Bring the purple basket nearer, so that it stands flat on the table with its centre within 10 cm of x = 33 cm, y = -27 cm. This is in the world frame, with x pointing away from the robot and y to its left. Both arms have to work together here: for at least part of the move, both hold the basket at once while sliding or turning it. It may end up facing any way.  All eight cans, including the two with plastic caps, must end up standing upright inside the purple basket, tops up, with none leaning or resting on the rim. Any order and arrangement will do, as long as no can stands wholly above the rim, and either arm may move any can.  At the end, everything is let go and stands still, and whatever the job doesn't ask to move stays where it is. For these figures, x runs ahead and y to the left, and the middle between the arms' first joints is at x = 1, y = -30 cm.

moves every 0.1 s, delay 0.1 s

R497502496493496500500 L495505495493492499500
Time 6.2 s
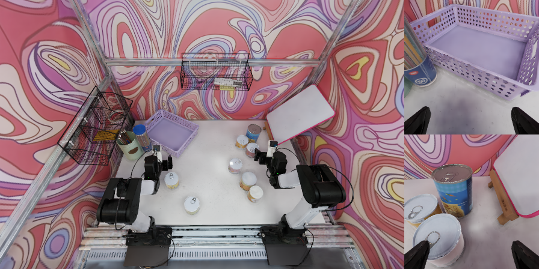C551 R591702388502533594600503497094 L442703376500542591600501500093

R494503491485492500500 L491511490485485498500
R477491483480485499500 L491502490480475497487
R462478478479480498500 L491489493479469496487
R444482470477475496500 L494483496479464494479
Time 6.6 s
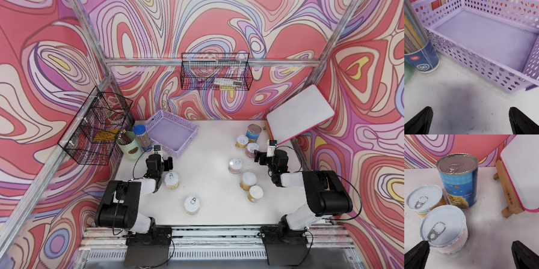C551 R588700385496543590600503503094 L442704375491553584599500511085

R431496462474472494500 L495487494477460493485
R427509457472472492500 L499497493474458490492
R429510456473473490500 L502506494472457488500
R439508463479476490500 L504511494472456486486
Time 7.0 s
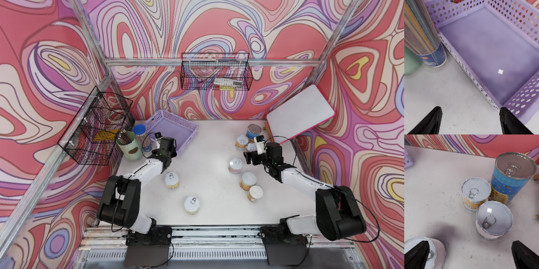C551 R566694377475560576595502530094 L446694382473568568590493542067

R447507470484479491500 L506509494474456485486
R464513479488485493500 L506506495479461486478
R475516485490488494500 L507504495482466486486
R487510491494493496500 L505504494487476489492
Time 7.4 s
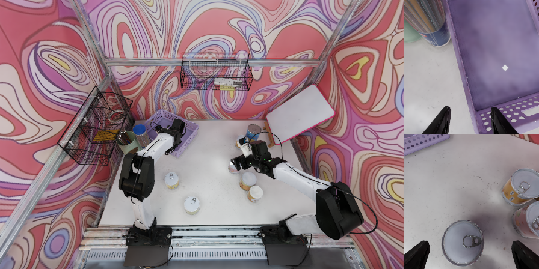C551 R549696369466573560587501549094 L451694389465584543566490574044

R492501497498496499500 L504504496490483492500
R493495500500497500500 L501505491492490496500
R494495501 L498504490493494499500
R494495501 L497504490494496500500
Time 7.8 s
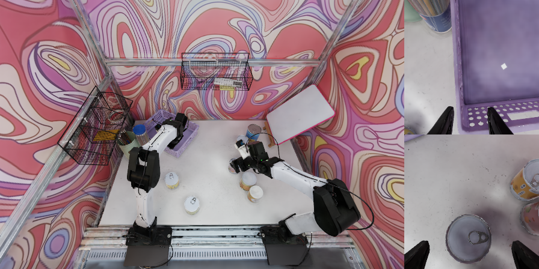C551 R548699368466576556586501551094 L454694391467589533553488584040

R494495501 L497503492495497501500
R495496500 L497502494496498501500
R496498500 L497502495497498501500
L498502496497499501500
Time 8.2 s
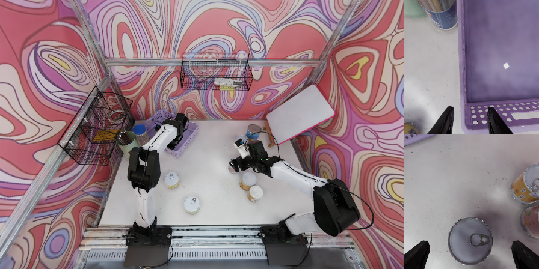C551 R547697368465575556585501553094 L453695390467589530551490585040

L498501497
L498500499
hold
hold
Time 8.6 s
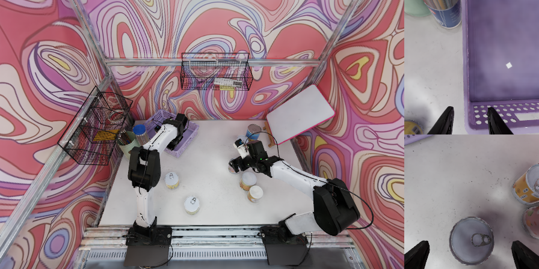C551 R547698368465576555585501553094 L453695389466590528551493586040

hold
hold
R498507505502500501500 L500508501502499500500
R496515511504500502500 L502516503503499500500
R497532510504500502500 L501531501
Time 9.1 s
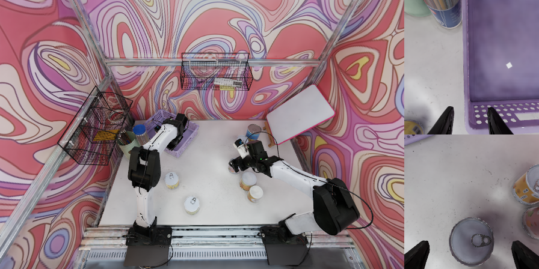C551 R546698368464575555585501553094 L453695389466590528551492586040

R499546505 L501540499
R502544500501500500500 L501536499501500500500
R502532500501501500500 L501528501501500500500
R501512503 L501514503
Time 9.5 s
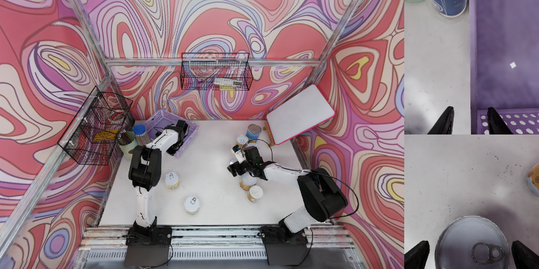C551 R546713368465577553584501554094 L453706387466590526550494586040

R501504502503501501500 L501507502
R502503500 L500505500
R503504498 L500505499
R503505497 L500505497
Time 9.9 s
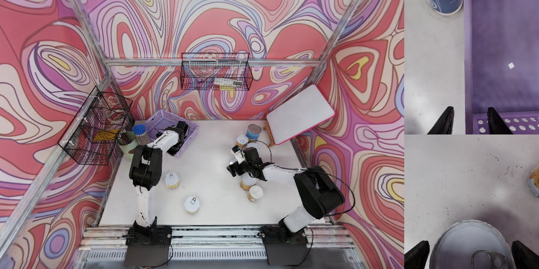C551 R546713369464575555584501554094 L453708388466590528550492586040

R503506497 L500505497
R503505497499501500489 L500503497499500501472
R503504497499501500489 L500499499500500501472
R503503497499501500474 L500498500500500501479
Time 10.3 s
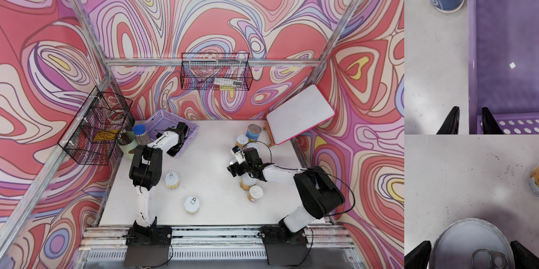C551 R546714369464575555584501554087 L453709387466590527550493586020

R504504496498500499479 L500497499500500501493
R502485497499500500489 L504491497500502501500
R500466499500500501491 L508485495500504501500
R501449499499499501491 L517485489500508501500
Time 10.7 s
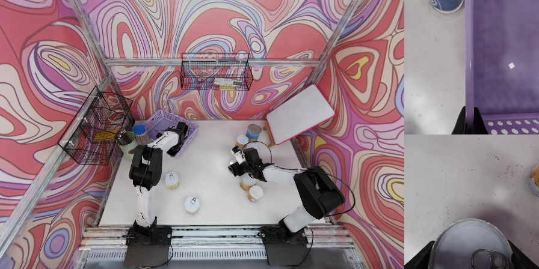C551 R546714369464576555584501554073 L453709388466590528550492586006

R499433502501499502491 L527485482501512500500
R497421508505499503490 L533486475501516500505
R497418508506498504490 L535487473501519500500
R488427517506498503490 L534488476501521500500
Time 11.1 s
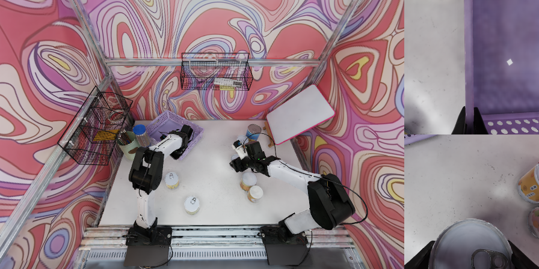C551 R546699369465577553584501554074 L460708382468590530557493582006

R478436526505498503490 L533489478501523500500
R463454542505498503490 L531490479501525500500
R451473552504498502490 L530490479500527499500
R447488555502498501490 L529491481500530499500
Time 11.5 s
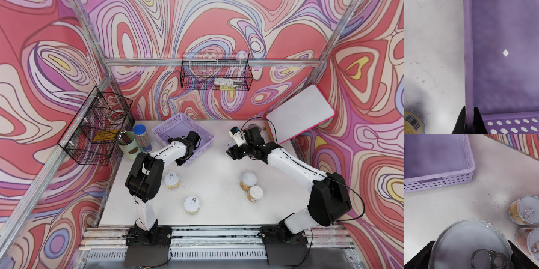C551 R538684378462574555583501556074 L469707374474590536572493569006

R448490555501499501490 L528491482500532499500
R450484555502500502490 L525492485500534499500
R451478555503500502490 L523492487500536499500
R457477548502500502490 L518492491500537499500
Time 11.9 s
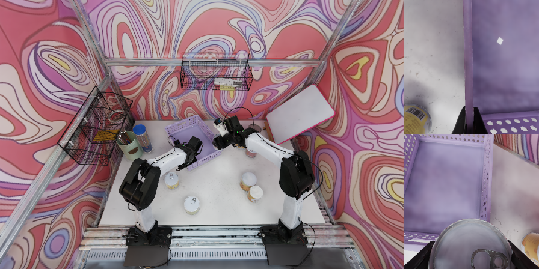C551 R520688395462577551580501560074 L475707368485590541587493549006

R463479540500500501490 L516492494500537499500
R475481526 L512492498500533499500
R483481518 L508493501501530499500
R492482508500501500490 L505494503501523499500
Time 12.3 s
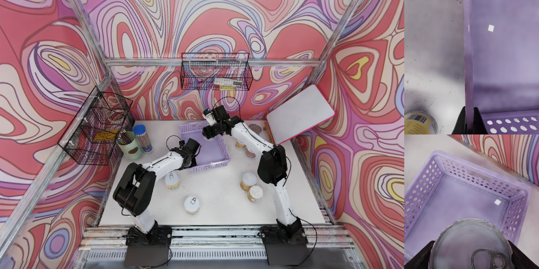C551 R508686409461577550579501561074 L478707366497591542597493522006

R496481505502501501490 L504494503502518499500
R499482502503501502490 L505498502502513499500
R499482502504501502490 L504503501502509499500
R498480504505501503490 L503505499501506499514
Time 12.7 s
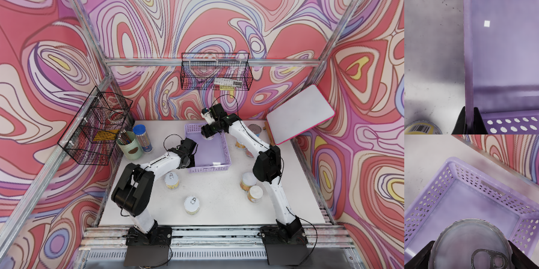C551 R507686410462579548579501561074 L478708367503591542599492510006

R498480504505501503490 L501506498501505500506
R498480503505501503490 L501499498500505500519
R498480503504501503490 L501492498500504500513
R498481503504501503490 L500482496498504501509
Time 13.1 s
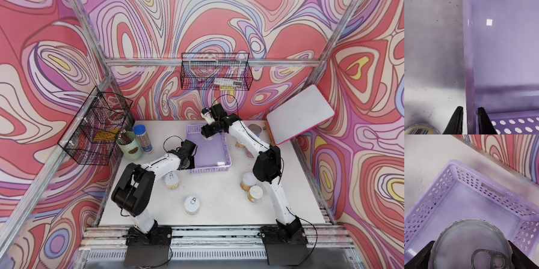C551 R507686410462579548579501561074 L478710366504591542599492507023

R498481503504501503490 L499473494497504501500
R498482503504501503490 L501454494497507500500
R499483503504501503490 L503438494497510499500
R499485502503500502490 L509449471496516499500
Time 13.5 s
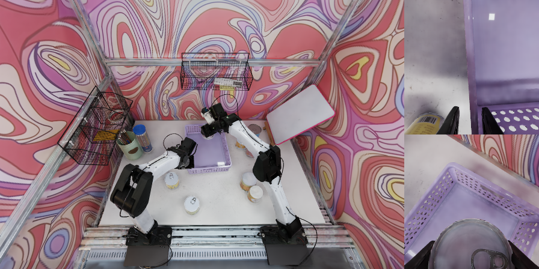C551 R506685411462578549580501560074 L477704365503593538600495505028

R500486501503500502490 L512469445493521500500
R500489500 L511494419488524503500
R501494499 L514505409486526504500
L513508411486525505500
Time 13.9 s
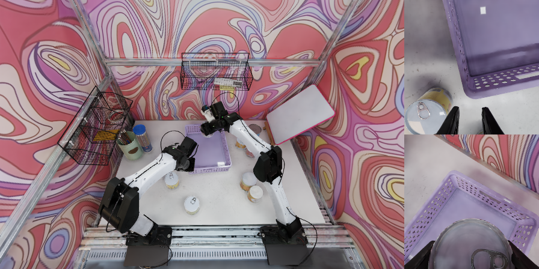C551 R506680411460575552580501560074 L480695350508594533599496487028

R501508499 L512506414487524505500
R501512499497500498490 L512504424489522504526
R501511499497500498490 L510503432491519504526
R501510499 L507502449493513503540
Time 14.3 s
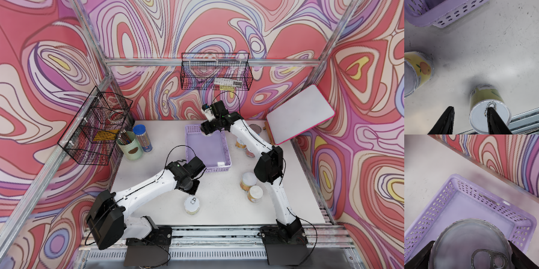C551 R506679411459574553580501560074 L485697325508598520592500461046

R501510499 L505501462495509501540
R500509500 L501499479497504500528
R500508500 L500498488498501499508
R500508501 L500497493
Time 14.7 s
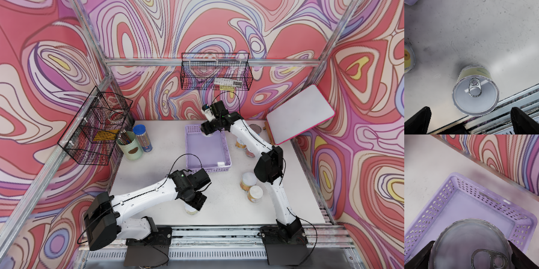C551 R506679411460575552580501560074 L487698314507599515588501452092

R499508501 L500497494
R499510501 L500497495
R500508501 L500497495
R500504500 L500497495
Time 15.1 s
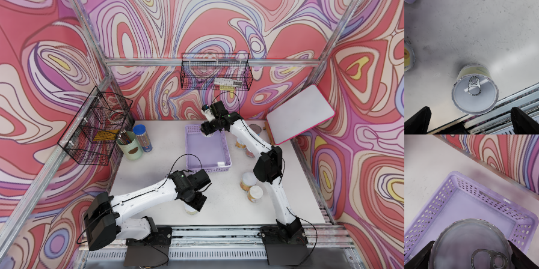C551 R506681411460576551580501560074 L487698314507599515588501452092

L500498496
R500497501 L500499498
R500497501
R500497500
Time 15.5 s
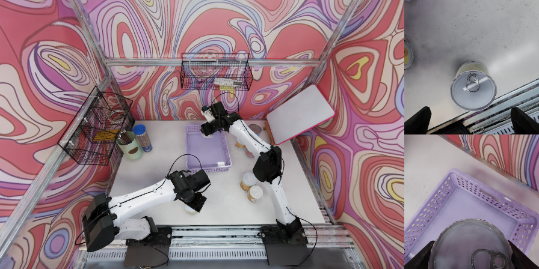C551 R506682411461577551580501560074 L487697313508599514588500452092

R500498500
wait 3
R495504502502499501490
R490510505504498502490
R488523505504497502490
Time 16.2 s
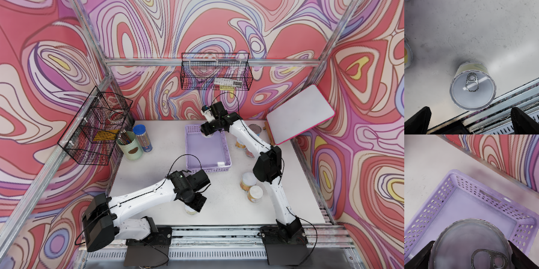C551 R506682411460576551580501560074 L487697313508599514588499452092

R488531504504497502490
R490535503504498502490 L502500501
R493533504505498503490 L503500502501500499500
R494530505505498503490 L506510502501500497500
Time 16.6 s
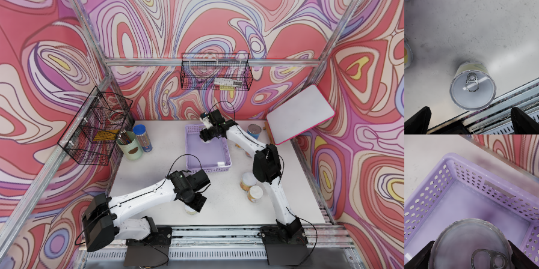C551 R504697411461578550579501561074 L487697313508599514588499452092

R495528505505499503490 L508520503502500497500
R495527505505499503490 L507535502502500497500
R496532503503499502490 L508543502502500497500
R498527502 L507540502501500498500
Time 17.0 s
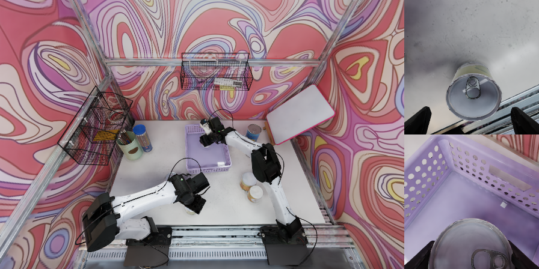C551 R504708411460576551579501561074 L486705312508599514587500451092

R498521503500499500490 L507531503501500498500
R499514503 L508517504502499497500
R499510502 L506511503501499498500
R499506502 L504505502501500499491
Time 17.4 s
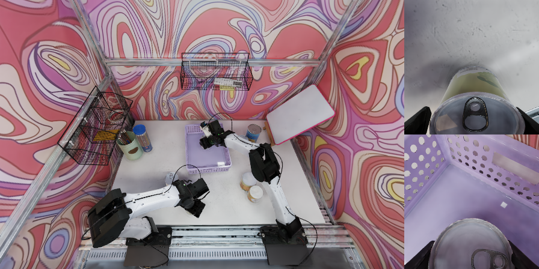C551 R504713411460576551579501561074 L486714311507599513587500451092

R499504502 L502502500500500500491
R499504502 L500498500499499501474
R499504502 L499494500499499502479
R500505500500499500505 L499480501500497502488
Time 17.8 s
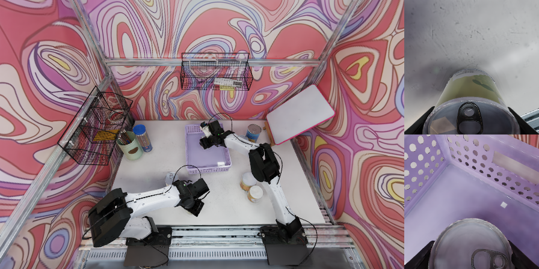C551 R504713411460576551579501561074 L487715311508599513587499451074

R501506498499499499500 L498467502501495502491
R505503494495499497514 L502450507502492500491
R508502489492499494512 L504439511503490499491
R509494488492499494508 L506436525504489499490
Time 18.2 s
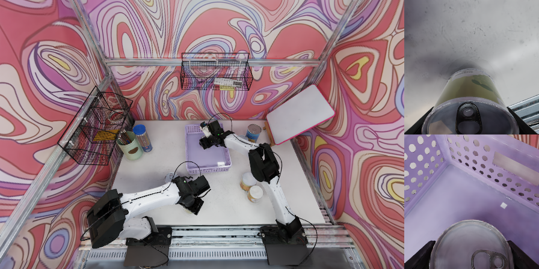C551 R503712412460576551579500561081 L486706311505599512589500454073

R511493484490499493500 L505439536503488499490
R515482481489499493500 L505453554503486501490
R516465481490499493500 L506466566502486502490
R534465467490499493500 L507478572501486502490
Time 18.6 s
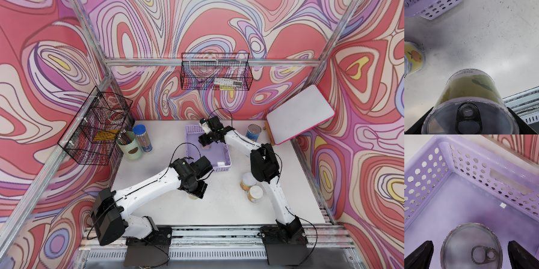C551 R503705412460577550578500562085 L491688324507599515594498467073

R553472452490498492500 L507481576501486502490
R572484437487499491500 L509481576502487501490
R578488437487499491500 L510481576502487500490
R577491438488499492500 L509490568502489500490
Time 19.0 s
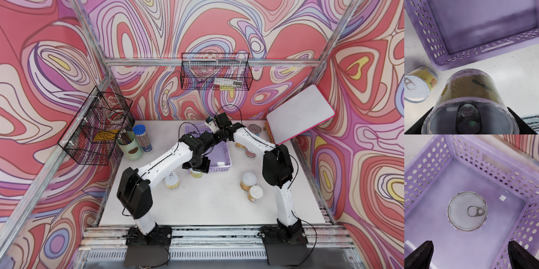C551 R516695401464582545578500563085 L494684349503599515599499483073

R574495435487498491500 L507498559501489500490
R572497431486497491500 L503505540499492501490
R571497430486497491500 L501506527499494501490
R571497428485497492500 L499502514500496500490
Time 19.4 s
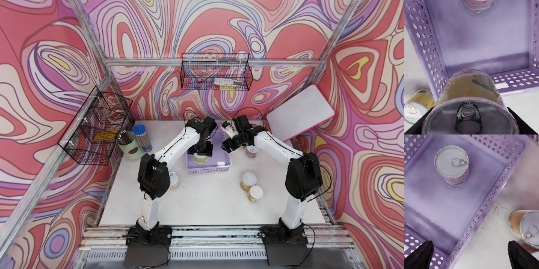C551 R539689386469586541578499562085 L497685367502599515600500492073

R571499426484496492500 L499497508501497499490
R570499425484496492500 L500494507502497499490
R568501424483496492500 L500493507503497499490
R559503429484496494508 L500493508503498499490
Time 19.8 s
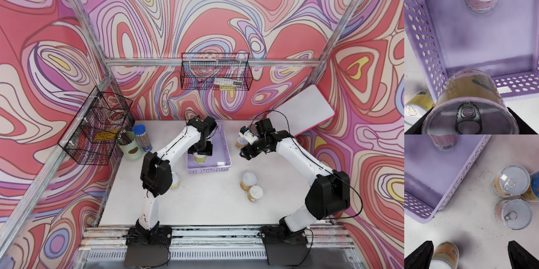C551 R561684371474589537579497561085 L497686368500599513600501494073

R550504435485496495508 L501494508503498499490
R536507445486497497505 L500495507503498499490
R527508453487498498500 L499498505
R514510462488498500500 L499500503
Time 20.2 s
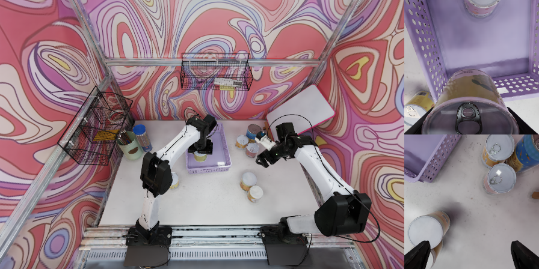C551 R577680360479591535579495561092 L497685369501599515600499495073

R506512467488498500500 L499501502
R500513471488498501500
R499513473488498501500
R499513474489499501500
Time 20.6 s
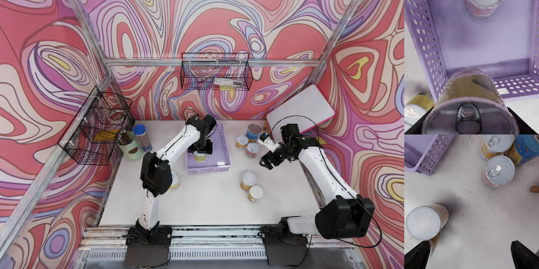C551 R580680358480592534579495561092 L497685369501599515600500496073

R499512474489499501500
R500511477490499501500
R500506483493500501500
R500503489496500501500
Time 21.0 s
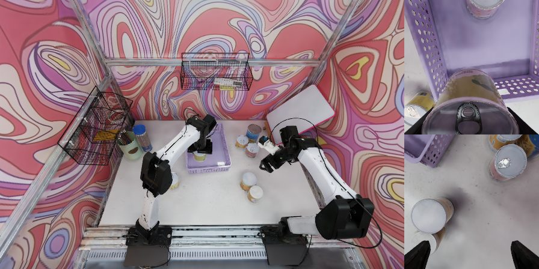C551 R580682354479594528578499562092 L497685369501599516600500496073

R500501493
R501500497
hold
hold
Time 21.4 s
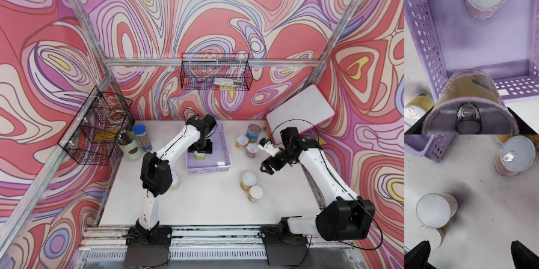C551 R580683351478594525578502562092 L497685370501599516600500496073

hold
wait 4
L501510501501500499490
L502520503503499498490
L502533503503499498490
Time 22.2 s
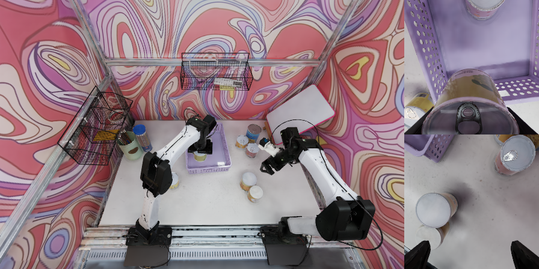C551 R580683351478594525578502562092 L497687370501599516600500496073

L503536504504499497490
L504533507506499496490
L505532508507499495490
L505530507506499496490
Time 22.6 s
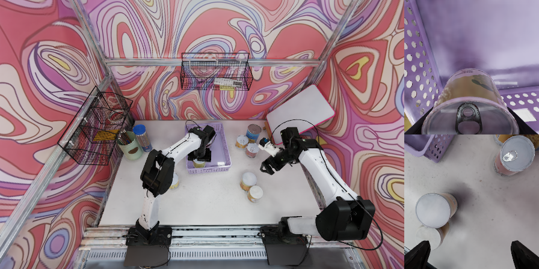C551 R580683351478594525578502562092 L496704368499599512600502496073

L504528506505499496490
L505519507504499497490
L504513507502499498490
R500500501500501500500 L504506506
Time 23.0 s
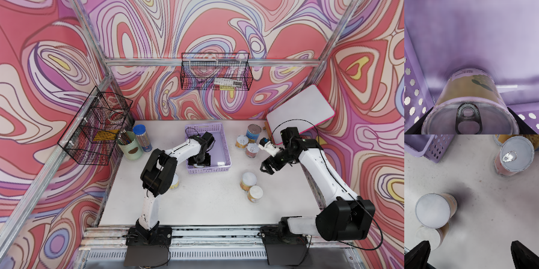C551 R580683351478594525578502562092 L496713368500599515600501496073

R500500502500502500500 L502503503
R493502512500507500500 L501501502
R485504521501512501500
R468509538500519502488
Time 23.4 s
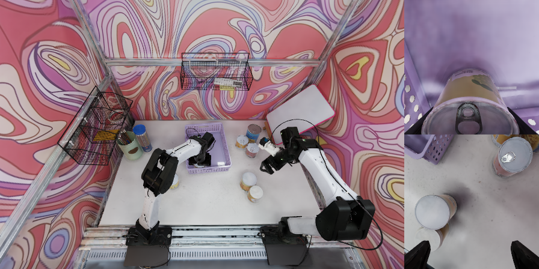C551 R579683352478594526580502560092 L496714369501599516600500496073

R455511552501525503488
R445512563502529503479 L500500500499500500505
R443513567502532503485 L500500499
R443512567503532503478 L499499496497500500514
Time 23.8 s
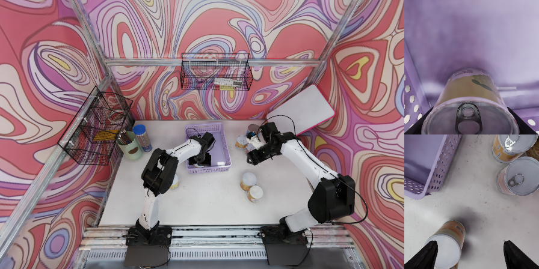C551 R564689365481595526588505547071 L496714369501599516600500497073

R443513566503532503486 L498498493495500501512
R448512559503530502479 L497489493495500501508
R452512554503527502486 L497483493496500501500
R465508540502521501492 L499468495500498500500
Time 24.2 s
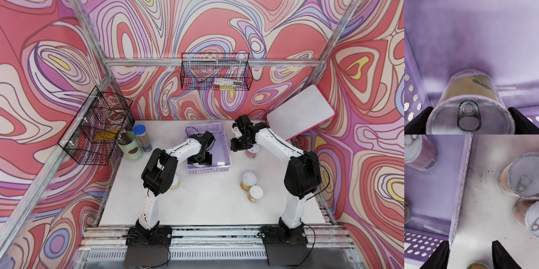C551 R545694385484594531597508524044 L496712369501599516600500497084

R476507529502515500500 L500455498505497498500
R489504514500510498500 L487449499513494495500
R496503506500506497500 L473446500520492493500
R499504501500504497500 L458459496522491494500
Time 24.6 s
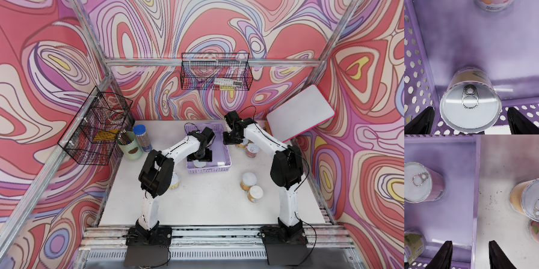C551 R537695394486593534599510513040 L495703370502598521600497501084

R499504500500503497500 L452476497521491496500
R499504500500503497500 L462491498516493498460
R498505500500502497500 L473498497511496499460
R498504500 L488496501508499499473
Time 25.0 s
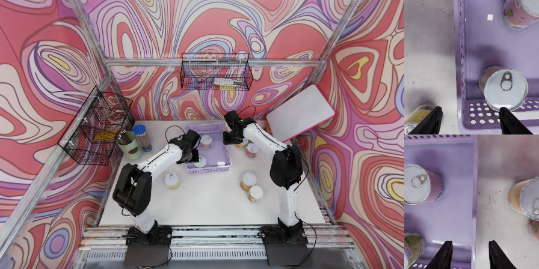C551 R537695394487593534599509511040 L480697367503593537599493511056

R499503501 L496494502506500499494
L500492502505501500500
L500493500504502500500
L499494499503502500500
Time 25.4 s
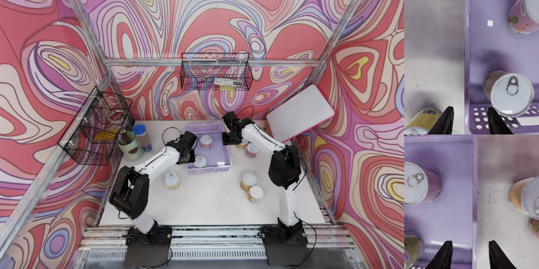C551 R536696394490593534599507510040 L478697367503591541599492512040

L499494498
L500495498
L500497499
hold
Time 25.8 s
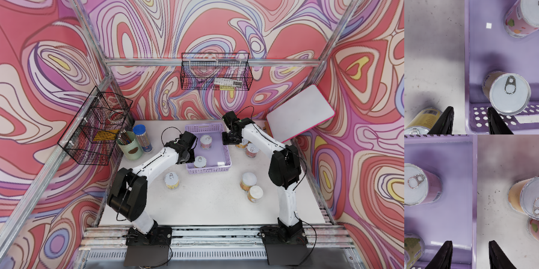C551 R536696394490593535599507509040 L478695367503590543599491511040

hold
hold
hold
hold
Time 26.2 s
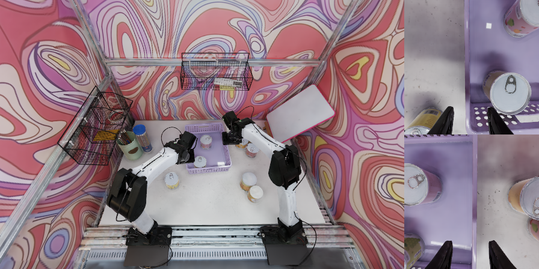C551 R536696394490593535599507509040 L478695367503590543599491510040

R498508500501500501500 L501507500501500500500
R496515501503501502500 L501514502502501499500
R497529499 L500527501
R497537497502501501500 L501534502
R497527500502500501500 L502530503501500499500
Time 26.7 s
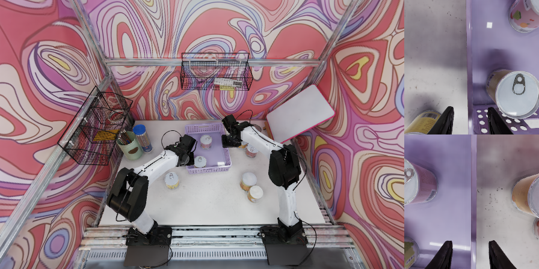C551 R537703393490594533599507509040 L477701366503590543599492510040

R497517503503500501500 L503525504500500499500
R498508504 L503516505
R500508501 L502511503
R501507499 L501508501
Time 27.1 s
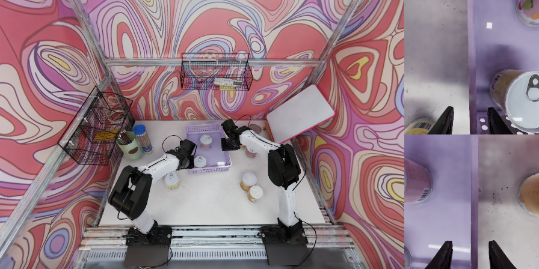C551 R536708393490593535599508509040 L477707366504590544599491509040

R501505499 L501507501
R501505498 L500507500
R501504498499500500500 L500507499
R501504498499500500471 L500507499497500501471
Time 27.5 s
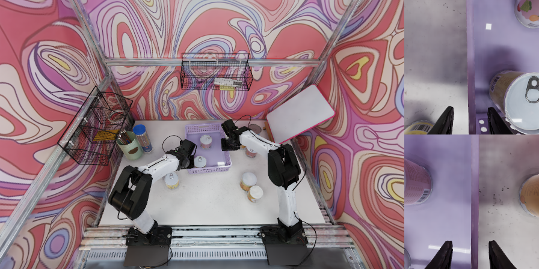C551 R536709394489593535599508509040 L478707366504589545599491509040

R501502498499500500471 L500506499497500501471
R501502498499501500479 L500504498497500501479
R501500498499501500494 L500500498498500500494
R501492492 L499491492
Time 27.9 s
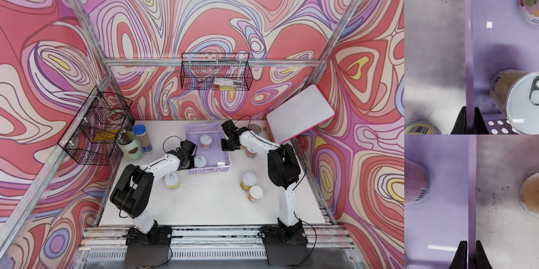C551 R536709393490593535599508509007 L478709366504590544599491509007

R502485487500502500500 L500484485
R503485471501503501500 L500485471
R504485457501503501505 L500485459
R505486448501504500500 L500487450501499500505
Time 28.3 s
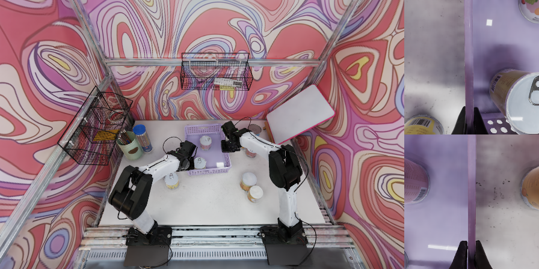C551 R536709389490593535599508508007 L478708362504591541599492509006

R505486448501504500500 L500488450
R505486451503504501500 L498488453503498501500
R506487452503504501500 L498488455504498501500
R507487452503504501500 L497488456504498501500
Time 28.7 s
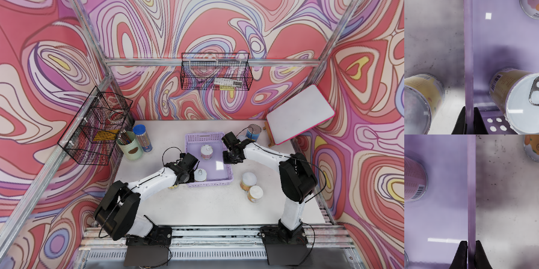C551 R538709370491594532600507506007 L479708344505592539599492508006

R506487453504504501500 L497489457505498501500
R505487457504504501500 L497489461505498501500
R505487461505504501500 L498489465506498501500
R503492473505503501500 L499494476506498500500
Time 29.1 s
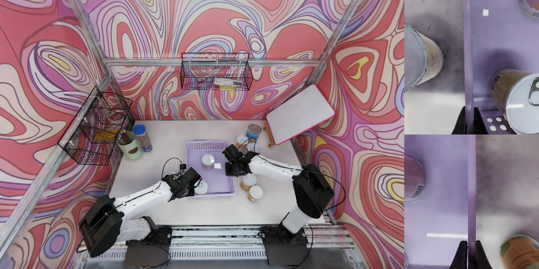C551 R539709353492594532600507505007 L480708328506592538600492505006

R501496481505502501500 L500498484506499499500
R500501492505501501500 L499502495506499500500
R500505497503501501500 L498505501506499501500
R502506497501501501514 L497504502505500502514
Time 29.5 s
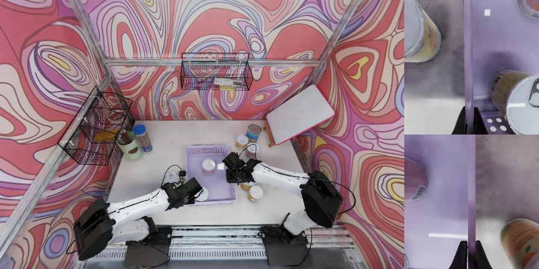C551 R540709347492593535600507504007 L480709322507591540599490506006

R503506496499501500506 L495504501503500503506
R504500495498500499518 L494498499501500503519
R502491497498500499512 L495491499501500503513
R503482496498500499509 L494482498500501504509
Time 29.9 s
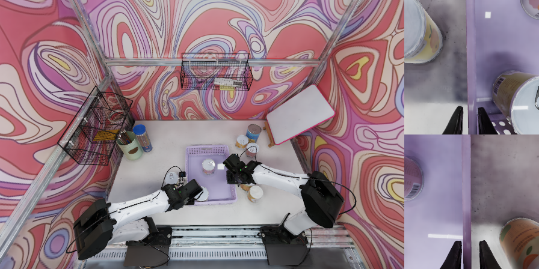C551 R541711346493593535600506504023 L479710322505591541599492505023

R503473496498500499500 L495474498500502504500
R500456499501499500500 L500459498500511503500
R498442501503497501500 L503450497499520503500
R509447523507494502500 L493458510499533503500
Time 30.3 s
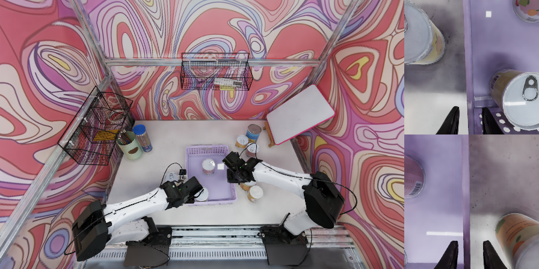C551 R541705346495594534600504504028 L480703322506591541600493501028

R523461541510493501500 L482472523498542502500
R541482555510493498500 L466492534499548505500
R545492562510492498500 L466501537500555506500
R540495565510490498500 L474503535501552505513
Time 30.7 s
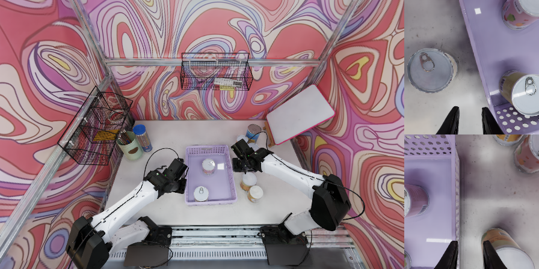C551 R549696358494591541600505505028 L470696332514592536597496475028

R537498567510489498500 L479501535502546503513
R536496568511489499514 L488495529504536500540
R536492569512490500514 L494492523505526498540
R532490563512491500520 L502490513504517497538
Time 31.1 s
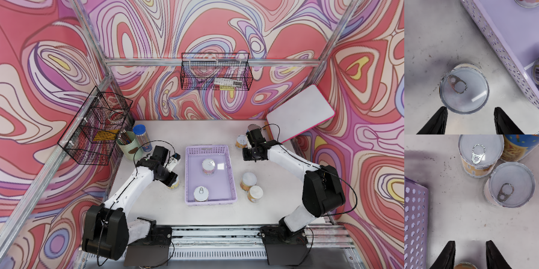C551 R565700377495589545600501508037 L459700341519595526583498444065

R528490557511492500514 L505490508503509497518
R519490542509493501540 L507490505503505497508
R513490532507495501540 L506491504502503496500
R506489520506496501524 L506491504502502496500
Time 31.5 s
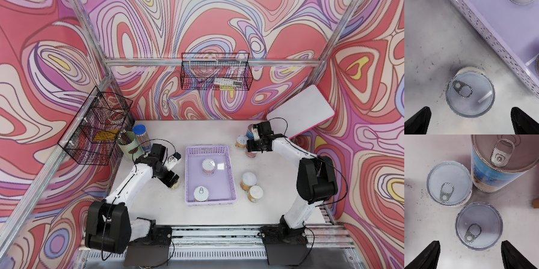C551 R575701392495586550599500510079 L458700343521594525577499436092

R501488514505496501500 L506491504502502496500
R499489510504497502500 L504492503502501497500
R499489509504498502500 L502496501
R500489509504498502500 L501498500
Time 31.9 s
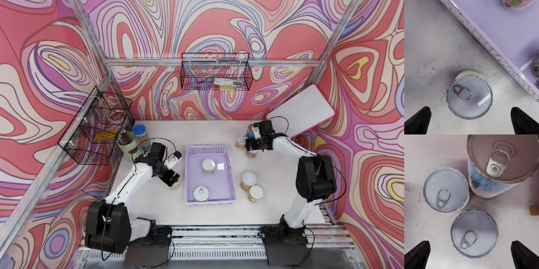C551 R576700394494586551599499512092 L460698344524593526576498435092

R500490509504498502500
R500491508503499501500
R500493505
R499497502
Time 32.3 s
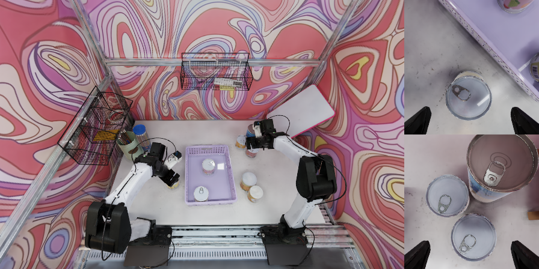C551 R576698396493584553599500513092 L460698344525593526576498435092

hold
R500502499
hold
hold
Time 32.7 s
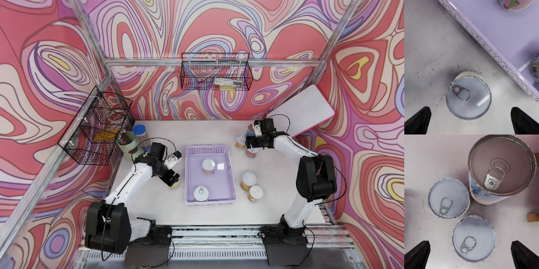C551 R576697396492584554599500514092 L460698344525593526576498435092

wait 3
R502509503502500500500
R504518506503500500500
R505535505
R505549501
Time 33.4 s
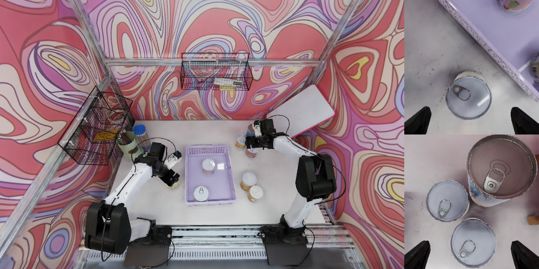C551 R576700398492583555599500514092 L460697344525593526576498435092

R503545499500500500500
R500534499500499501500
R499514502
R500504502502500501500
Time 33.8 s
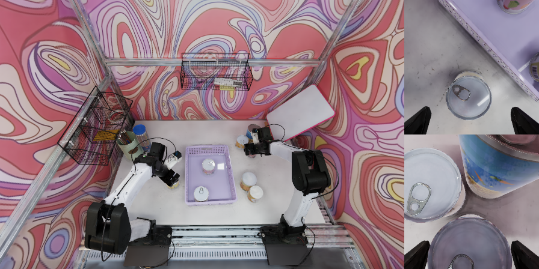C551 R577714396493585552599500514092 L460697344525593526576498435092

hold
R501503498
R501503497
R501503497
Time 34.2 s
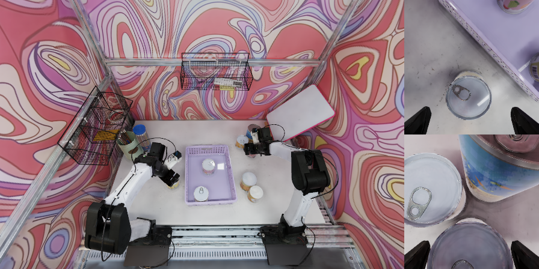C551 R577714397492584554599500514092 L460697344525593526576498435092

R501503496499500500491
R501502497499500500491
R501500497499500500474
R501499496499501500479
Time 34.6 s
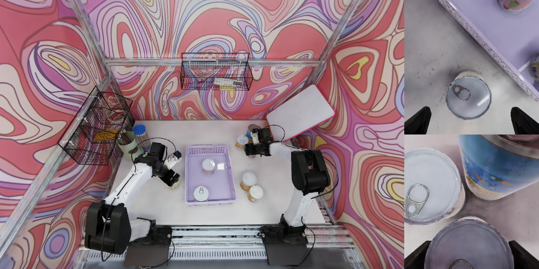C551 R577715396492584554599501514080 L460697344525593526576498435092

R501480499500504500488
R502460501502507499491
R503442500501512499491
R505424501502516499491
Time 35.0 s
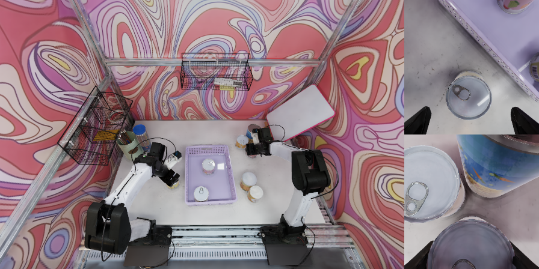C551 R578714395493586551599501511073 L460697344525593526576498435092

R500408505507519499490
R495403505509521499490
R473421495509524499490
R455441486507526499490
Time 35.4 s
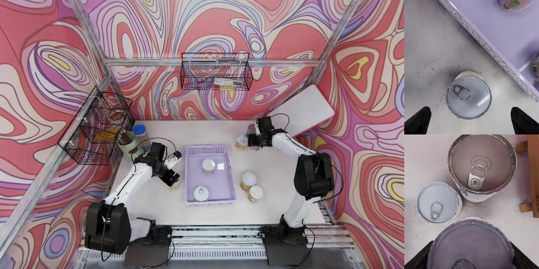C551 R577694397503585552600500496073 L460698344525593526576498435092

R438465476505527499490
R432477472504528499490
R434487474504530498490
R438493473502530497490
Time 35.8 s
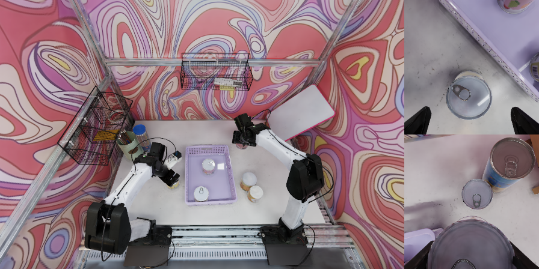C551 R553686391512584552598499479073 L460698344525593526576498435092

R446492475502528496490
R452487476503525497490
R467483484504519498490
R478482489504514498490
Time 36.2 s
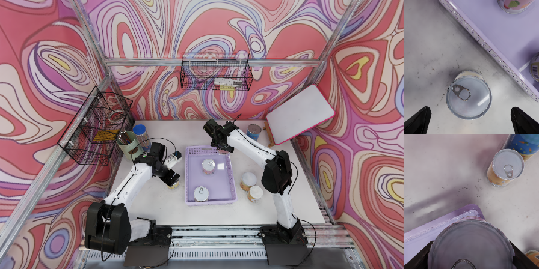C551 R528688384521586547592499461073 L460698344525593526576498435092

R496483493504510496490
R506485496504507495490
R513486497504505494490
R511486499505504495490
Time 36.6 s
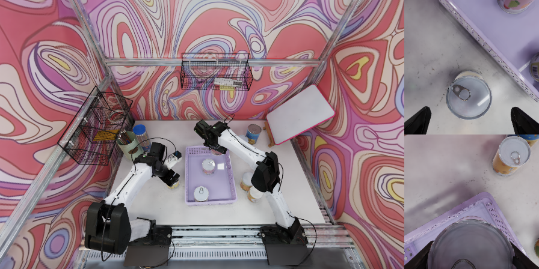C551 R523687382522587545589500455073 L460698344525593526576498435092

R509485501506503495490
R508485501506503495490
R507486501505502496490
R504487501504501497490
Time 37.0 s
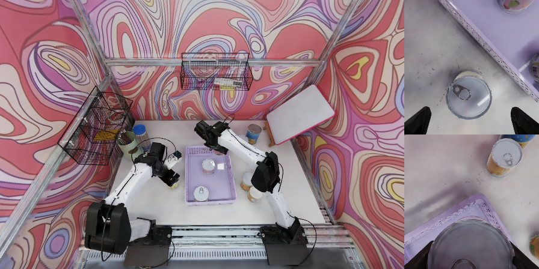C551 R525686382526585545588498452073 L460697344525593526576498435092

R501491500503500499490
R500494500
R500497499
R500498500
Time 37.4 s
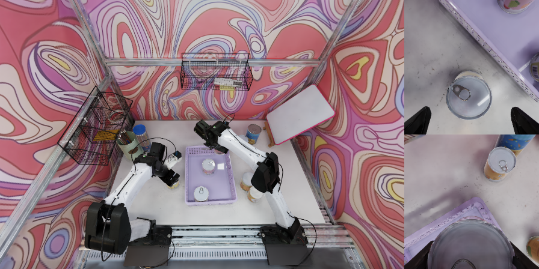C551 R525684382528584547588498452073 L460697344525593526576498435092

R500498500
R500498500
R500498500
R500498500
R500498500
R500498499
R500497499
R500496499
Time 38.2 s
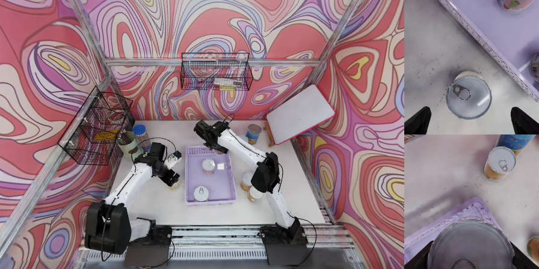C551 R525685382528583547588497452073 L460697344525593526576498435092

R500497500
hold
hold
hold
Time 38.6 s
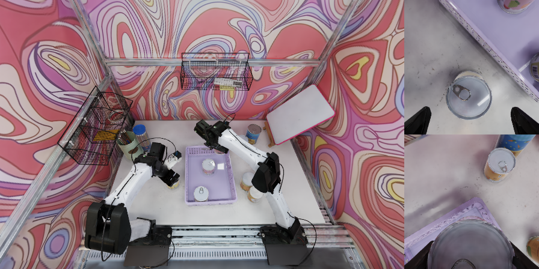C551 R525684382528583548588498452073 L460697344525593526576498435092

hold
R496511501501500501490
R492521503503499503490
R493537502503499503490 L500499501
R492545503503499503490 L500499503501500500500
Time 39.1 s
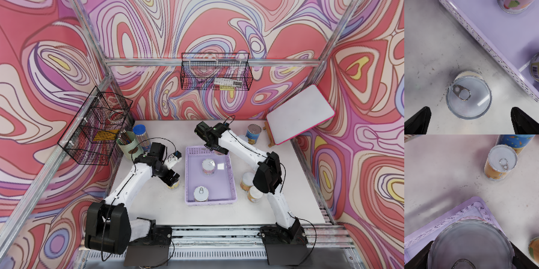C551 R526688382528583548588498452073 L460697344525593526576498435092

R490548504503499503490 L499509506503500500500
R489547506504499504490 L498519508504500500500
R491545505503499503490 L497537506
R493545503 L497550503
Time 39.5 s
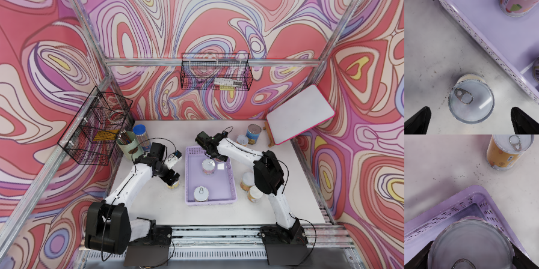C551 R526703381528583548588498452073 L460699345525592529576500435092

R494534504501500501490 L498548501499500500500
R495527505 L498539501499500500500
R495520504499500499490 L499524502
R497520502 L499518500500501500500
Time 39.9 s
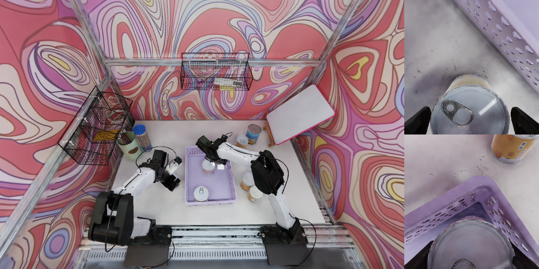C551 R526709381526583550588501452073 L459712344525593527577498436092

R499521500497500497490 L499512498499501500490
R499520500497500497490 L499510496498501500491
R499520500497500497490 L499505494497501500474
R499519500497500497490 L500501493496501500479
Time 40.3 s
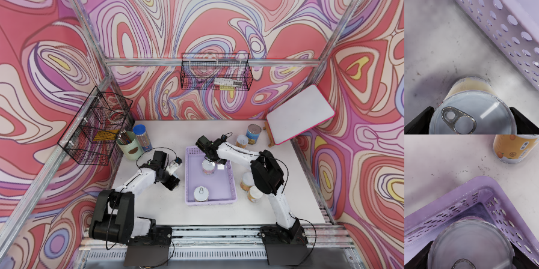C551 R525710382526583550588501452073 L459713345525593528577499436079

R499517499497500498505 L502487494497501499489
R499509498 L503473495497501498491
R498499495496500502514 L503457497499500498491
R498498490493500502511 L503444500501500498491
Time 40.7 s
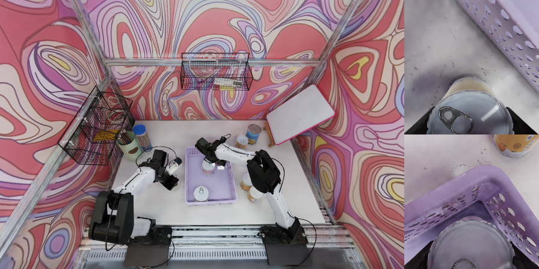C551 R526714381528583548588498452075 L459710343524594524577496436073

R500488489493499501507 L504439501501498498490
R504482487492500499500 L505440499499497498490
R505467488493499499500 L524452499500496499490
R503451490494498500500 L542462499500495499490
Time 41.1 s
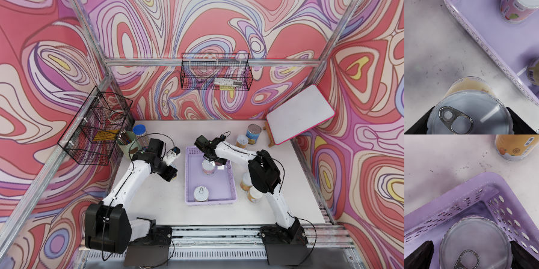C551 R524710382527584547588498452084 L460690347525592529578498438073

R516452504496497501500 L564481497500496499490
R530457517497496502500 L571493500501494498490
R553476531497496501500 L573503502500493499490
R567489544498497500500 L573504505501493499490
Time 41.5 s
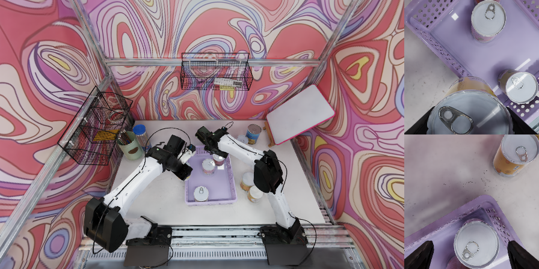C551 R527697386525584548589500454084 L481684343525593527576498435073

R572500547498497500500 L567499508503493499490
R568506546499495500500 L561496509504494498490
R557506540499494501500 L544495508503495498490
R549504537500494501500 L532496507503496499490
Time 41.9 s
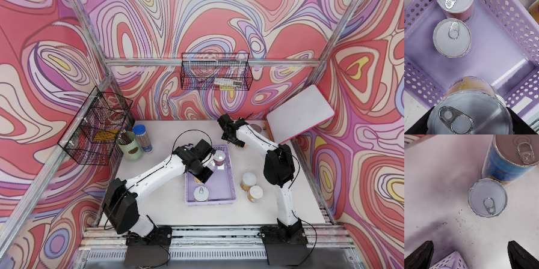C551 R552696402529584546587498451084 L501686341523594524576498435073

R534503527500495501509 L518497507503497499490
R523506520500496501509 L510497507503498499490
R509507511499496502506 L506498507
R499510506498496502500 L506498506
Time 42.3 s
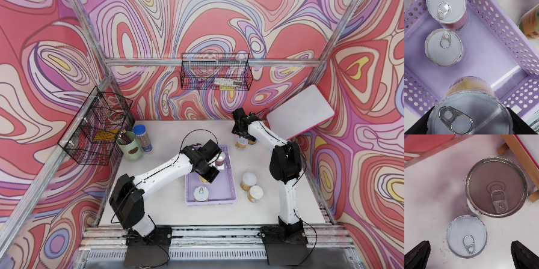C551 R566695411530582549587498450092 L506686341523594525577498437073

R497511502498497502500 L506498506
R496511501497497503500 L506498506
R497511500497498503500 L505498506
R498511500497498502500 L504498505
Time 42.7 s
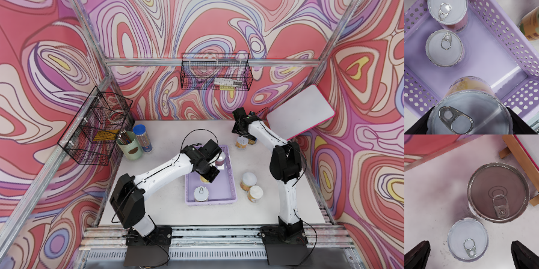C551 R566695412529582549588498452092 L507686342523594525578498437073

R497510500498498502500 L504498504
R499507500 L503498502
R500504499 L502499501
R502504498
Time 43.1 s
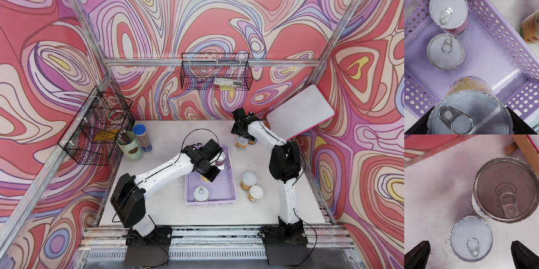C551 R564697412526583549589500454092 L508685343523594527578499437073

R503504498
R503502498
R502499499
hold
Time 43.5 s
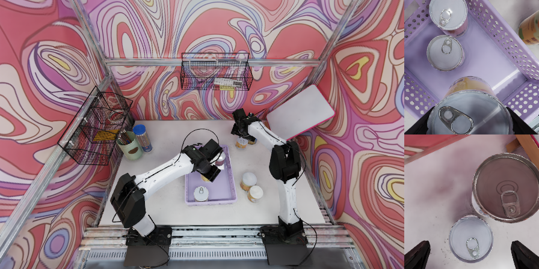C551 R565698412526584548589499454092 L508685343524593527578499437073

R500498500
R500498500
R500498500
R500498500
R500498500
R500498500
R500498500
R500498500
R499508503502500500500 L501508504501500499490
R498517505503500501500 L502517508502500498490
R499534504 L502532508
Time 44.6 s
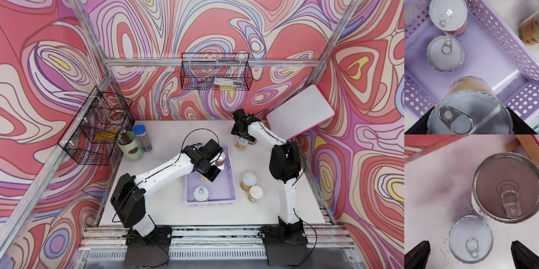C551 R565699412526584548589499454092 L508685344524593528578498437073

R499544504 L501546505
R499540503501500500500 L500552504
R499533504 L500552504
R498520505501500500500 L499546504
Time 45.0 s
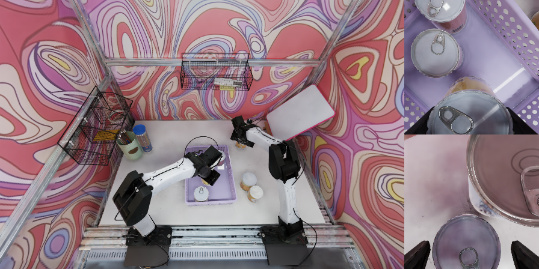C551 R565711410526584548589499454092 L508699343524593527578499437073

R499512503 L499542503502500498490
R499508503 L500531503501500499490
R500507501 L502521502
R500508500 L502511502500500500490
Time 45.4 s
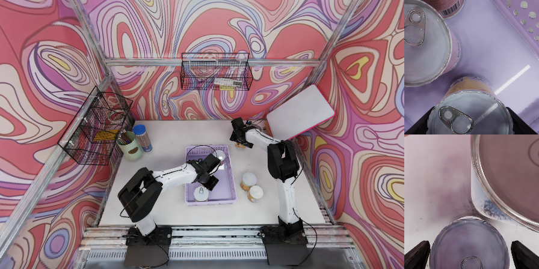C551 R565713411525583549589500454092 L508711343523593527578499437073

R500508499 L500507500
R501507499498501499491 L497507498
R501505499498501499491 L496507498
R501502498498500499474 L496506498
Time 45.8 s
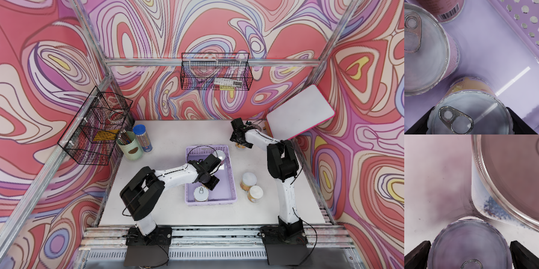C551 R565715411526584548589499454087 L509712344524593528578498437073

R500497499499499499479 L496506498
R501471503501494498488 L495506497498501502505
R501448506503489496491 L495505495
R497429504503482497491 L492503493496500503514
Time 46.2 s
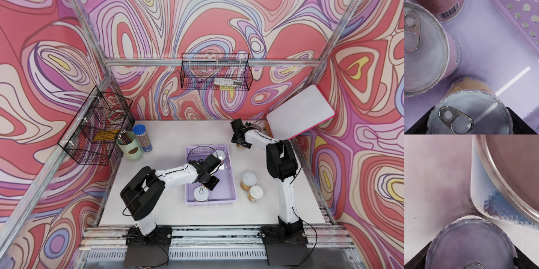C551 R565716411526584547590497456073 L509712344524593527578499437073

R493410505504477500491 L490502490495500505512
R477396502508474504490 L488493489494500506508
R462390499511472505490 L487483489494499506500
R440407487511469506490 L488463492495495504500
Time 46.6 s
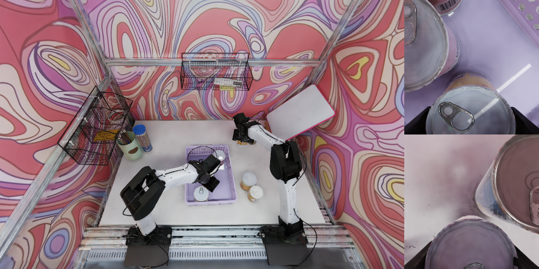C551 R563703410519586548596493474073 L508712343522594525578499437084

R422429477509466505490 L487448493497491503500
R408449467507464505490 L464450489498484502500
R405459463505463505490 L439462483498478502500
R409460462505464505490 L416478476495475504500
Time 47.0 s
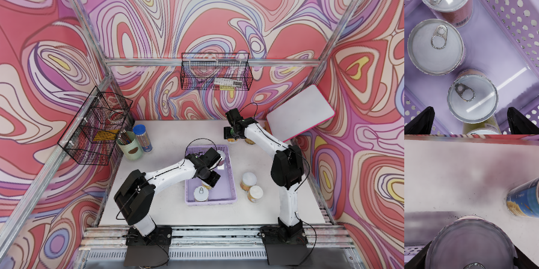C551 R541690404501585553600496506073 L505698343522594528582498443084

R414457463506465506490 L408488473494473506500
R414453465506465507490 L410492472493475506500
R412452466506465508490 L413493471493476505500
R418464470505468507490 L415492471493477504500
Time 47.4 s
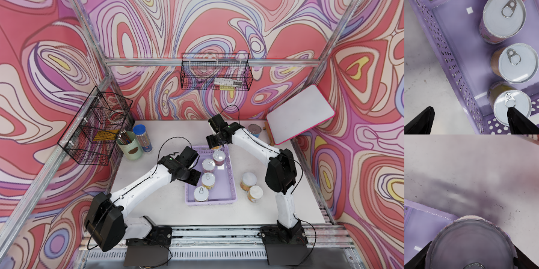C551 R515687390482586548592497540073 L480691339514593533595497468084

R427482470502471505490 L417492470493478504500
R449496475499478502490 L421492469493479503500
R465498481499484502490 L424493469493481502500
R480488491501490504490 L435495470493484501509
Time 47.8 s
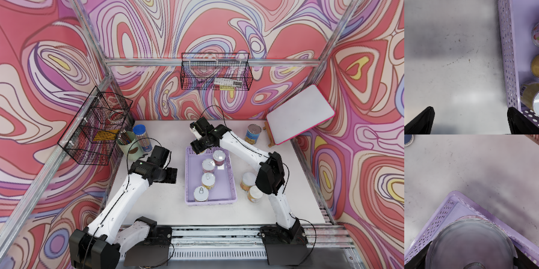C551 R494687381469586540578499563073 L452685336502593537600498498084

R486477498503494506490 L447496473493488500509
R487472501505496507490 L464498478494492499505
R488472502505497507490 L475497483495494498500
R488474502505497507490 L490496488497499498500
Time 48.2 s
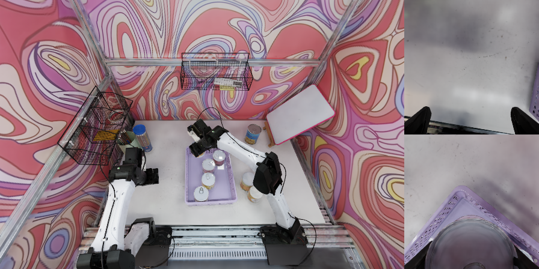C551 R493689380470588537575498566073 L433683331493594534598500520092

R488474501504497507490 L499495491498502498500
R489476501504498507490 L505496493498503498500
R491480500503498506490 L505497493498502498500
R495487499502499504490 L504497493498502498500
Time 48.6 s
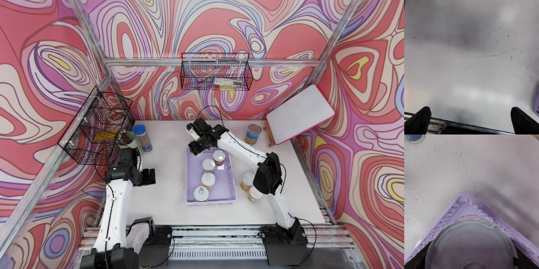C551 R491686380466586538575499567073 L430683330492594534598500521092

R497489499502499503490 L504497493498502498500
R498489500502500502490 L504497494
R499490501 L503498495
R500490500 L501500497
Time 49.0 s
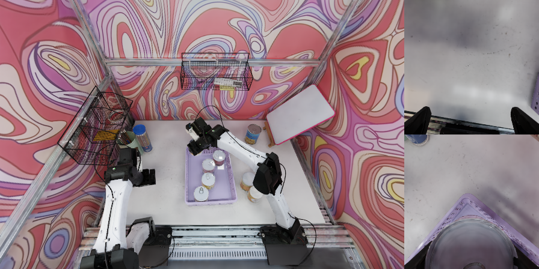C551 R490685380465585538574500568073 L431682329494594533598499520092

R501491501
R501492500
R501494501
R501496501
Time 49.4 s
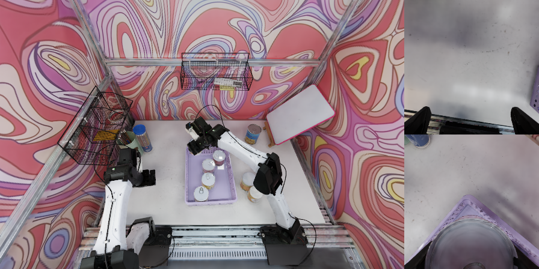C551 R490684380464585539574500568073 L432682328495595532598499519092

hold
R501502500
R501503499
R501502499
R501502499
R501503499
R501503499
R501502499
R501502499
R501502499
R501502499
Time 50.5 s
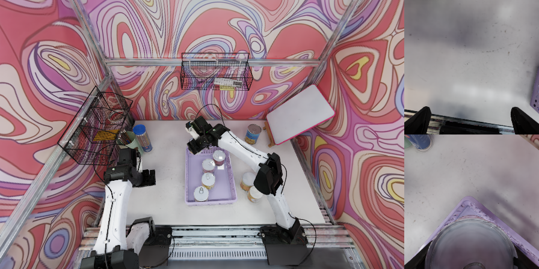C551 R490683380463584539574501568073 L432682328495595532598499519092

hold
R498508500501499501490
R496514500503498503490
R496528499503498503490
R495536500503498503490
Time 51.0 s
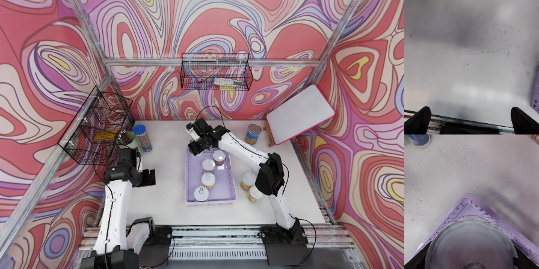C551 R491686379464585539574500568073 L431682329495594532598499519092

R493539503504498503490
R492539506504498504490
R492537507504498504490
R491537507504499504490
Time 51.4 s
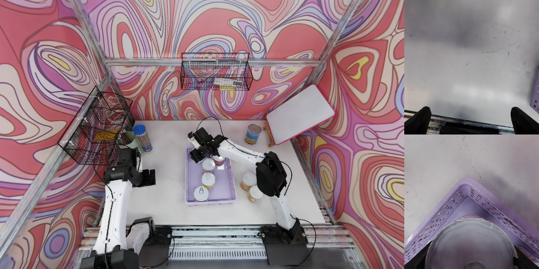C551 R492700377464585538573500568073 L431682329495594532598499519092

R493539506503499503490
R495543504
R495538504500499500490
R495534505
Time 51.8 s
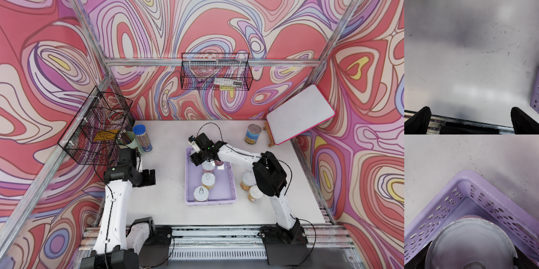C551 R492707378462583540573500568073 L431682329495594532598499519092

R495527505
R496524504
R497522503
R498522502
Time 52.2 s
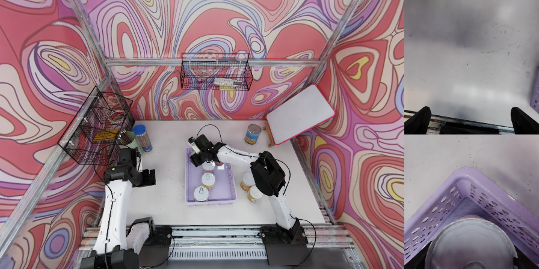C551 R491710378462583541573500568073 L431682329495594532598499519092

R498522502498499498490
R498522502498499498490
R500521500497499497505
R501513499498499497500
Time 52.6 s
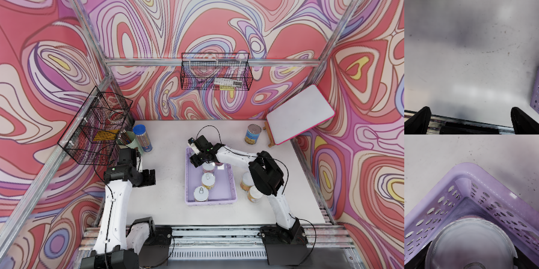C551 R491713378463584540573500568073 L431682329495594532598499519092

R504501497497499497514
R508497493494500495511
R509490492494500494508
R513488488493500493500
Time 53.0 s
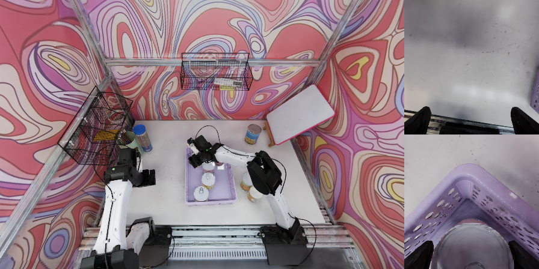C551 R489712379462584539572500569084 L431682328495595532598499519092

R516476487493500493500
R517462487493500493500
R534462476495500495500
R553469463495500496500
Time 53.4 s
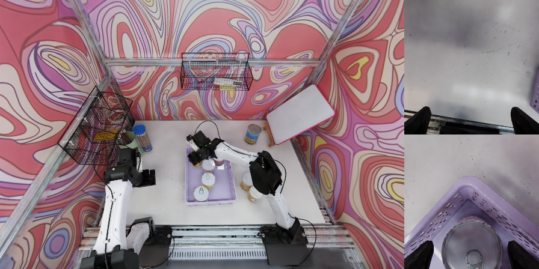C551 R490705379464585537572500569084 L431682328495595532598499519092

R573485448494500494500
R577495449493500493500
R577501452494500493500
R576504452494500493500
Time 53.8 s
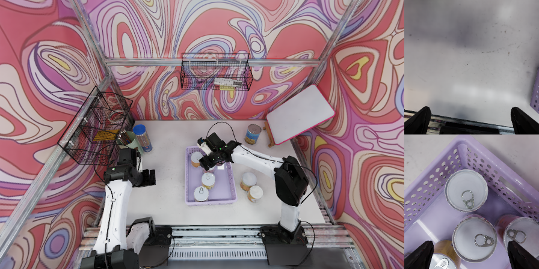C551 R508697365466588534572500570084 L431682328495595532598499519092

R575504449493499494500
R575503448493499494500
R575504446492499493500
R577508442491498492500
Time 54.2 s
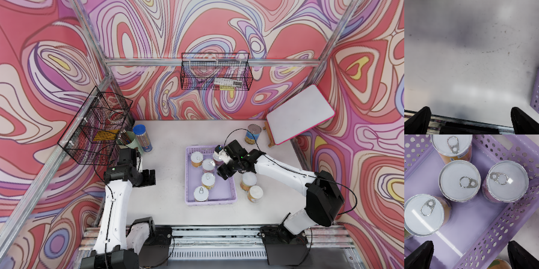C551 R530696352468589533572500569084 L431682328495595532598499519092

R576510440490498492500
R576511438489497492500
R566511444489498493509
R557513448489497493509
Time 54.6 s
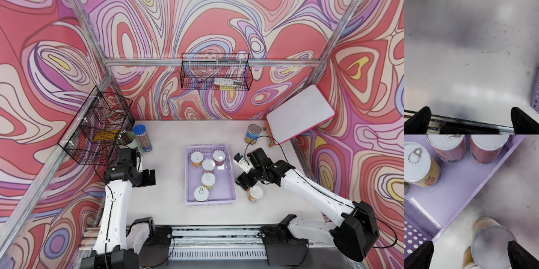C551 R552693339470589534573499568086 L431682328495595532598499519092

R544515457489498494505
R535515464490499495500
R523515471490499496500
R514515475490499497500
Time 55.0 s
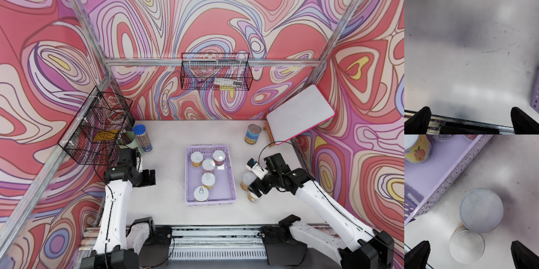C551 R564692332472590534574497568092 L431682328495595532598499519092

R508516478490498497500
R507515479490499497500
R508515480490500497500
R508515481491500497500
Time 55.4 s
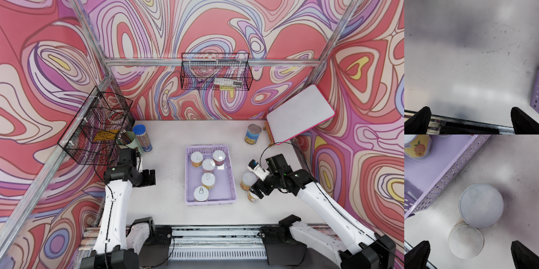C551 R565693331472590533573497568092 L431682328495595532598499519092

R507512483492500498500
R505507488494500498500
R502502494
R501501498
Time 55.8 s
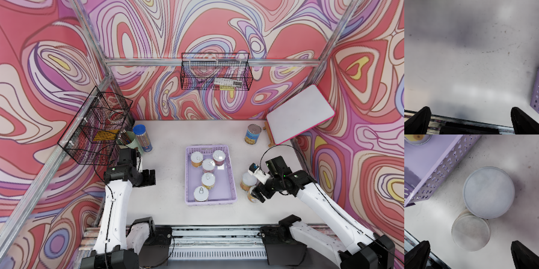C551 R567696327475593526573501569092 L431682328495595532598499519092

hold
hold
hold
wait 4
R499499501
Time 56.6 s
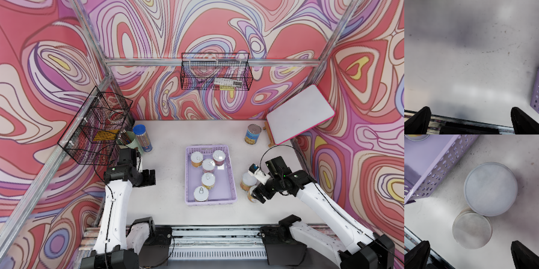C551 R567696326475594525573501569092 L431682328495595532598499519092

R499498501
R499498501
R498508506503500501500
R496518511505500502500
R497536509505500502500
R499548506503500501500
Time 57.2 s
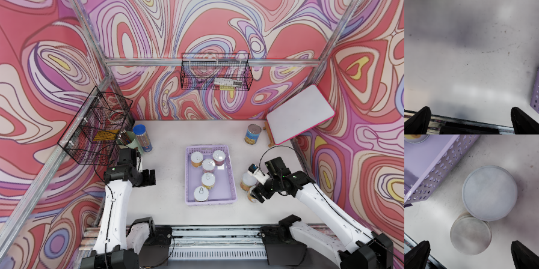C551 R566700327474593527573500569092 L431682328495595532598499519092

R500543503502500501500
R499532504502500501500
R498518505502500501500
R498512503
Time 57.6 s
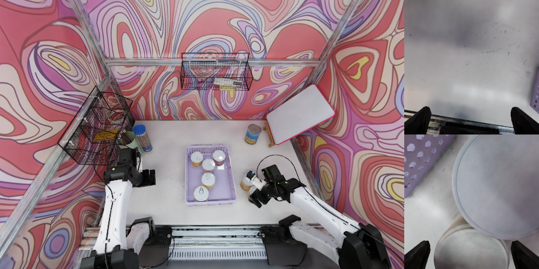C551 R567713326475594525573501568092 L431682328495595532598499519092

R500506500500500501483
R501504497499500500483
R501499496498499500471
R500495495497499499480
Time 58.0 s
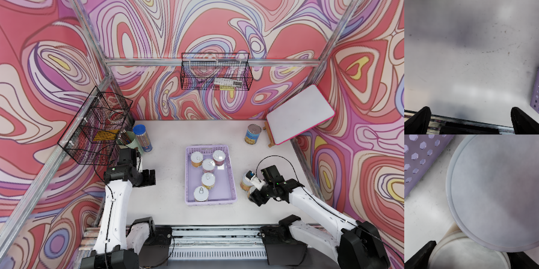C551 R567714327475593526573501568072 L431682328495595532598499519092

R499481495498497500489
R497466496499495501490
R496449499500492502490
R496440498501489502490
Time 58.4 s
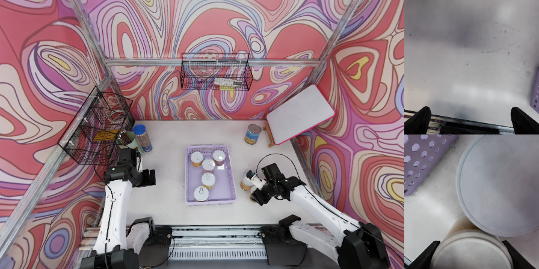C551 R567709326475594523571502570067 L431682328495595532598499519092

R498437496500489502490
R499438493499488501490
R495438498500489502490
R490439503501490502490
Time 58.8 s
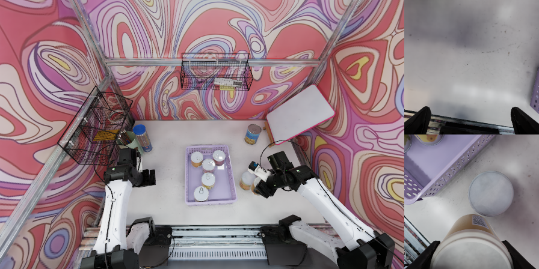C551 R566689328471593523564501576067 L431682328495595532598499519092

R465462512501490502490
R441482520501488502490
R424500522500486502490
R422504528501489502490
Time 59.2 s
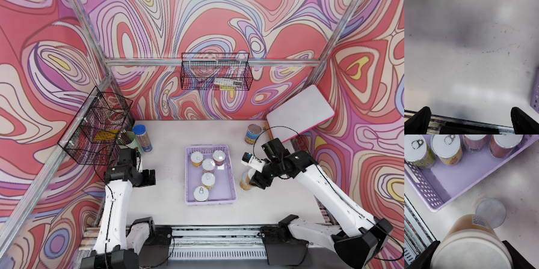C551 R554678332467593518552502586067 L431682328495595532598499519092

R422499533504490503490
R421495534505490504490
R420495533505489504490
R421498530504489503490
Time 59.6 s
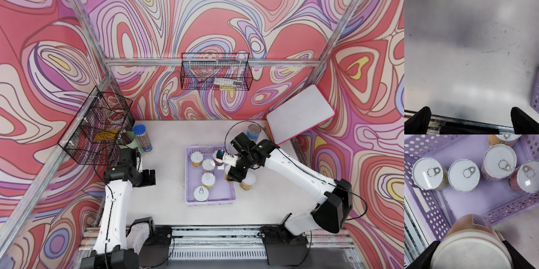C551 R529681340467594510538504592067 L431682328495595532598499519092

R423499527503488502490
R425500524502487501490
R436499519501488500490
R445500514500489499490
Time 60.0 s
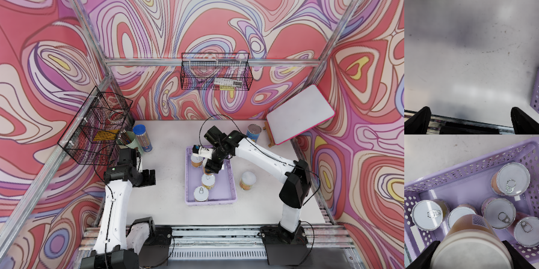C551 R504683350465593508526502596067 L431682328495595532598499519092

R460498508499491499490
R469497505500493500490
R483497499499495500490
R493496494499497500490
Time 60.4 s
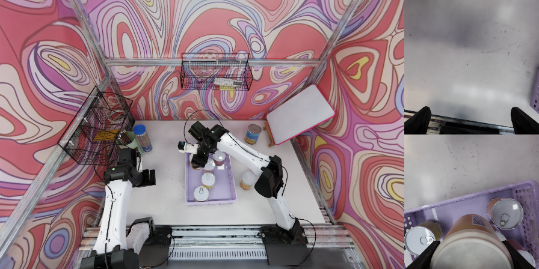C551 R490684356464593507519500598067 L431682328495595532598499519092

R497497492499497500490
R496496492
R495496494
R495495494
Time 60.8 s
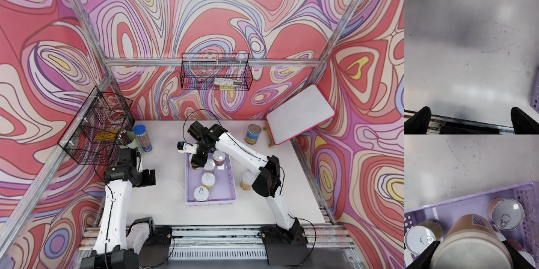C551 R490684356466594505518501598067 L431682328495595532598499519092

R495495495
R496496497
R498496500
R499497501
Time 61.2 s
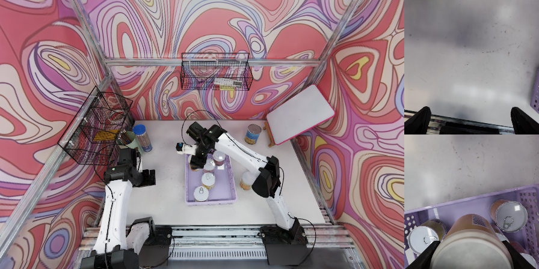C551 R489684354465594504516502599067 L431682328495595532598499519092

R499497501
hold
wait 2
R497508501501500502490
R494517502503500503490
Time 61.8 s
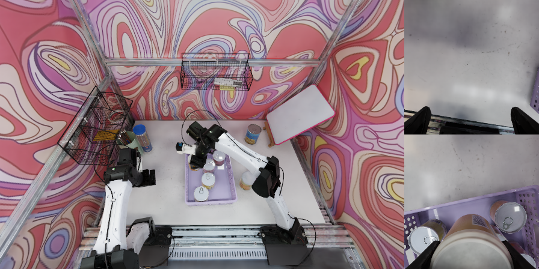C551 R489683354464593505516501599067 L431682328495595532598499519092

R495532501503500503490
R496536501503500504490
R495533502505500505490
R493529505506500507490
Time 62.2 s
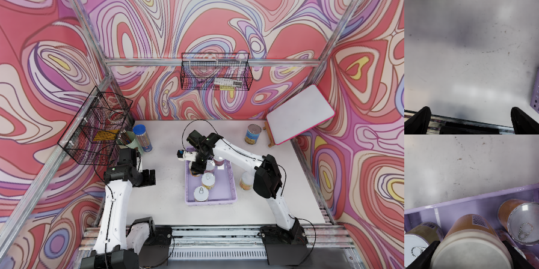C551 R490699353468595501516504599067 L431682328495595532598499519092

R493525505505500506490
R494524504504500505490
R495514505504500504490
R496511504502500503490
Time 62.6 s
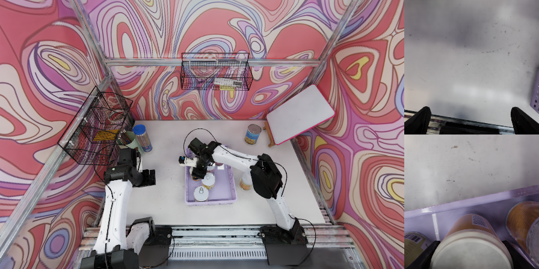C551 R490711353466594503515503599067 L431682328495595532598499519092

R498505503
R499504501
R501505500
R502506499
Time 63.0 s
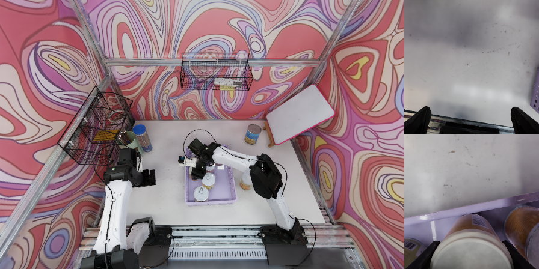C551 R488711354464593504515501599067 L431682328495595532598499519092

R503506499
R503506499
R504505499499501499505
R504502499
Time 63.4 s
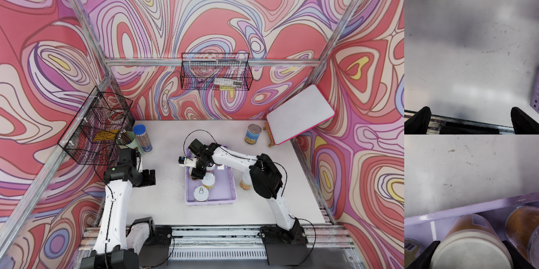C551 R489712353464593504515502599067 L431682328495595532598499519092

R506499498499500497514
R509498497498500494512
R511487496498501494508
R511478495498501494500
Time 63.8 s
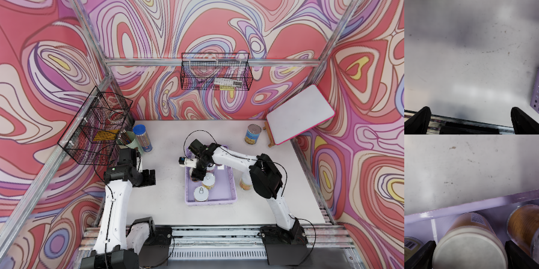C551 R489711353465594503515502599078 L431682328495595532598499519092

R513464497498504494500
R514449498500506495500
R539455497501510495500
R566469492501514494500
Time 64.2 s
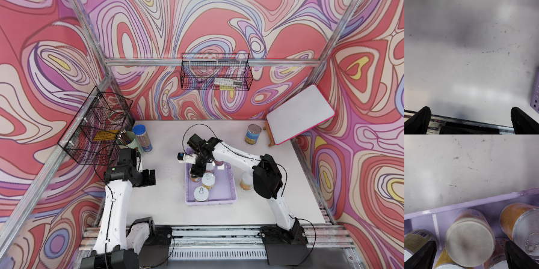C551 R489701354465594504516502599078 L431682328495595532598499519092

R590485485499516492500
R597494490499518492500
R594498493499518493500
R590499491499517493500
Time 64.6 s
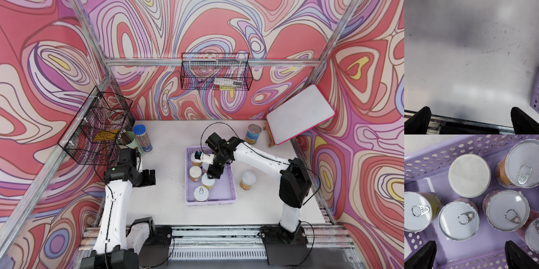C551 R514695348470595506529503596078 L431682328495595532598499519092

R588499489499516493500
R588499487499515493500
R582500487498513493500
R576501486497511493500
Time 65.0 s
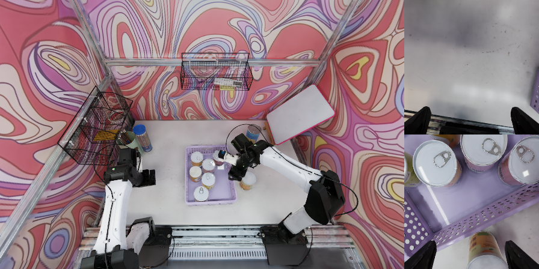C551 R541693346473596511546502589078 L431682328495595532598499519092

R557502487497508494515
R543504487497506494515
R526505489497503495509
R516506490496501495500
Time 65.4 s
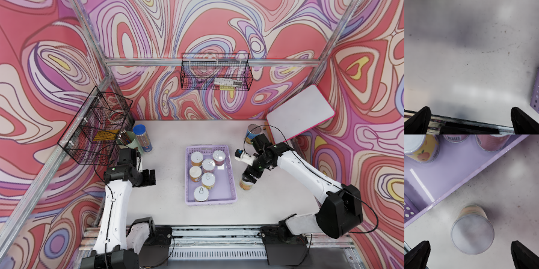C551 R557692345476596515555501584092 L431682328495595532598499519092

R512506491496501495500
R511506491496501495500
R511506492496501496500
R511506492496501496500
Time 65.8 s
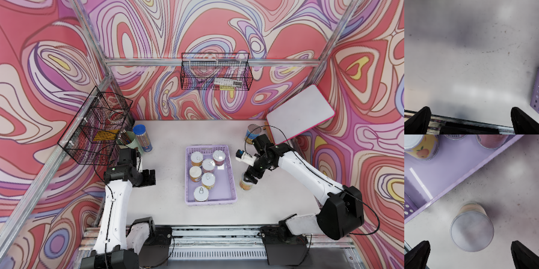C551 R558692344476596514555501584092 L431682328495595532598499519092

R509505493497501496500
R506503495498500497500
R503501497
hold
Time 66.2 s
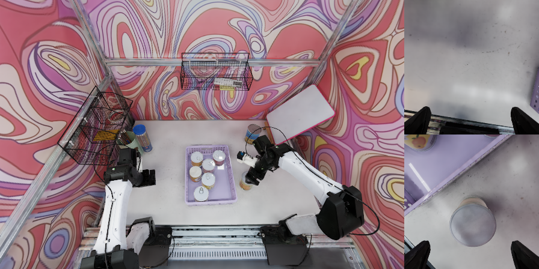C551 R560693343480597511555502583092 L431682328495595532598499519092

hold
hold
hold
R497510506503500501500
R494521512504500502500
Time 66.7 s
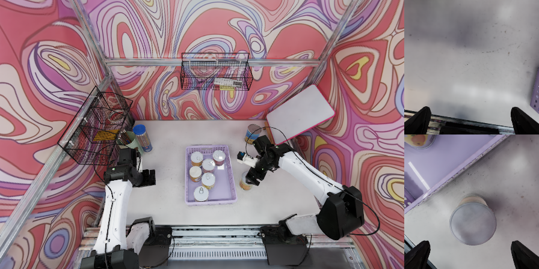C551 R560694342480597511555502583092 L431682328495595532598499519092

R494537512504500502500
R493546513504500502500
R495545510502500501500
R495537508501500501500
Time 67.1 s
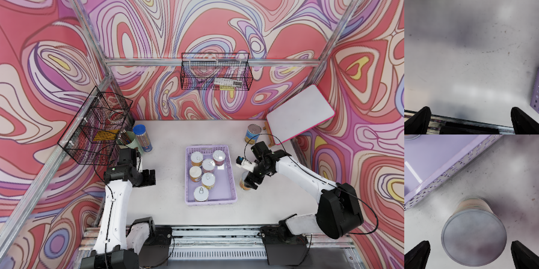C551 R561705341480597511555502583092 L431682328495595532598499519092

R495521509
R496513508502500501500
R496507505501500501493
R497504503499500500493
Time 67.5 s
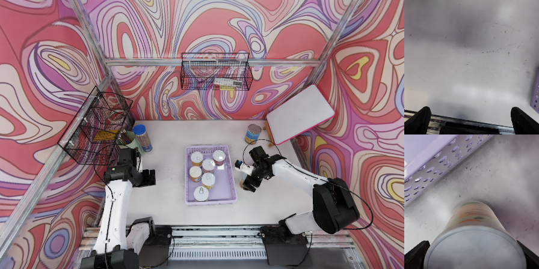C551 R560712342480597512555501583091 L431682328495595532598499519092

R498500501498500500475
R499495500497500500479
R496481500498497501489
R493466502499495503492
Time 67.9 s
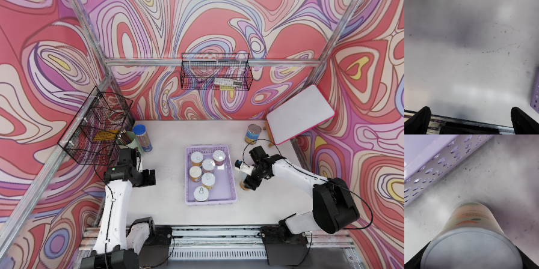C551 R561712341481598511555502584074 L431682328495595532598499519092

R493451504500491504492
R492439506502488505492
R489432506502487505490
R486431504501487505490
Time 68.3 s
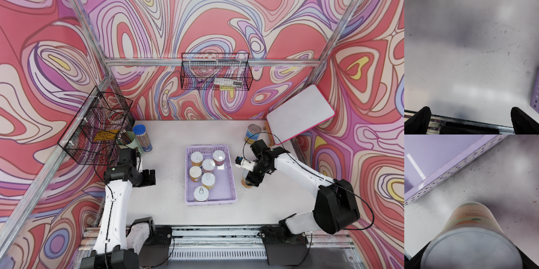C551 R560700342481598508548503587074 L431682328495595532598499519092

R467440508501486505490
R450452512500485505490
R432471515498482504490
R425481518498482503490
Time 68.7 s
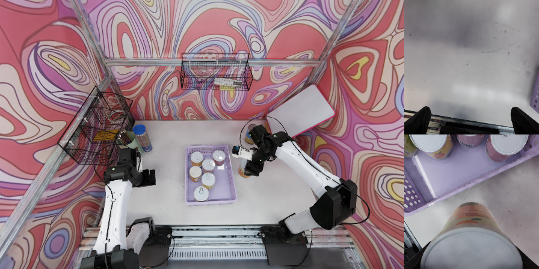C551 R552682347478597509536500593074 L431682328495595532598499519092

R432492517499484502490
R440498516500486502490
R458502510499490502490
R470503507500493501490
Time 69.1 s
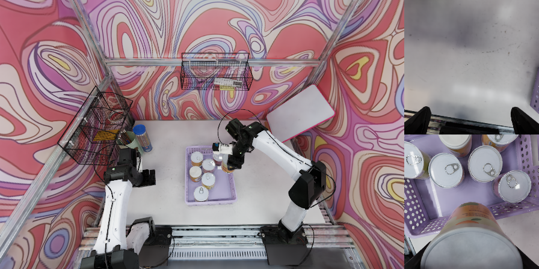C551 R532681353478598503519501598074 L431682328495595532598499519092

R482500504500496502490
R486495503501497503490
R488493503502498504490
R488493504502498504490
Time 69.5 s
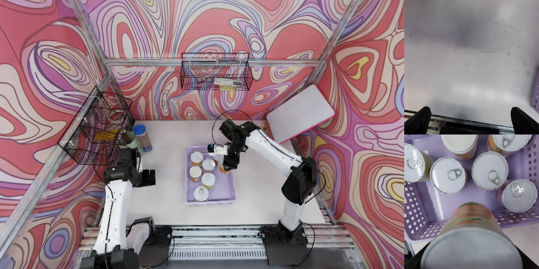C551 R529683353480598500516503599074 L431682328495595532598499519092

R488493504502499504490
R488493504502499504490
R489494503502499504490
R492497502
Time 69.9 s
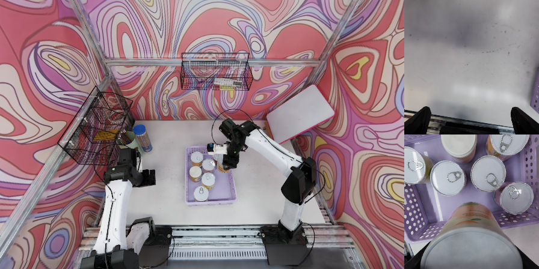C551 R528682353479598502515502599074 L431682328495595532598499519092

R495499501
R496500501
R497500501
hold
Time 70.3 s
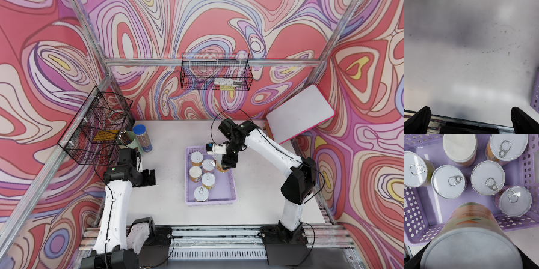C551 R526682354477597502514502599074 L431682328495595532598499519092

hold
hold
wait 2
R500509501501500501490
R499518503503501502490
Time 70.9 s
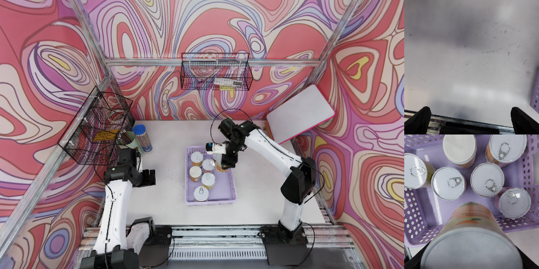C551 R526682354476597502514501599074 L431682328495595532598499519092

R500535502503501502490
R502543500
R502541501503501502490
R499537504505501503490
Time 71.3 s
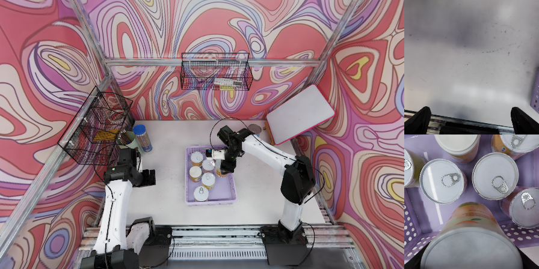C551 R526696353478598500514504599074 L431682328495595532598499519092

R499533504505501503490
R500534502504501502490
R500526502502501501490
R500519502
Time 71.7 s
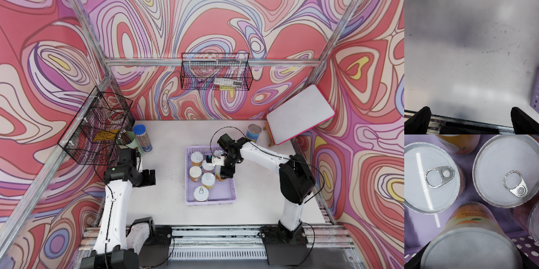C551 R527707353477597501514502599074 L431682328495595532598499519092

R500512502
R502509499499501499490
R504508496
R505508495498501498490
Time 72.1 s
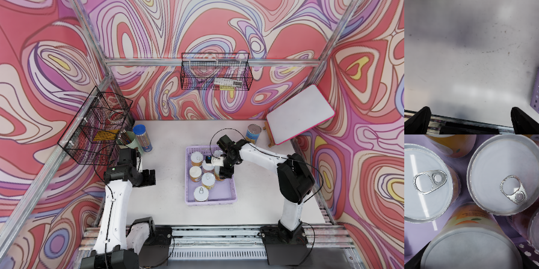C551 R526709354475597504514500599074 L431682328495595532598499519092

R505506495
R505506496
R505505495498501498505
R505503496
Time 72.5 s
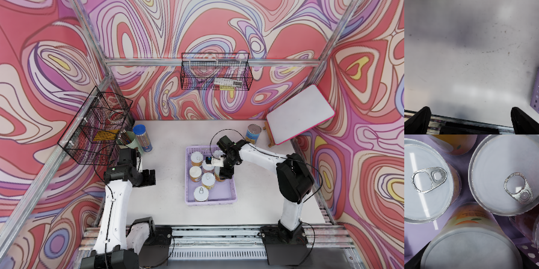C551 R526711353476597503514501599074 L431682328495595532598499519092

R508500495498500495514
R512499493497500493512
R511488493497501493508
R510478493497501494500
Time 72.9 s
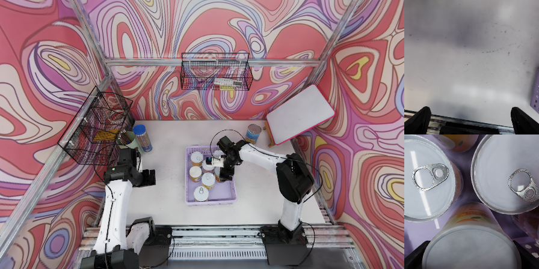C551 R527710353477597501515502599086 L431682328495595532598499519092

R508460497499506497500
R508447500500510500500
R525451521502520504500
R542461542504527508500
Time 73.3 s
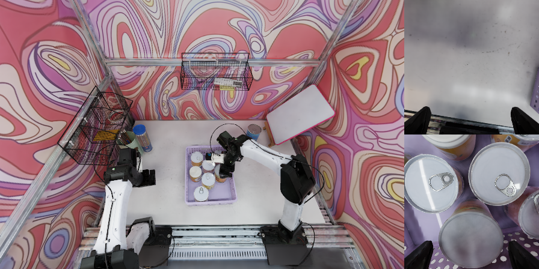C551 R526700354476597503520502598086 L431682328495595532598499519092

R560478557504534509500
R564487563504536509500
R558487564506535510500
R555485565508534511500
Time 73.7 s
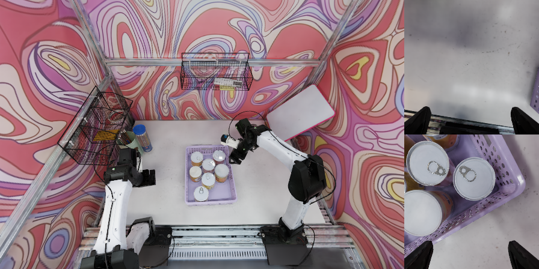C551 R543693371471594516552502585086 L431682328495595532598499519092

R554485568510534510500
R557490570510535509500
R557495569510535508500
R558496568510535507500
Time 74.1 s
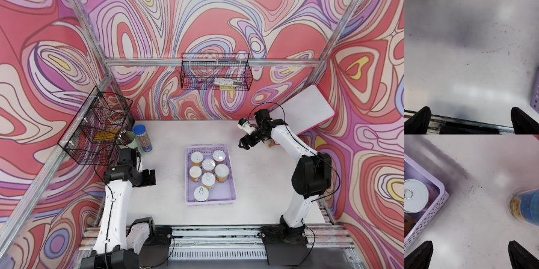C551 R561687392470588536579501562086 L431682328495595532598499519092

R554495562510532505508
R551494558510529503508
R540496544509522501505
R532499533506517500500
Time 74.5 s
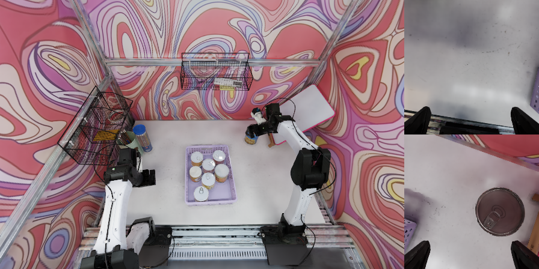C551 R575685410477582552593503536092 L431682328495595532598499519092

R522502520504511499500
R516503514502508498500
R514504510501506498500
R513504508501505497500
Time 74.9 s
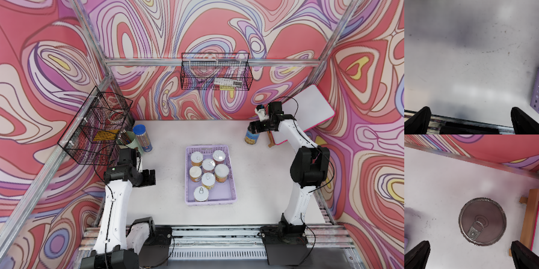C551 R579684415480580557596503528092 L431682328495595532598499519092

R513505508501504497500
R513505507501504497500
R511505506500503497500
R508503504
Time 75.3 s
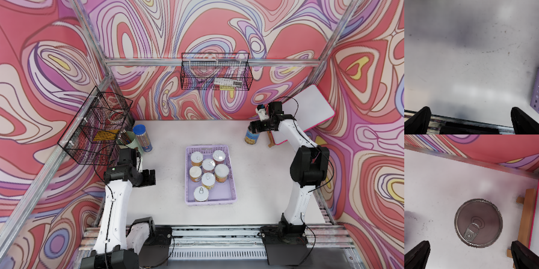C551 R581685416483580558597502526092 L431682328495595532598499519092

R504500502
hold
hold
hold
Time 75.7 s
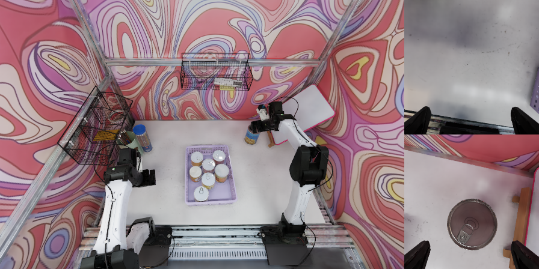C551 R582686417485580558597501524092 L431682328495595532598499519092

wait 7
R501508503502500501500
R503517506504500501500
R502535505503500501500
R501550501
R497548504500499501500
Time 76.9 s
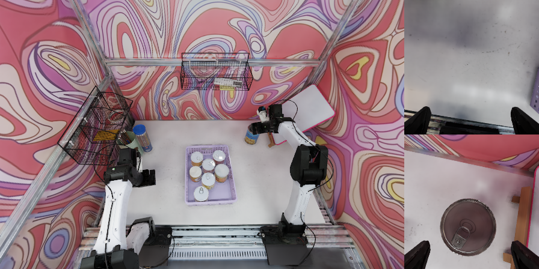C551 R584691417486579559597500524092 L431682328495595532598499519092

R495543508499499501500
R493528517
R490516521499499501500
R492505518
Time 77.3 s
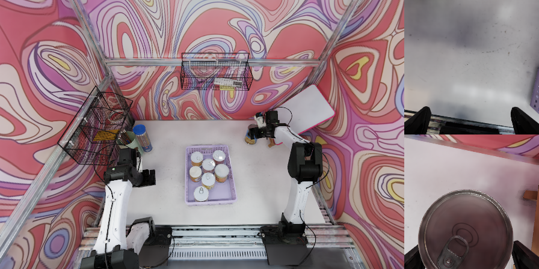C551 R583703419485580557597501524093 L431682328495595532598499519092

R495500512
R496502502
R496505500
R496505500
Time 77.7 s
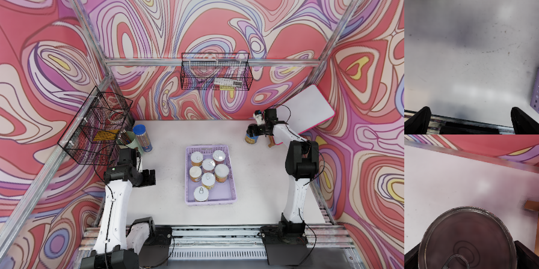C551 R583702423484579558597502525093 L431682328495595532598499519092

R496506500
R496505499
R497504499
R497503498499500500480
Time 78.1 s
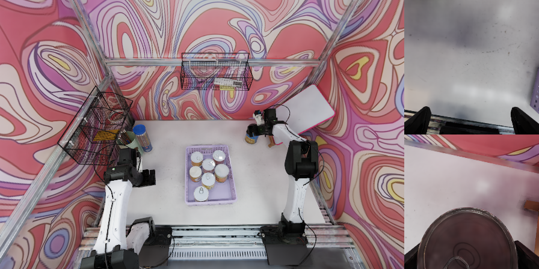C551 R583703424485580558597501524093 L431682328495595532598499519092

R497502498499499500480
R495473504504498502489
R493446511509496504489
R493429509509494503489
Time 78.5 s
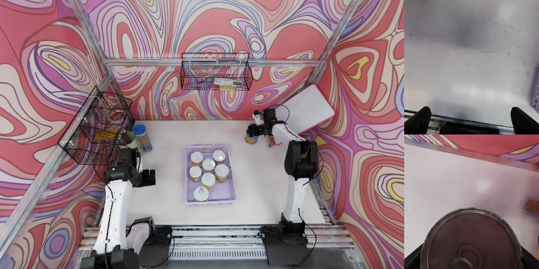C551 R582703423485581557597501524085 L431682328495595532598499519092

R492413509510492503490
R486400503514490503490
R481397496516489503490
R471413474516488503490
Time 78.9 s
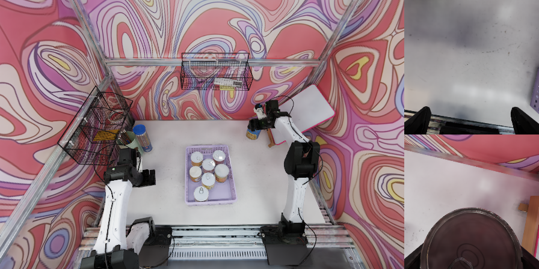C551 R581690423482582555596503527085 L431682328495595532598499519092

R460419456516487503490
R450423442517485504490
R446426439519485505490
R448434441520486505490
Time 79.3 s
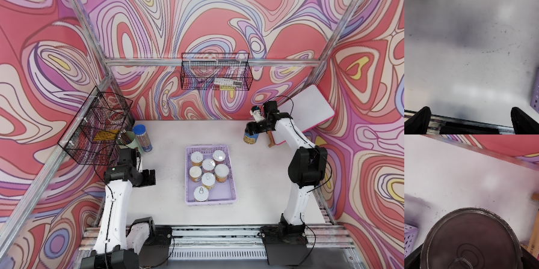C551 R571683407478584549593504536085 L431682328495595532598499519092

R452442443519487506490
R454448446518489506490
R455450447518491507490
R455451447518492507490
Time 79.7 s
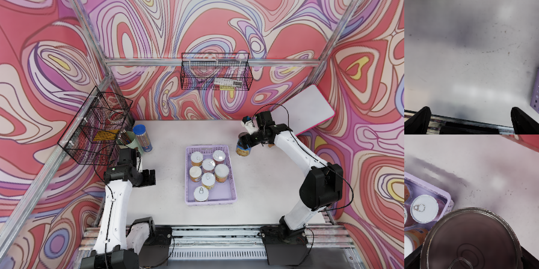C551 R555679383471584545587504549085 L431682328495595532598499519092

R455452447517492508490
R456454447517493508490
R458458445515494509490
R460463442512494508490
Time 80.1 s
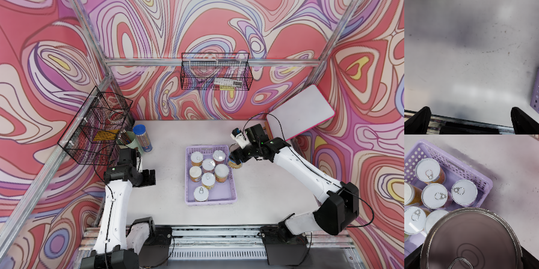C551 R541676361465583544580501560085 L431682328495595532598499519092

R462465441510495508490
R468473447507496507490
R474480453506497506490
R485485468505499506490
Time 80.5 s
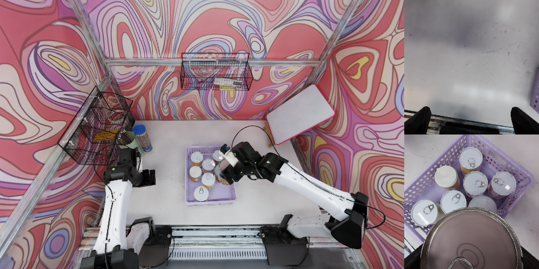C551 R527674338461583539571500571085 L431682328495595532598499519092

R492485479505500506490
R497480494506502508490
R498474503508503509490
R497471507509502511490
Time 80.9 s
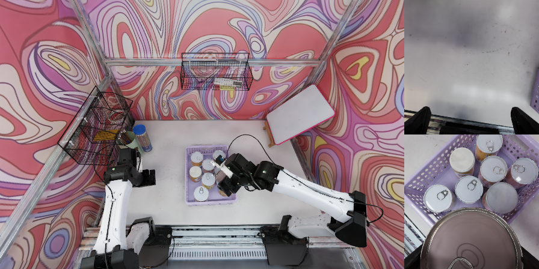C551 R525678329464587534568499573085 L431682328495595532598499519092

R496471507509502511490
R495471507509501511490
R495472507509501511490
R494474506508501510490
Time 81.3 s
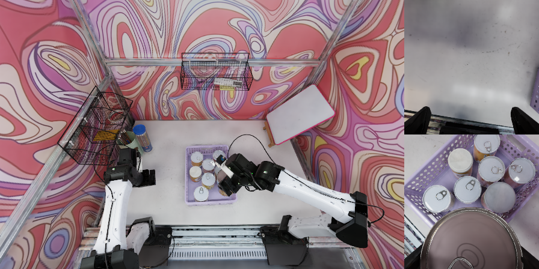C551 R526677329464586536569499572085 L431682328495595532598499519092

R493480506507501509490
R492488506504500506490
R493494504502500504490
R496497503
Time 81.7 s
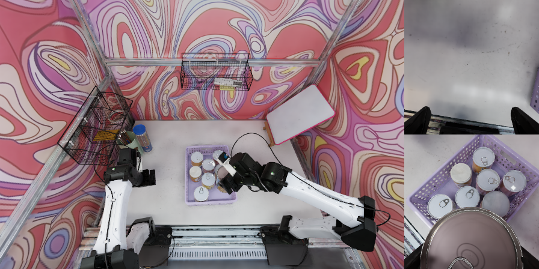C551 R525671330458581541570500572085 L431682328495595532598499519092

R497499502
hold
hold
hold
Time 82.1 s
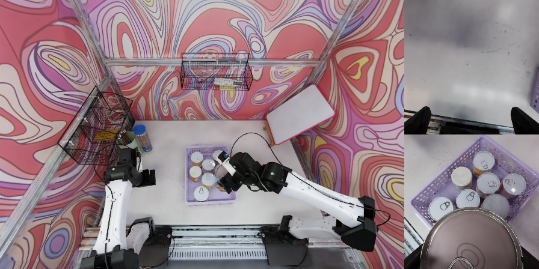C551 R524671331457580542570500571085 L431682328495595532598499519092

hold
R499507499500500501490
R499513498501500502490
R500526498
R502533496501500502490
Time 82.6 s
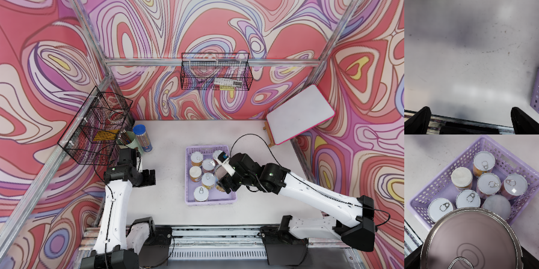C551 R524674331457580542570500571085 L431682328495595532598499519092

R500535497502499503490
R497534499503499504490
R495532501503499505490
R494532502503499505490
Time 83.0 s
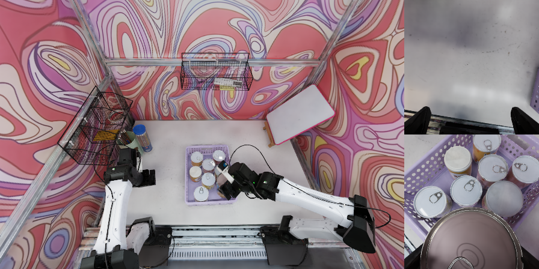C551 R526689329458581541570500571085 L431682328495595532598499519092

R494530502503499504490
R495530501502499503490
R495524502501499501490
R495518503
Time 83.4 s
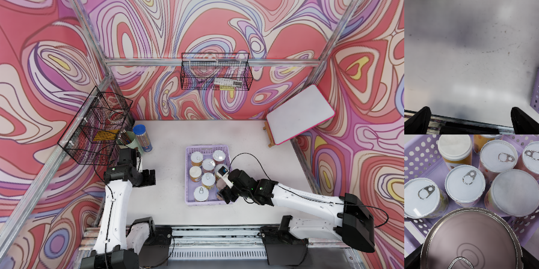C551 R526699329457580542570500571085 L431682328495595532598499519092

R495509503500499500490
R497505502
R499504500
R500504499
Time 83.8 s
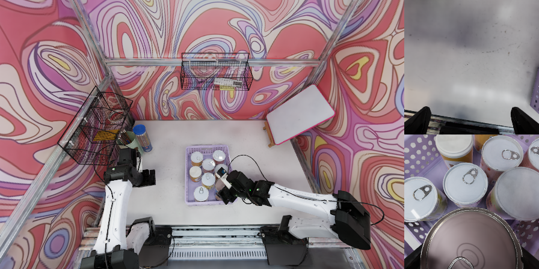C551 R525702330456579542570500572085 L431682328495595532598499519092

R501505498
R501505498
R503506497498500497505
R506508495497500496500
R513506489493500492514
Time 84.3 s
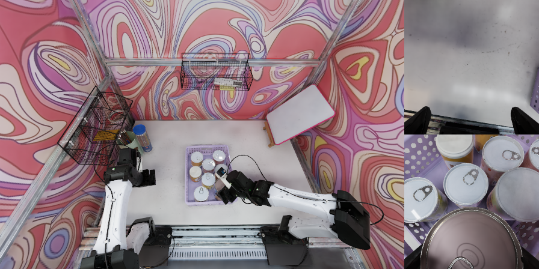C551 R525702330456579542570501572085 L431682328495595532598499519092

R521505483489500488509
R521495483489500487507
R526494480489499486500
R532486477486498482500
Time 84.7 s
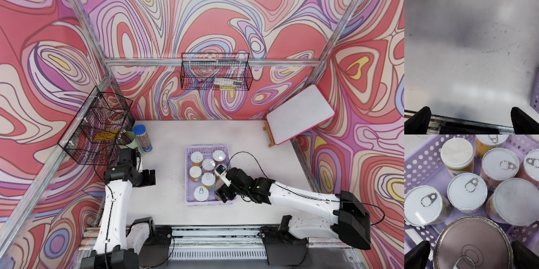C551 R523696331455579542570501572092 L431682328495595532598499519092

R536477476483496478500
R556482487479495475500
R580497498476494473500
R590519504476496472500
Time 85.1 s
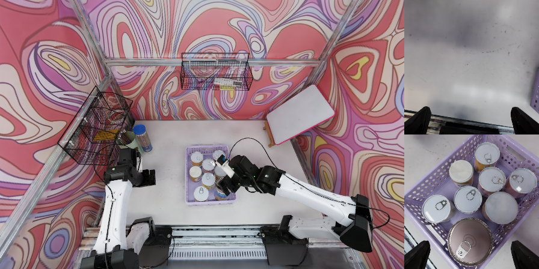C551 R527679334457581540570502572092 L431682328495595532598499519092

R582525500477494475500
R555522493480494483500
R537519490483495489500
R523519481484495491500
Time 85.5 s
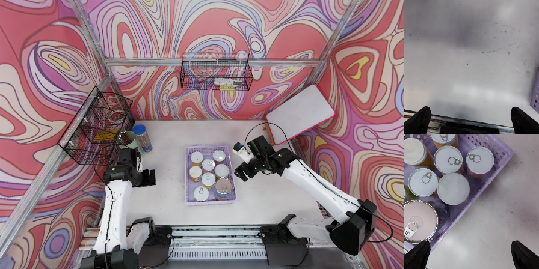C551 R548678346471589536573496568092 L431682328495595532598499519092

R515520476484495492500
R512520473484496493500
R512520473484497493500
R512520474484498493500
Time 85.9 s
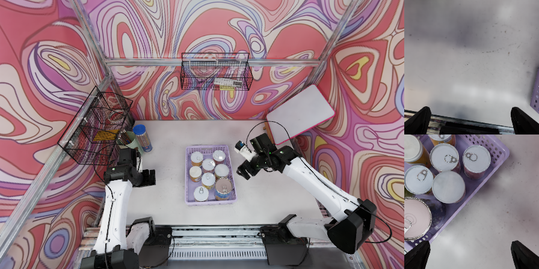C551 R549678347471589535571496570092 L431682328495595532598499519092

R512520474485498493500
R512518475486498493500
R511514478488499494500
R510512481490500495500
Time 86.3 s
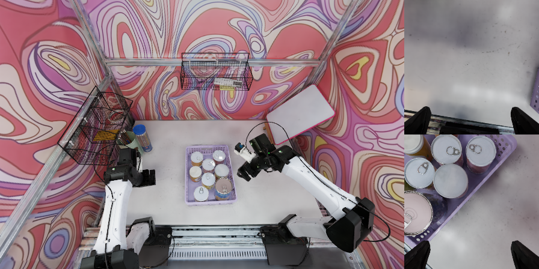C551 R550680345472591530570498571092 L431682328495595532598499519092

R509509485492500496500
R507507488494500497500
R505505492496500498500
R502503495
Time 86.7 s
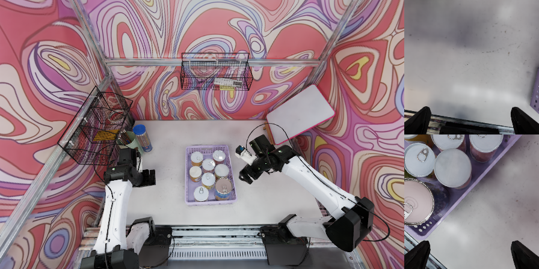C551 R552682341475594524570501572093 L431682328495595532598499519092

R501502498
hold
hold
hold
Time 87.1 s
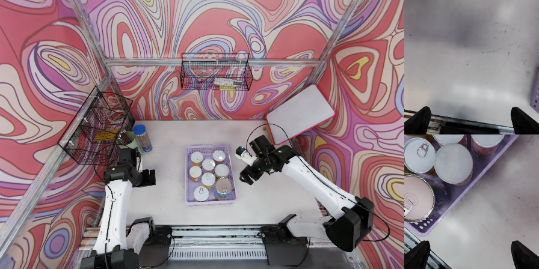C551 R553683340476594522570501572093 L431682328495595532598499519092

hold
hold
hold
hold
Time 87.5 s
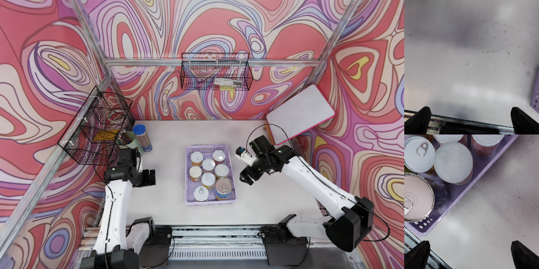C551 R553683340476595522570501572093 L431682328495595532598499519092

hold
hold
hold
hold
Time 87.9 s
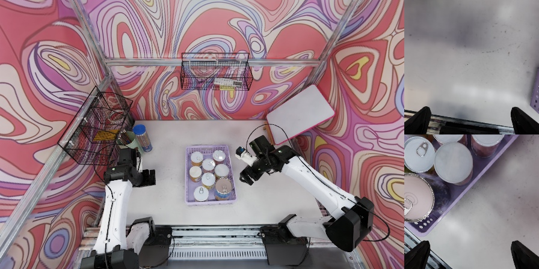C551 R553683340476595522570501572093 L431682328495595532598499519092

hold
hold
hold
hold
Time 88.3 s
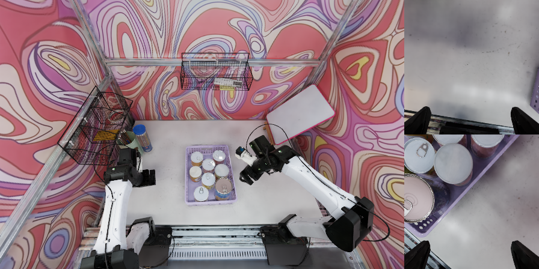C551 R553683340476594522570501572093 L431682328495595532598499519092

done
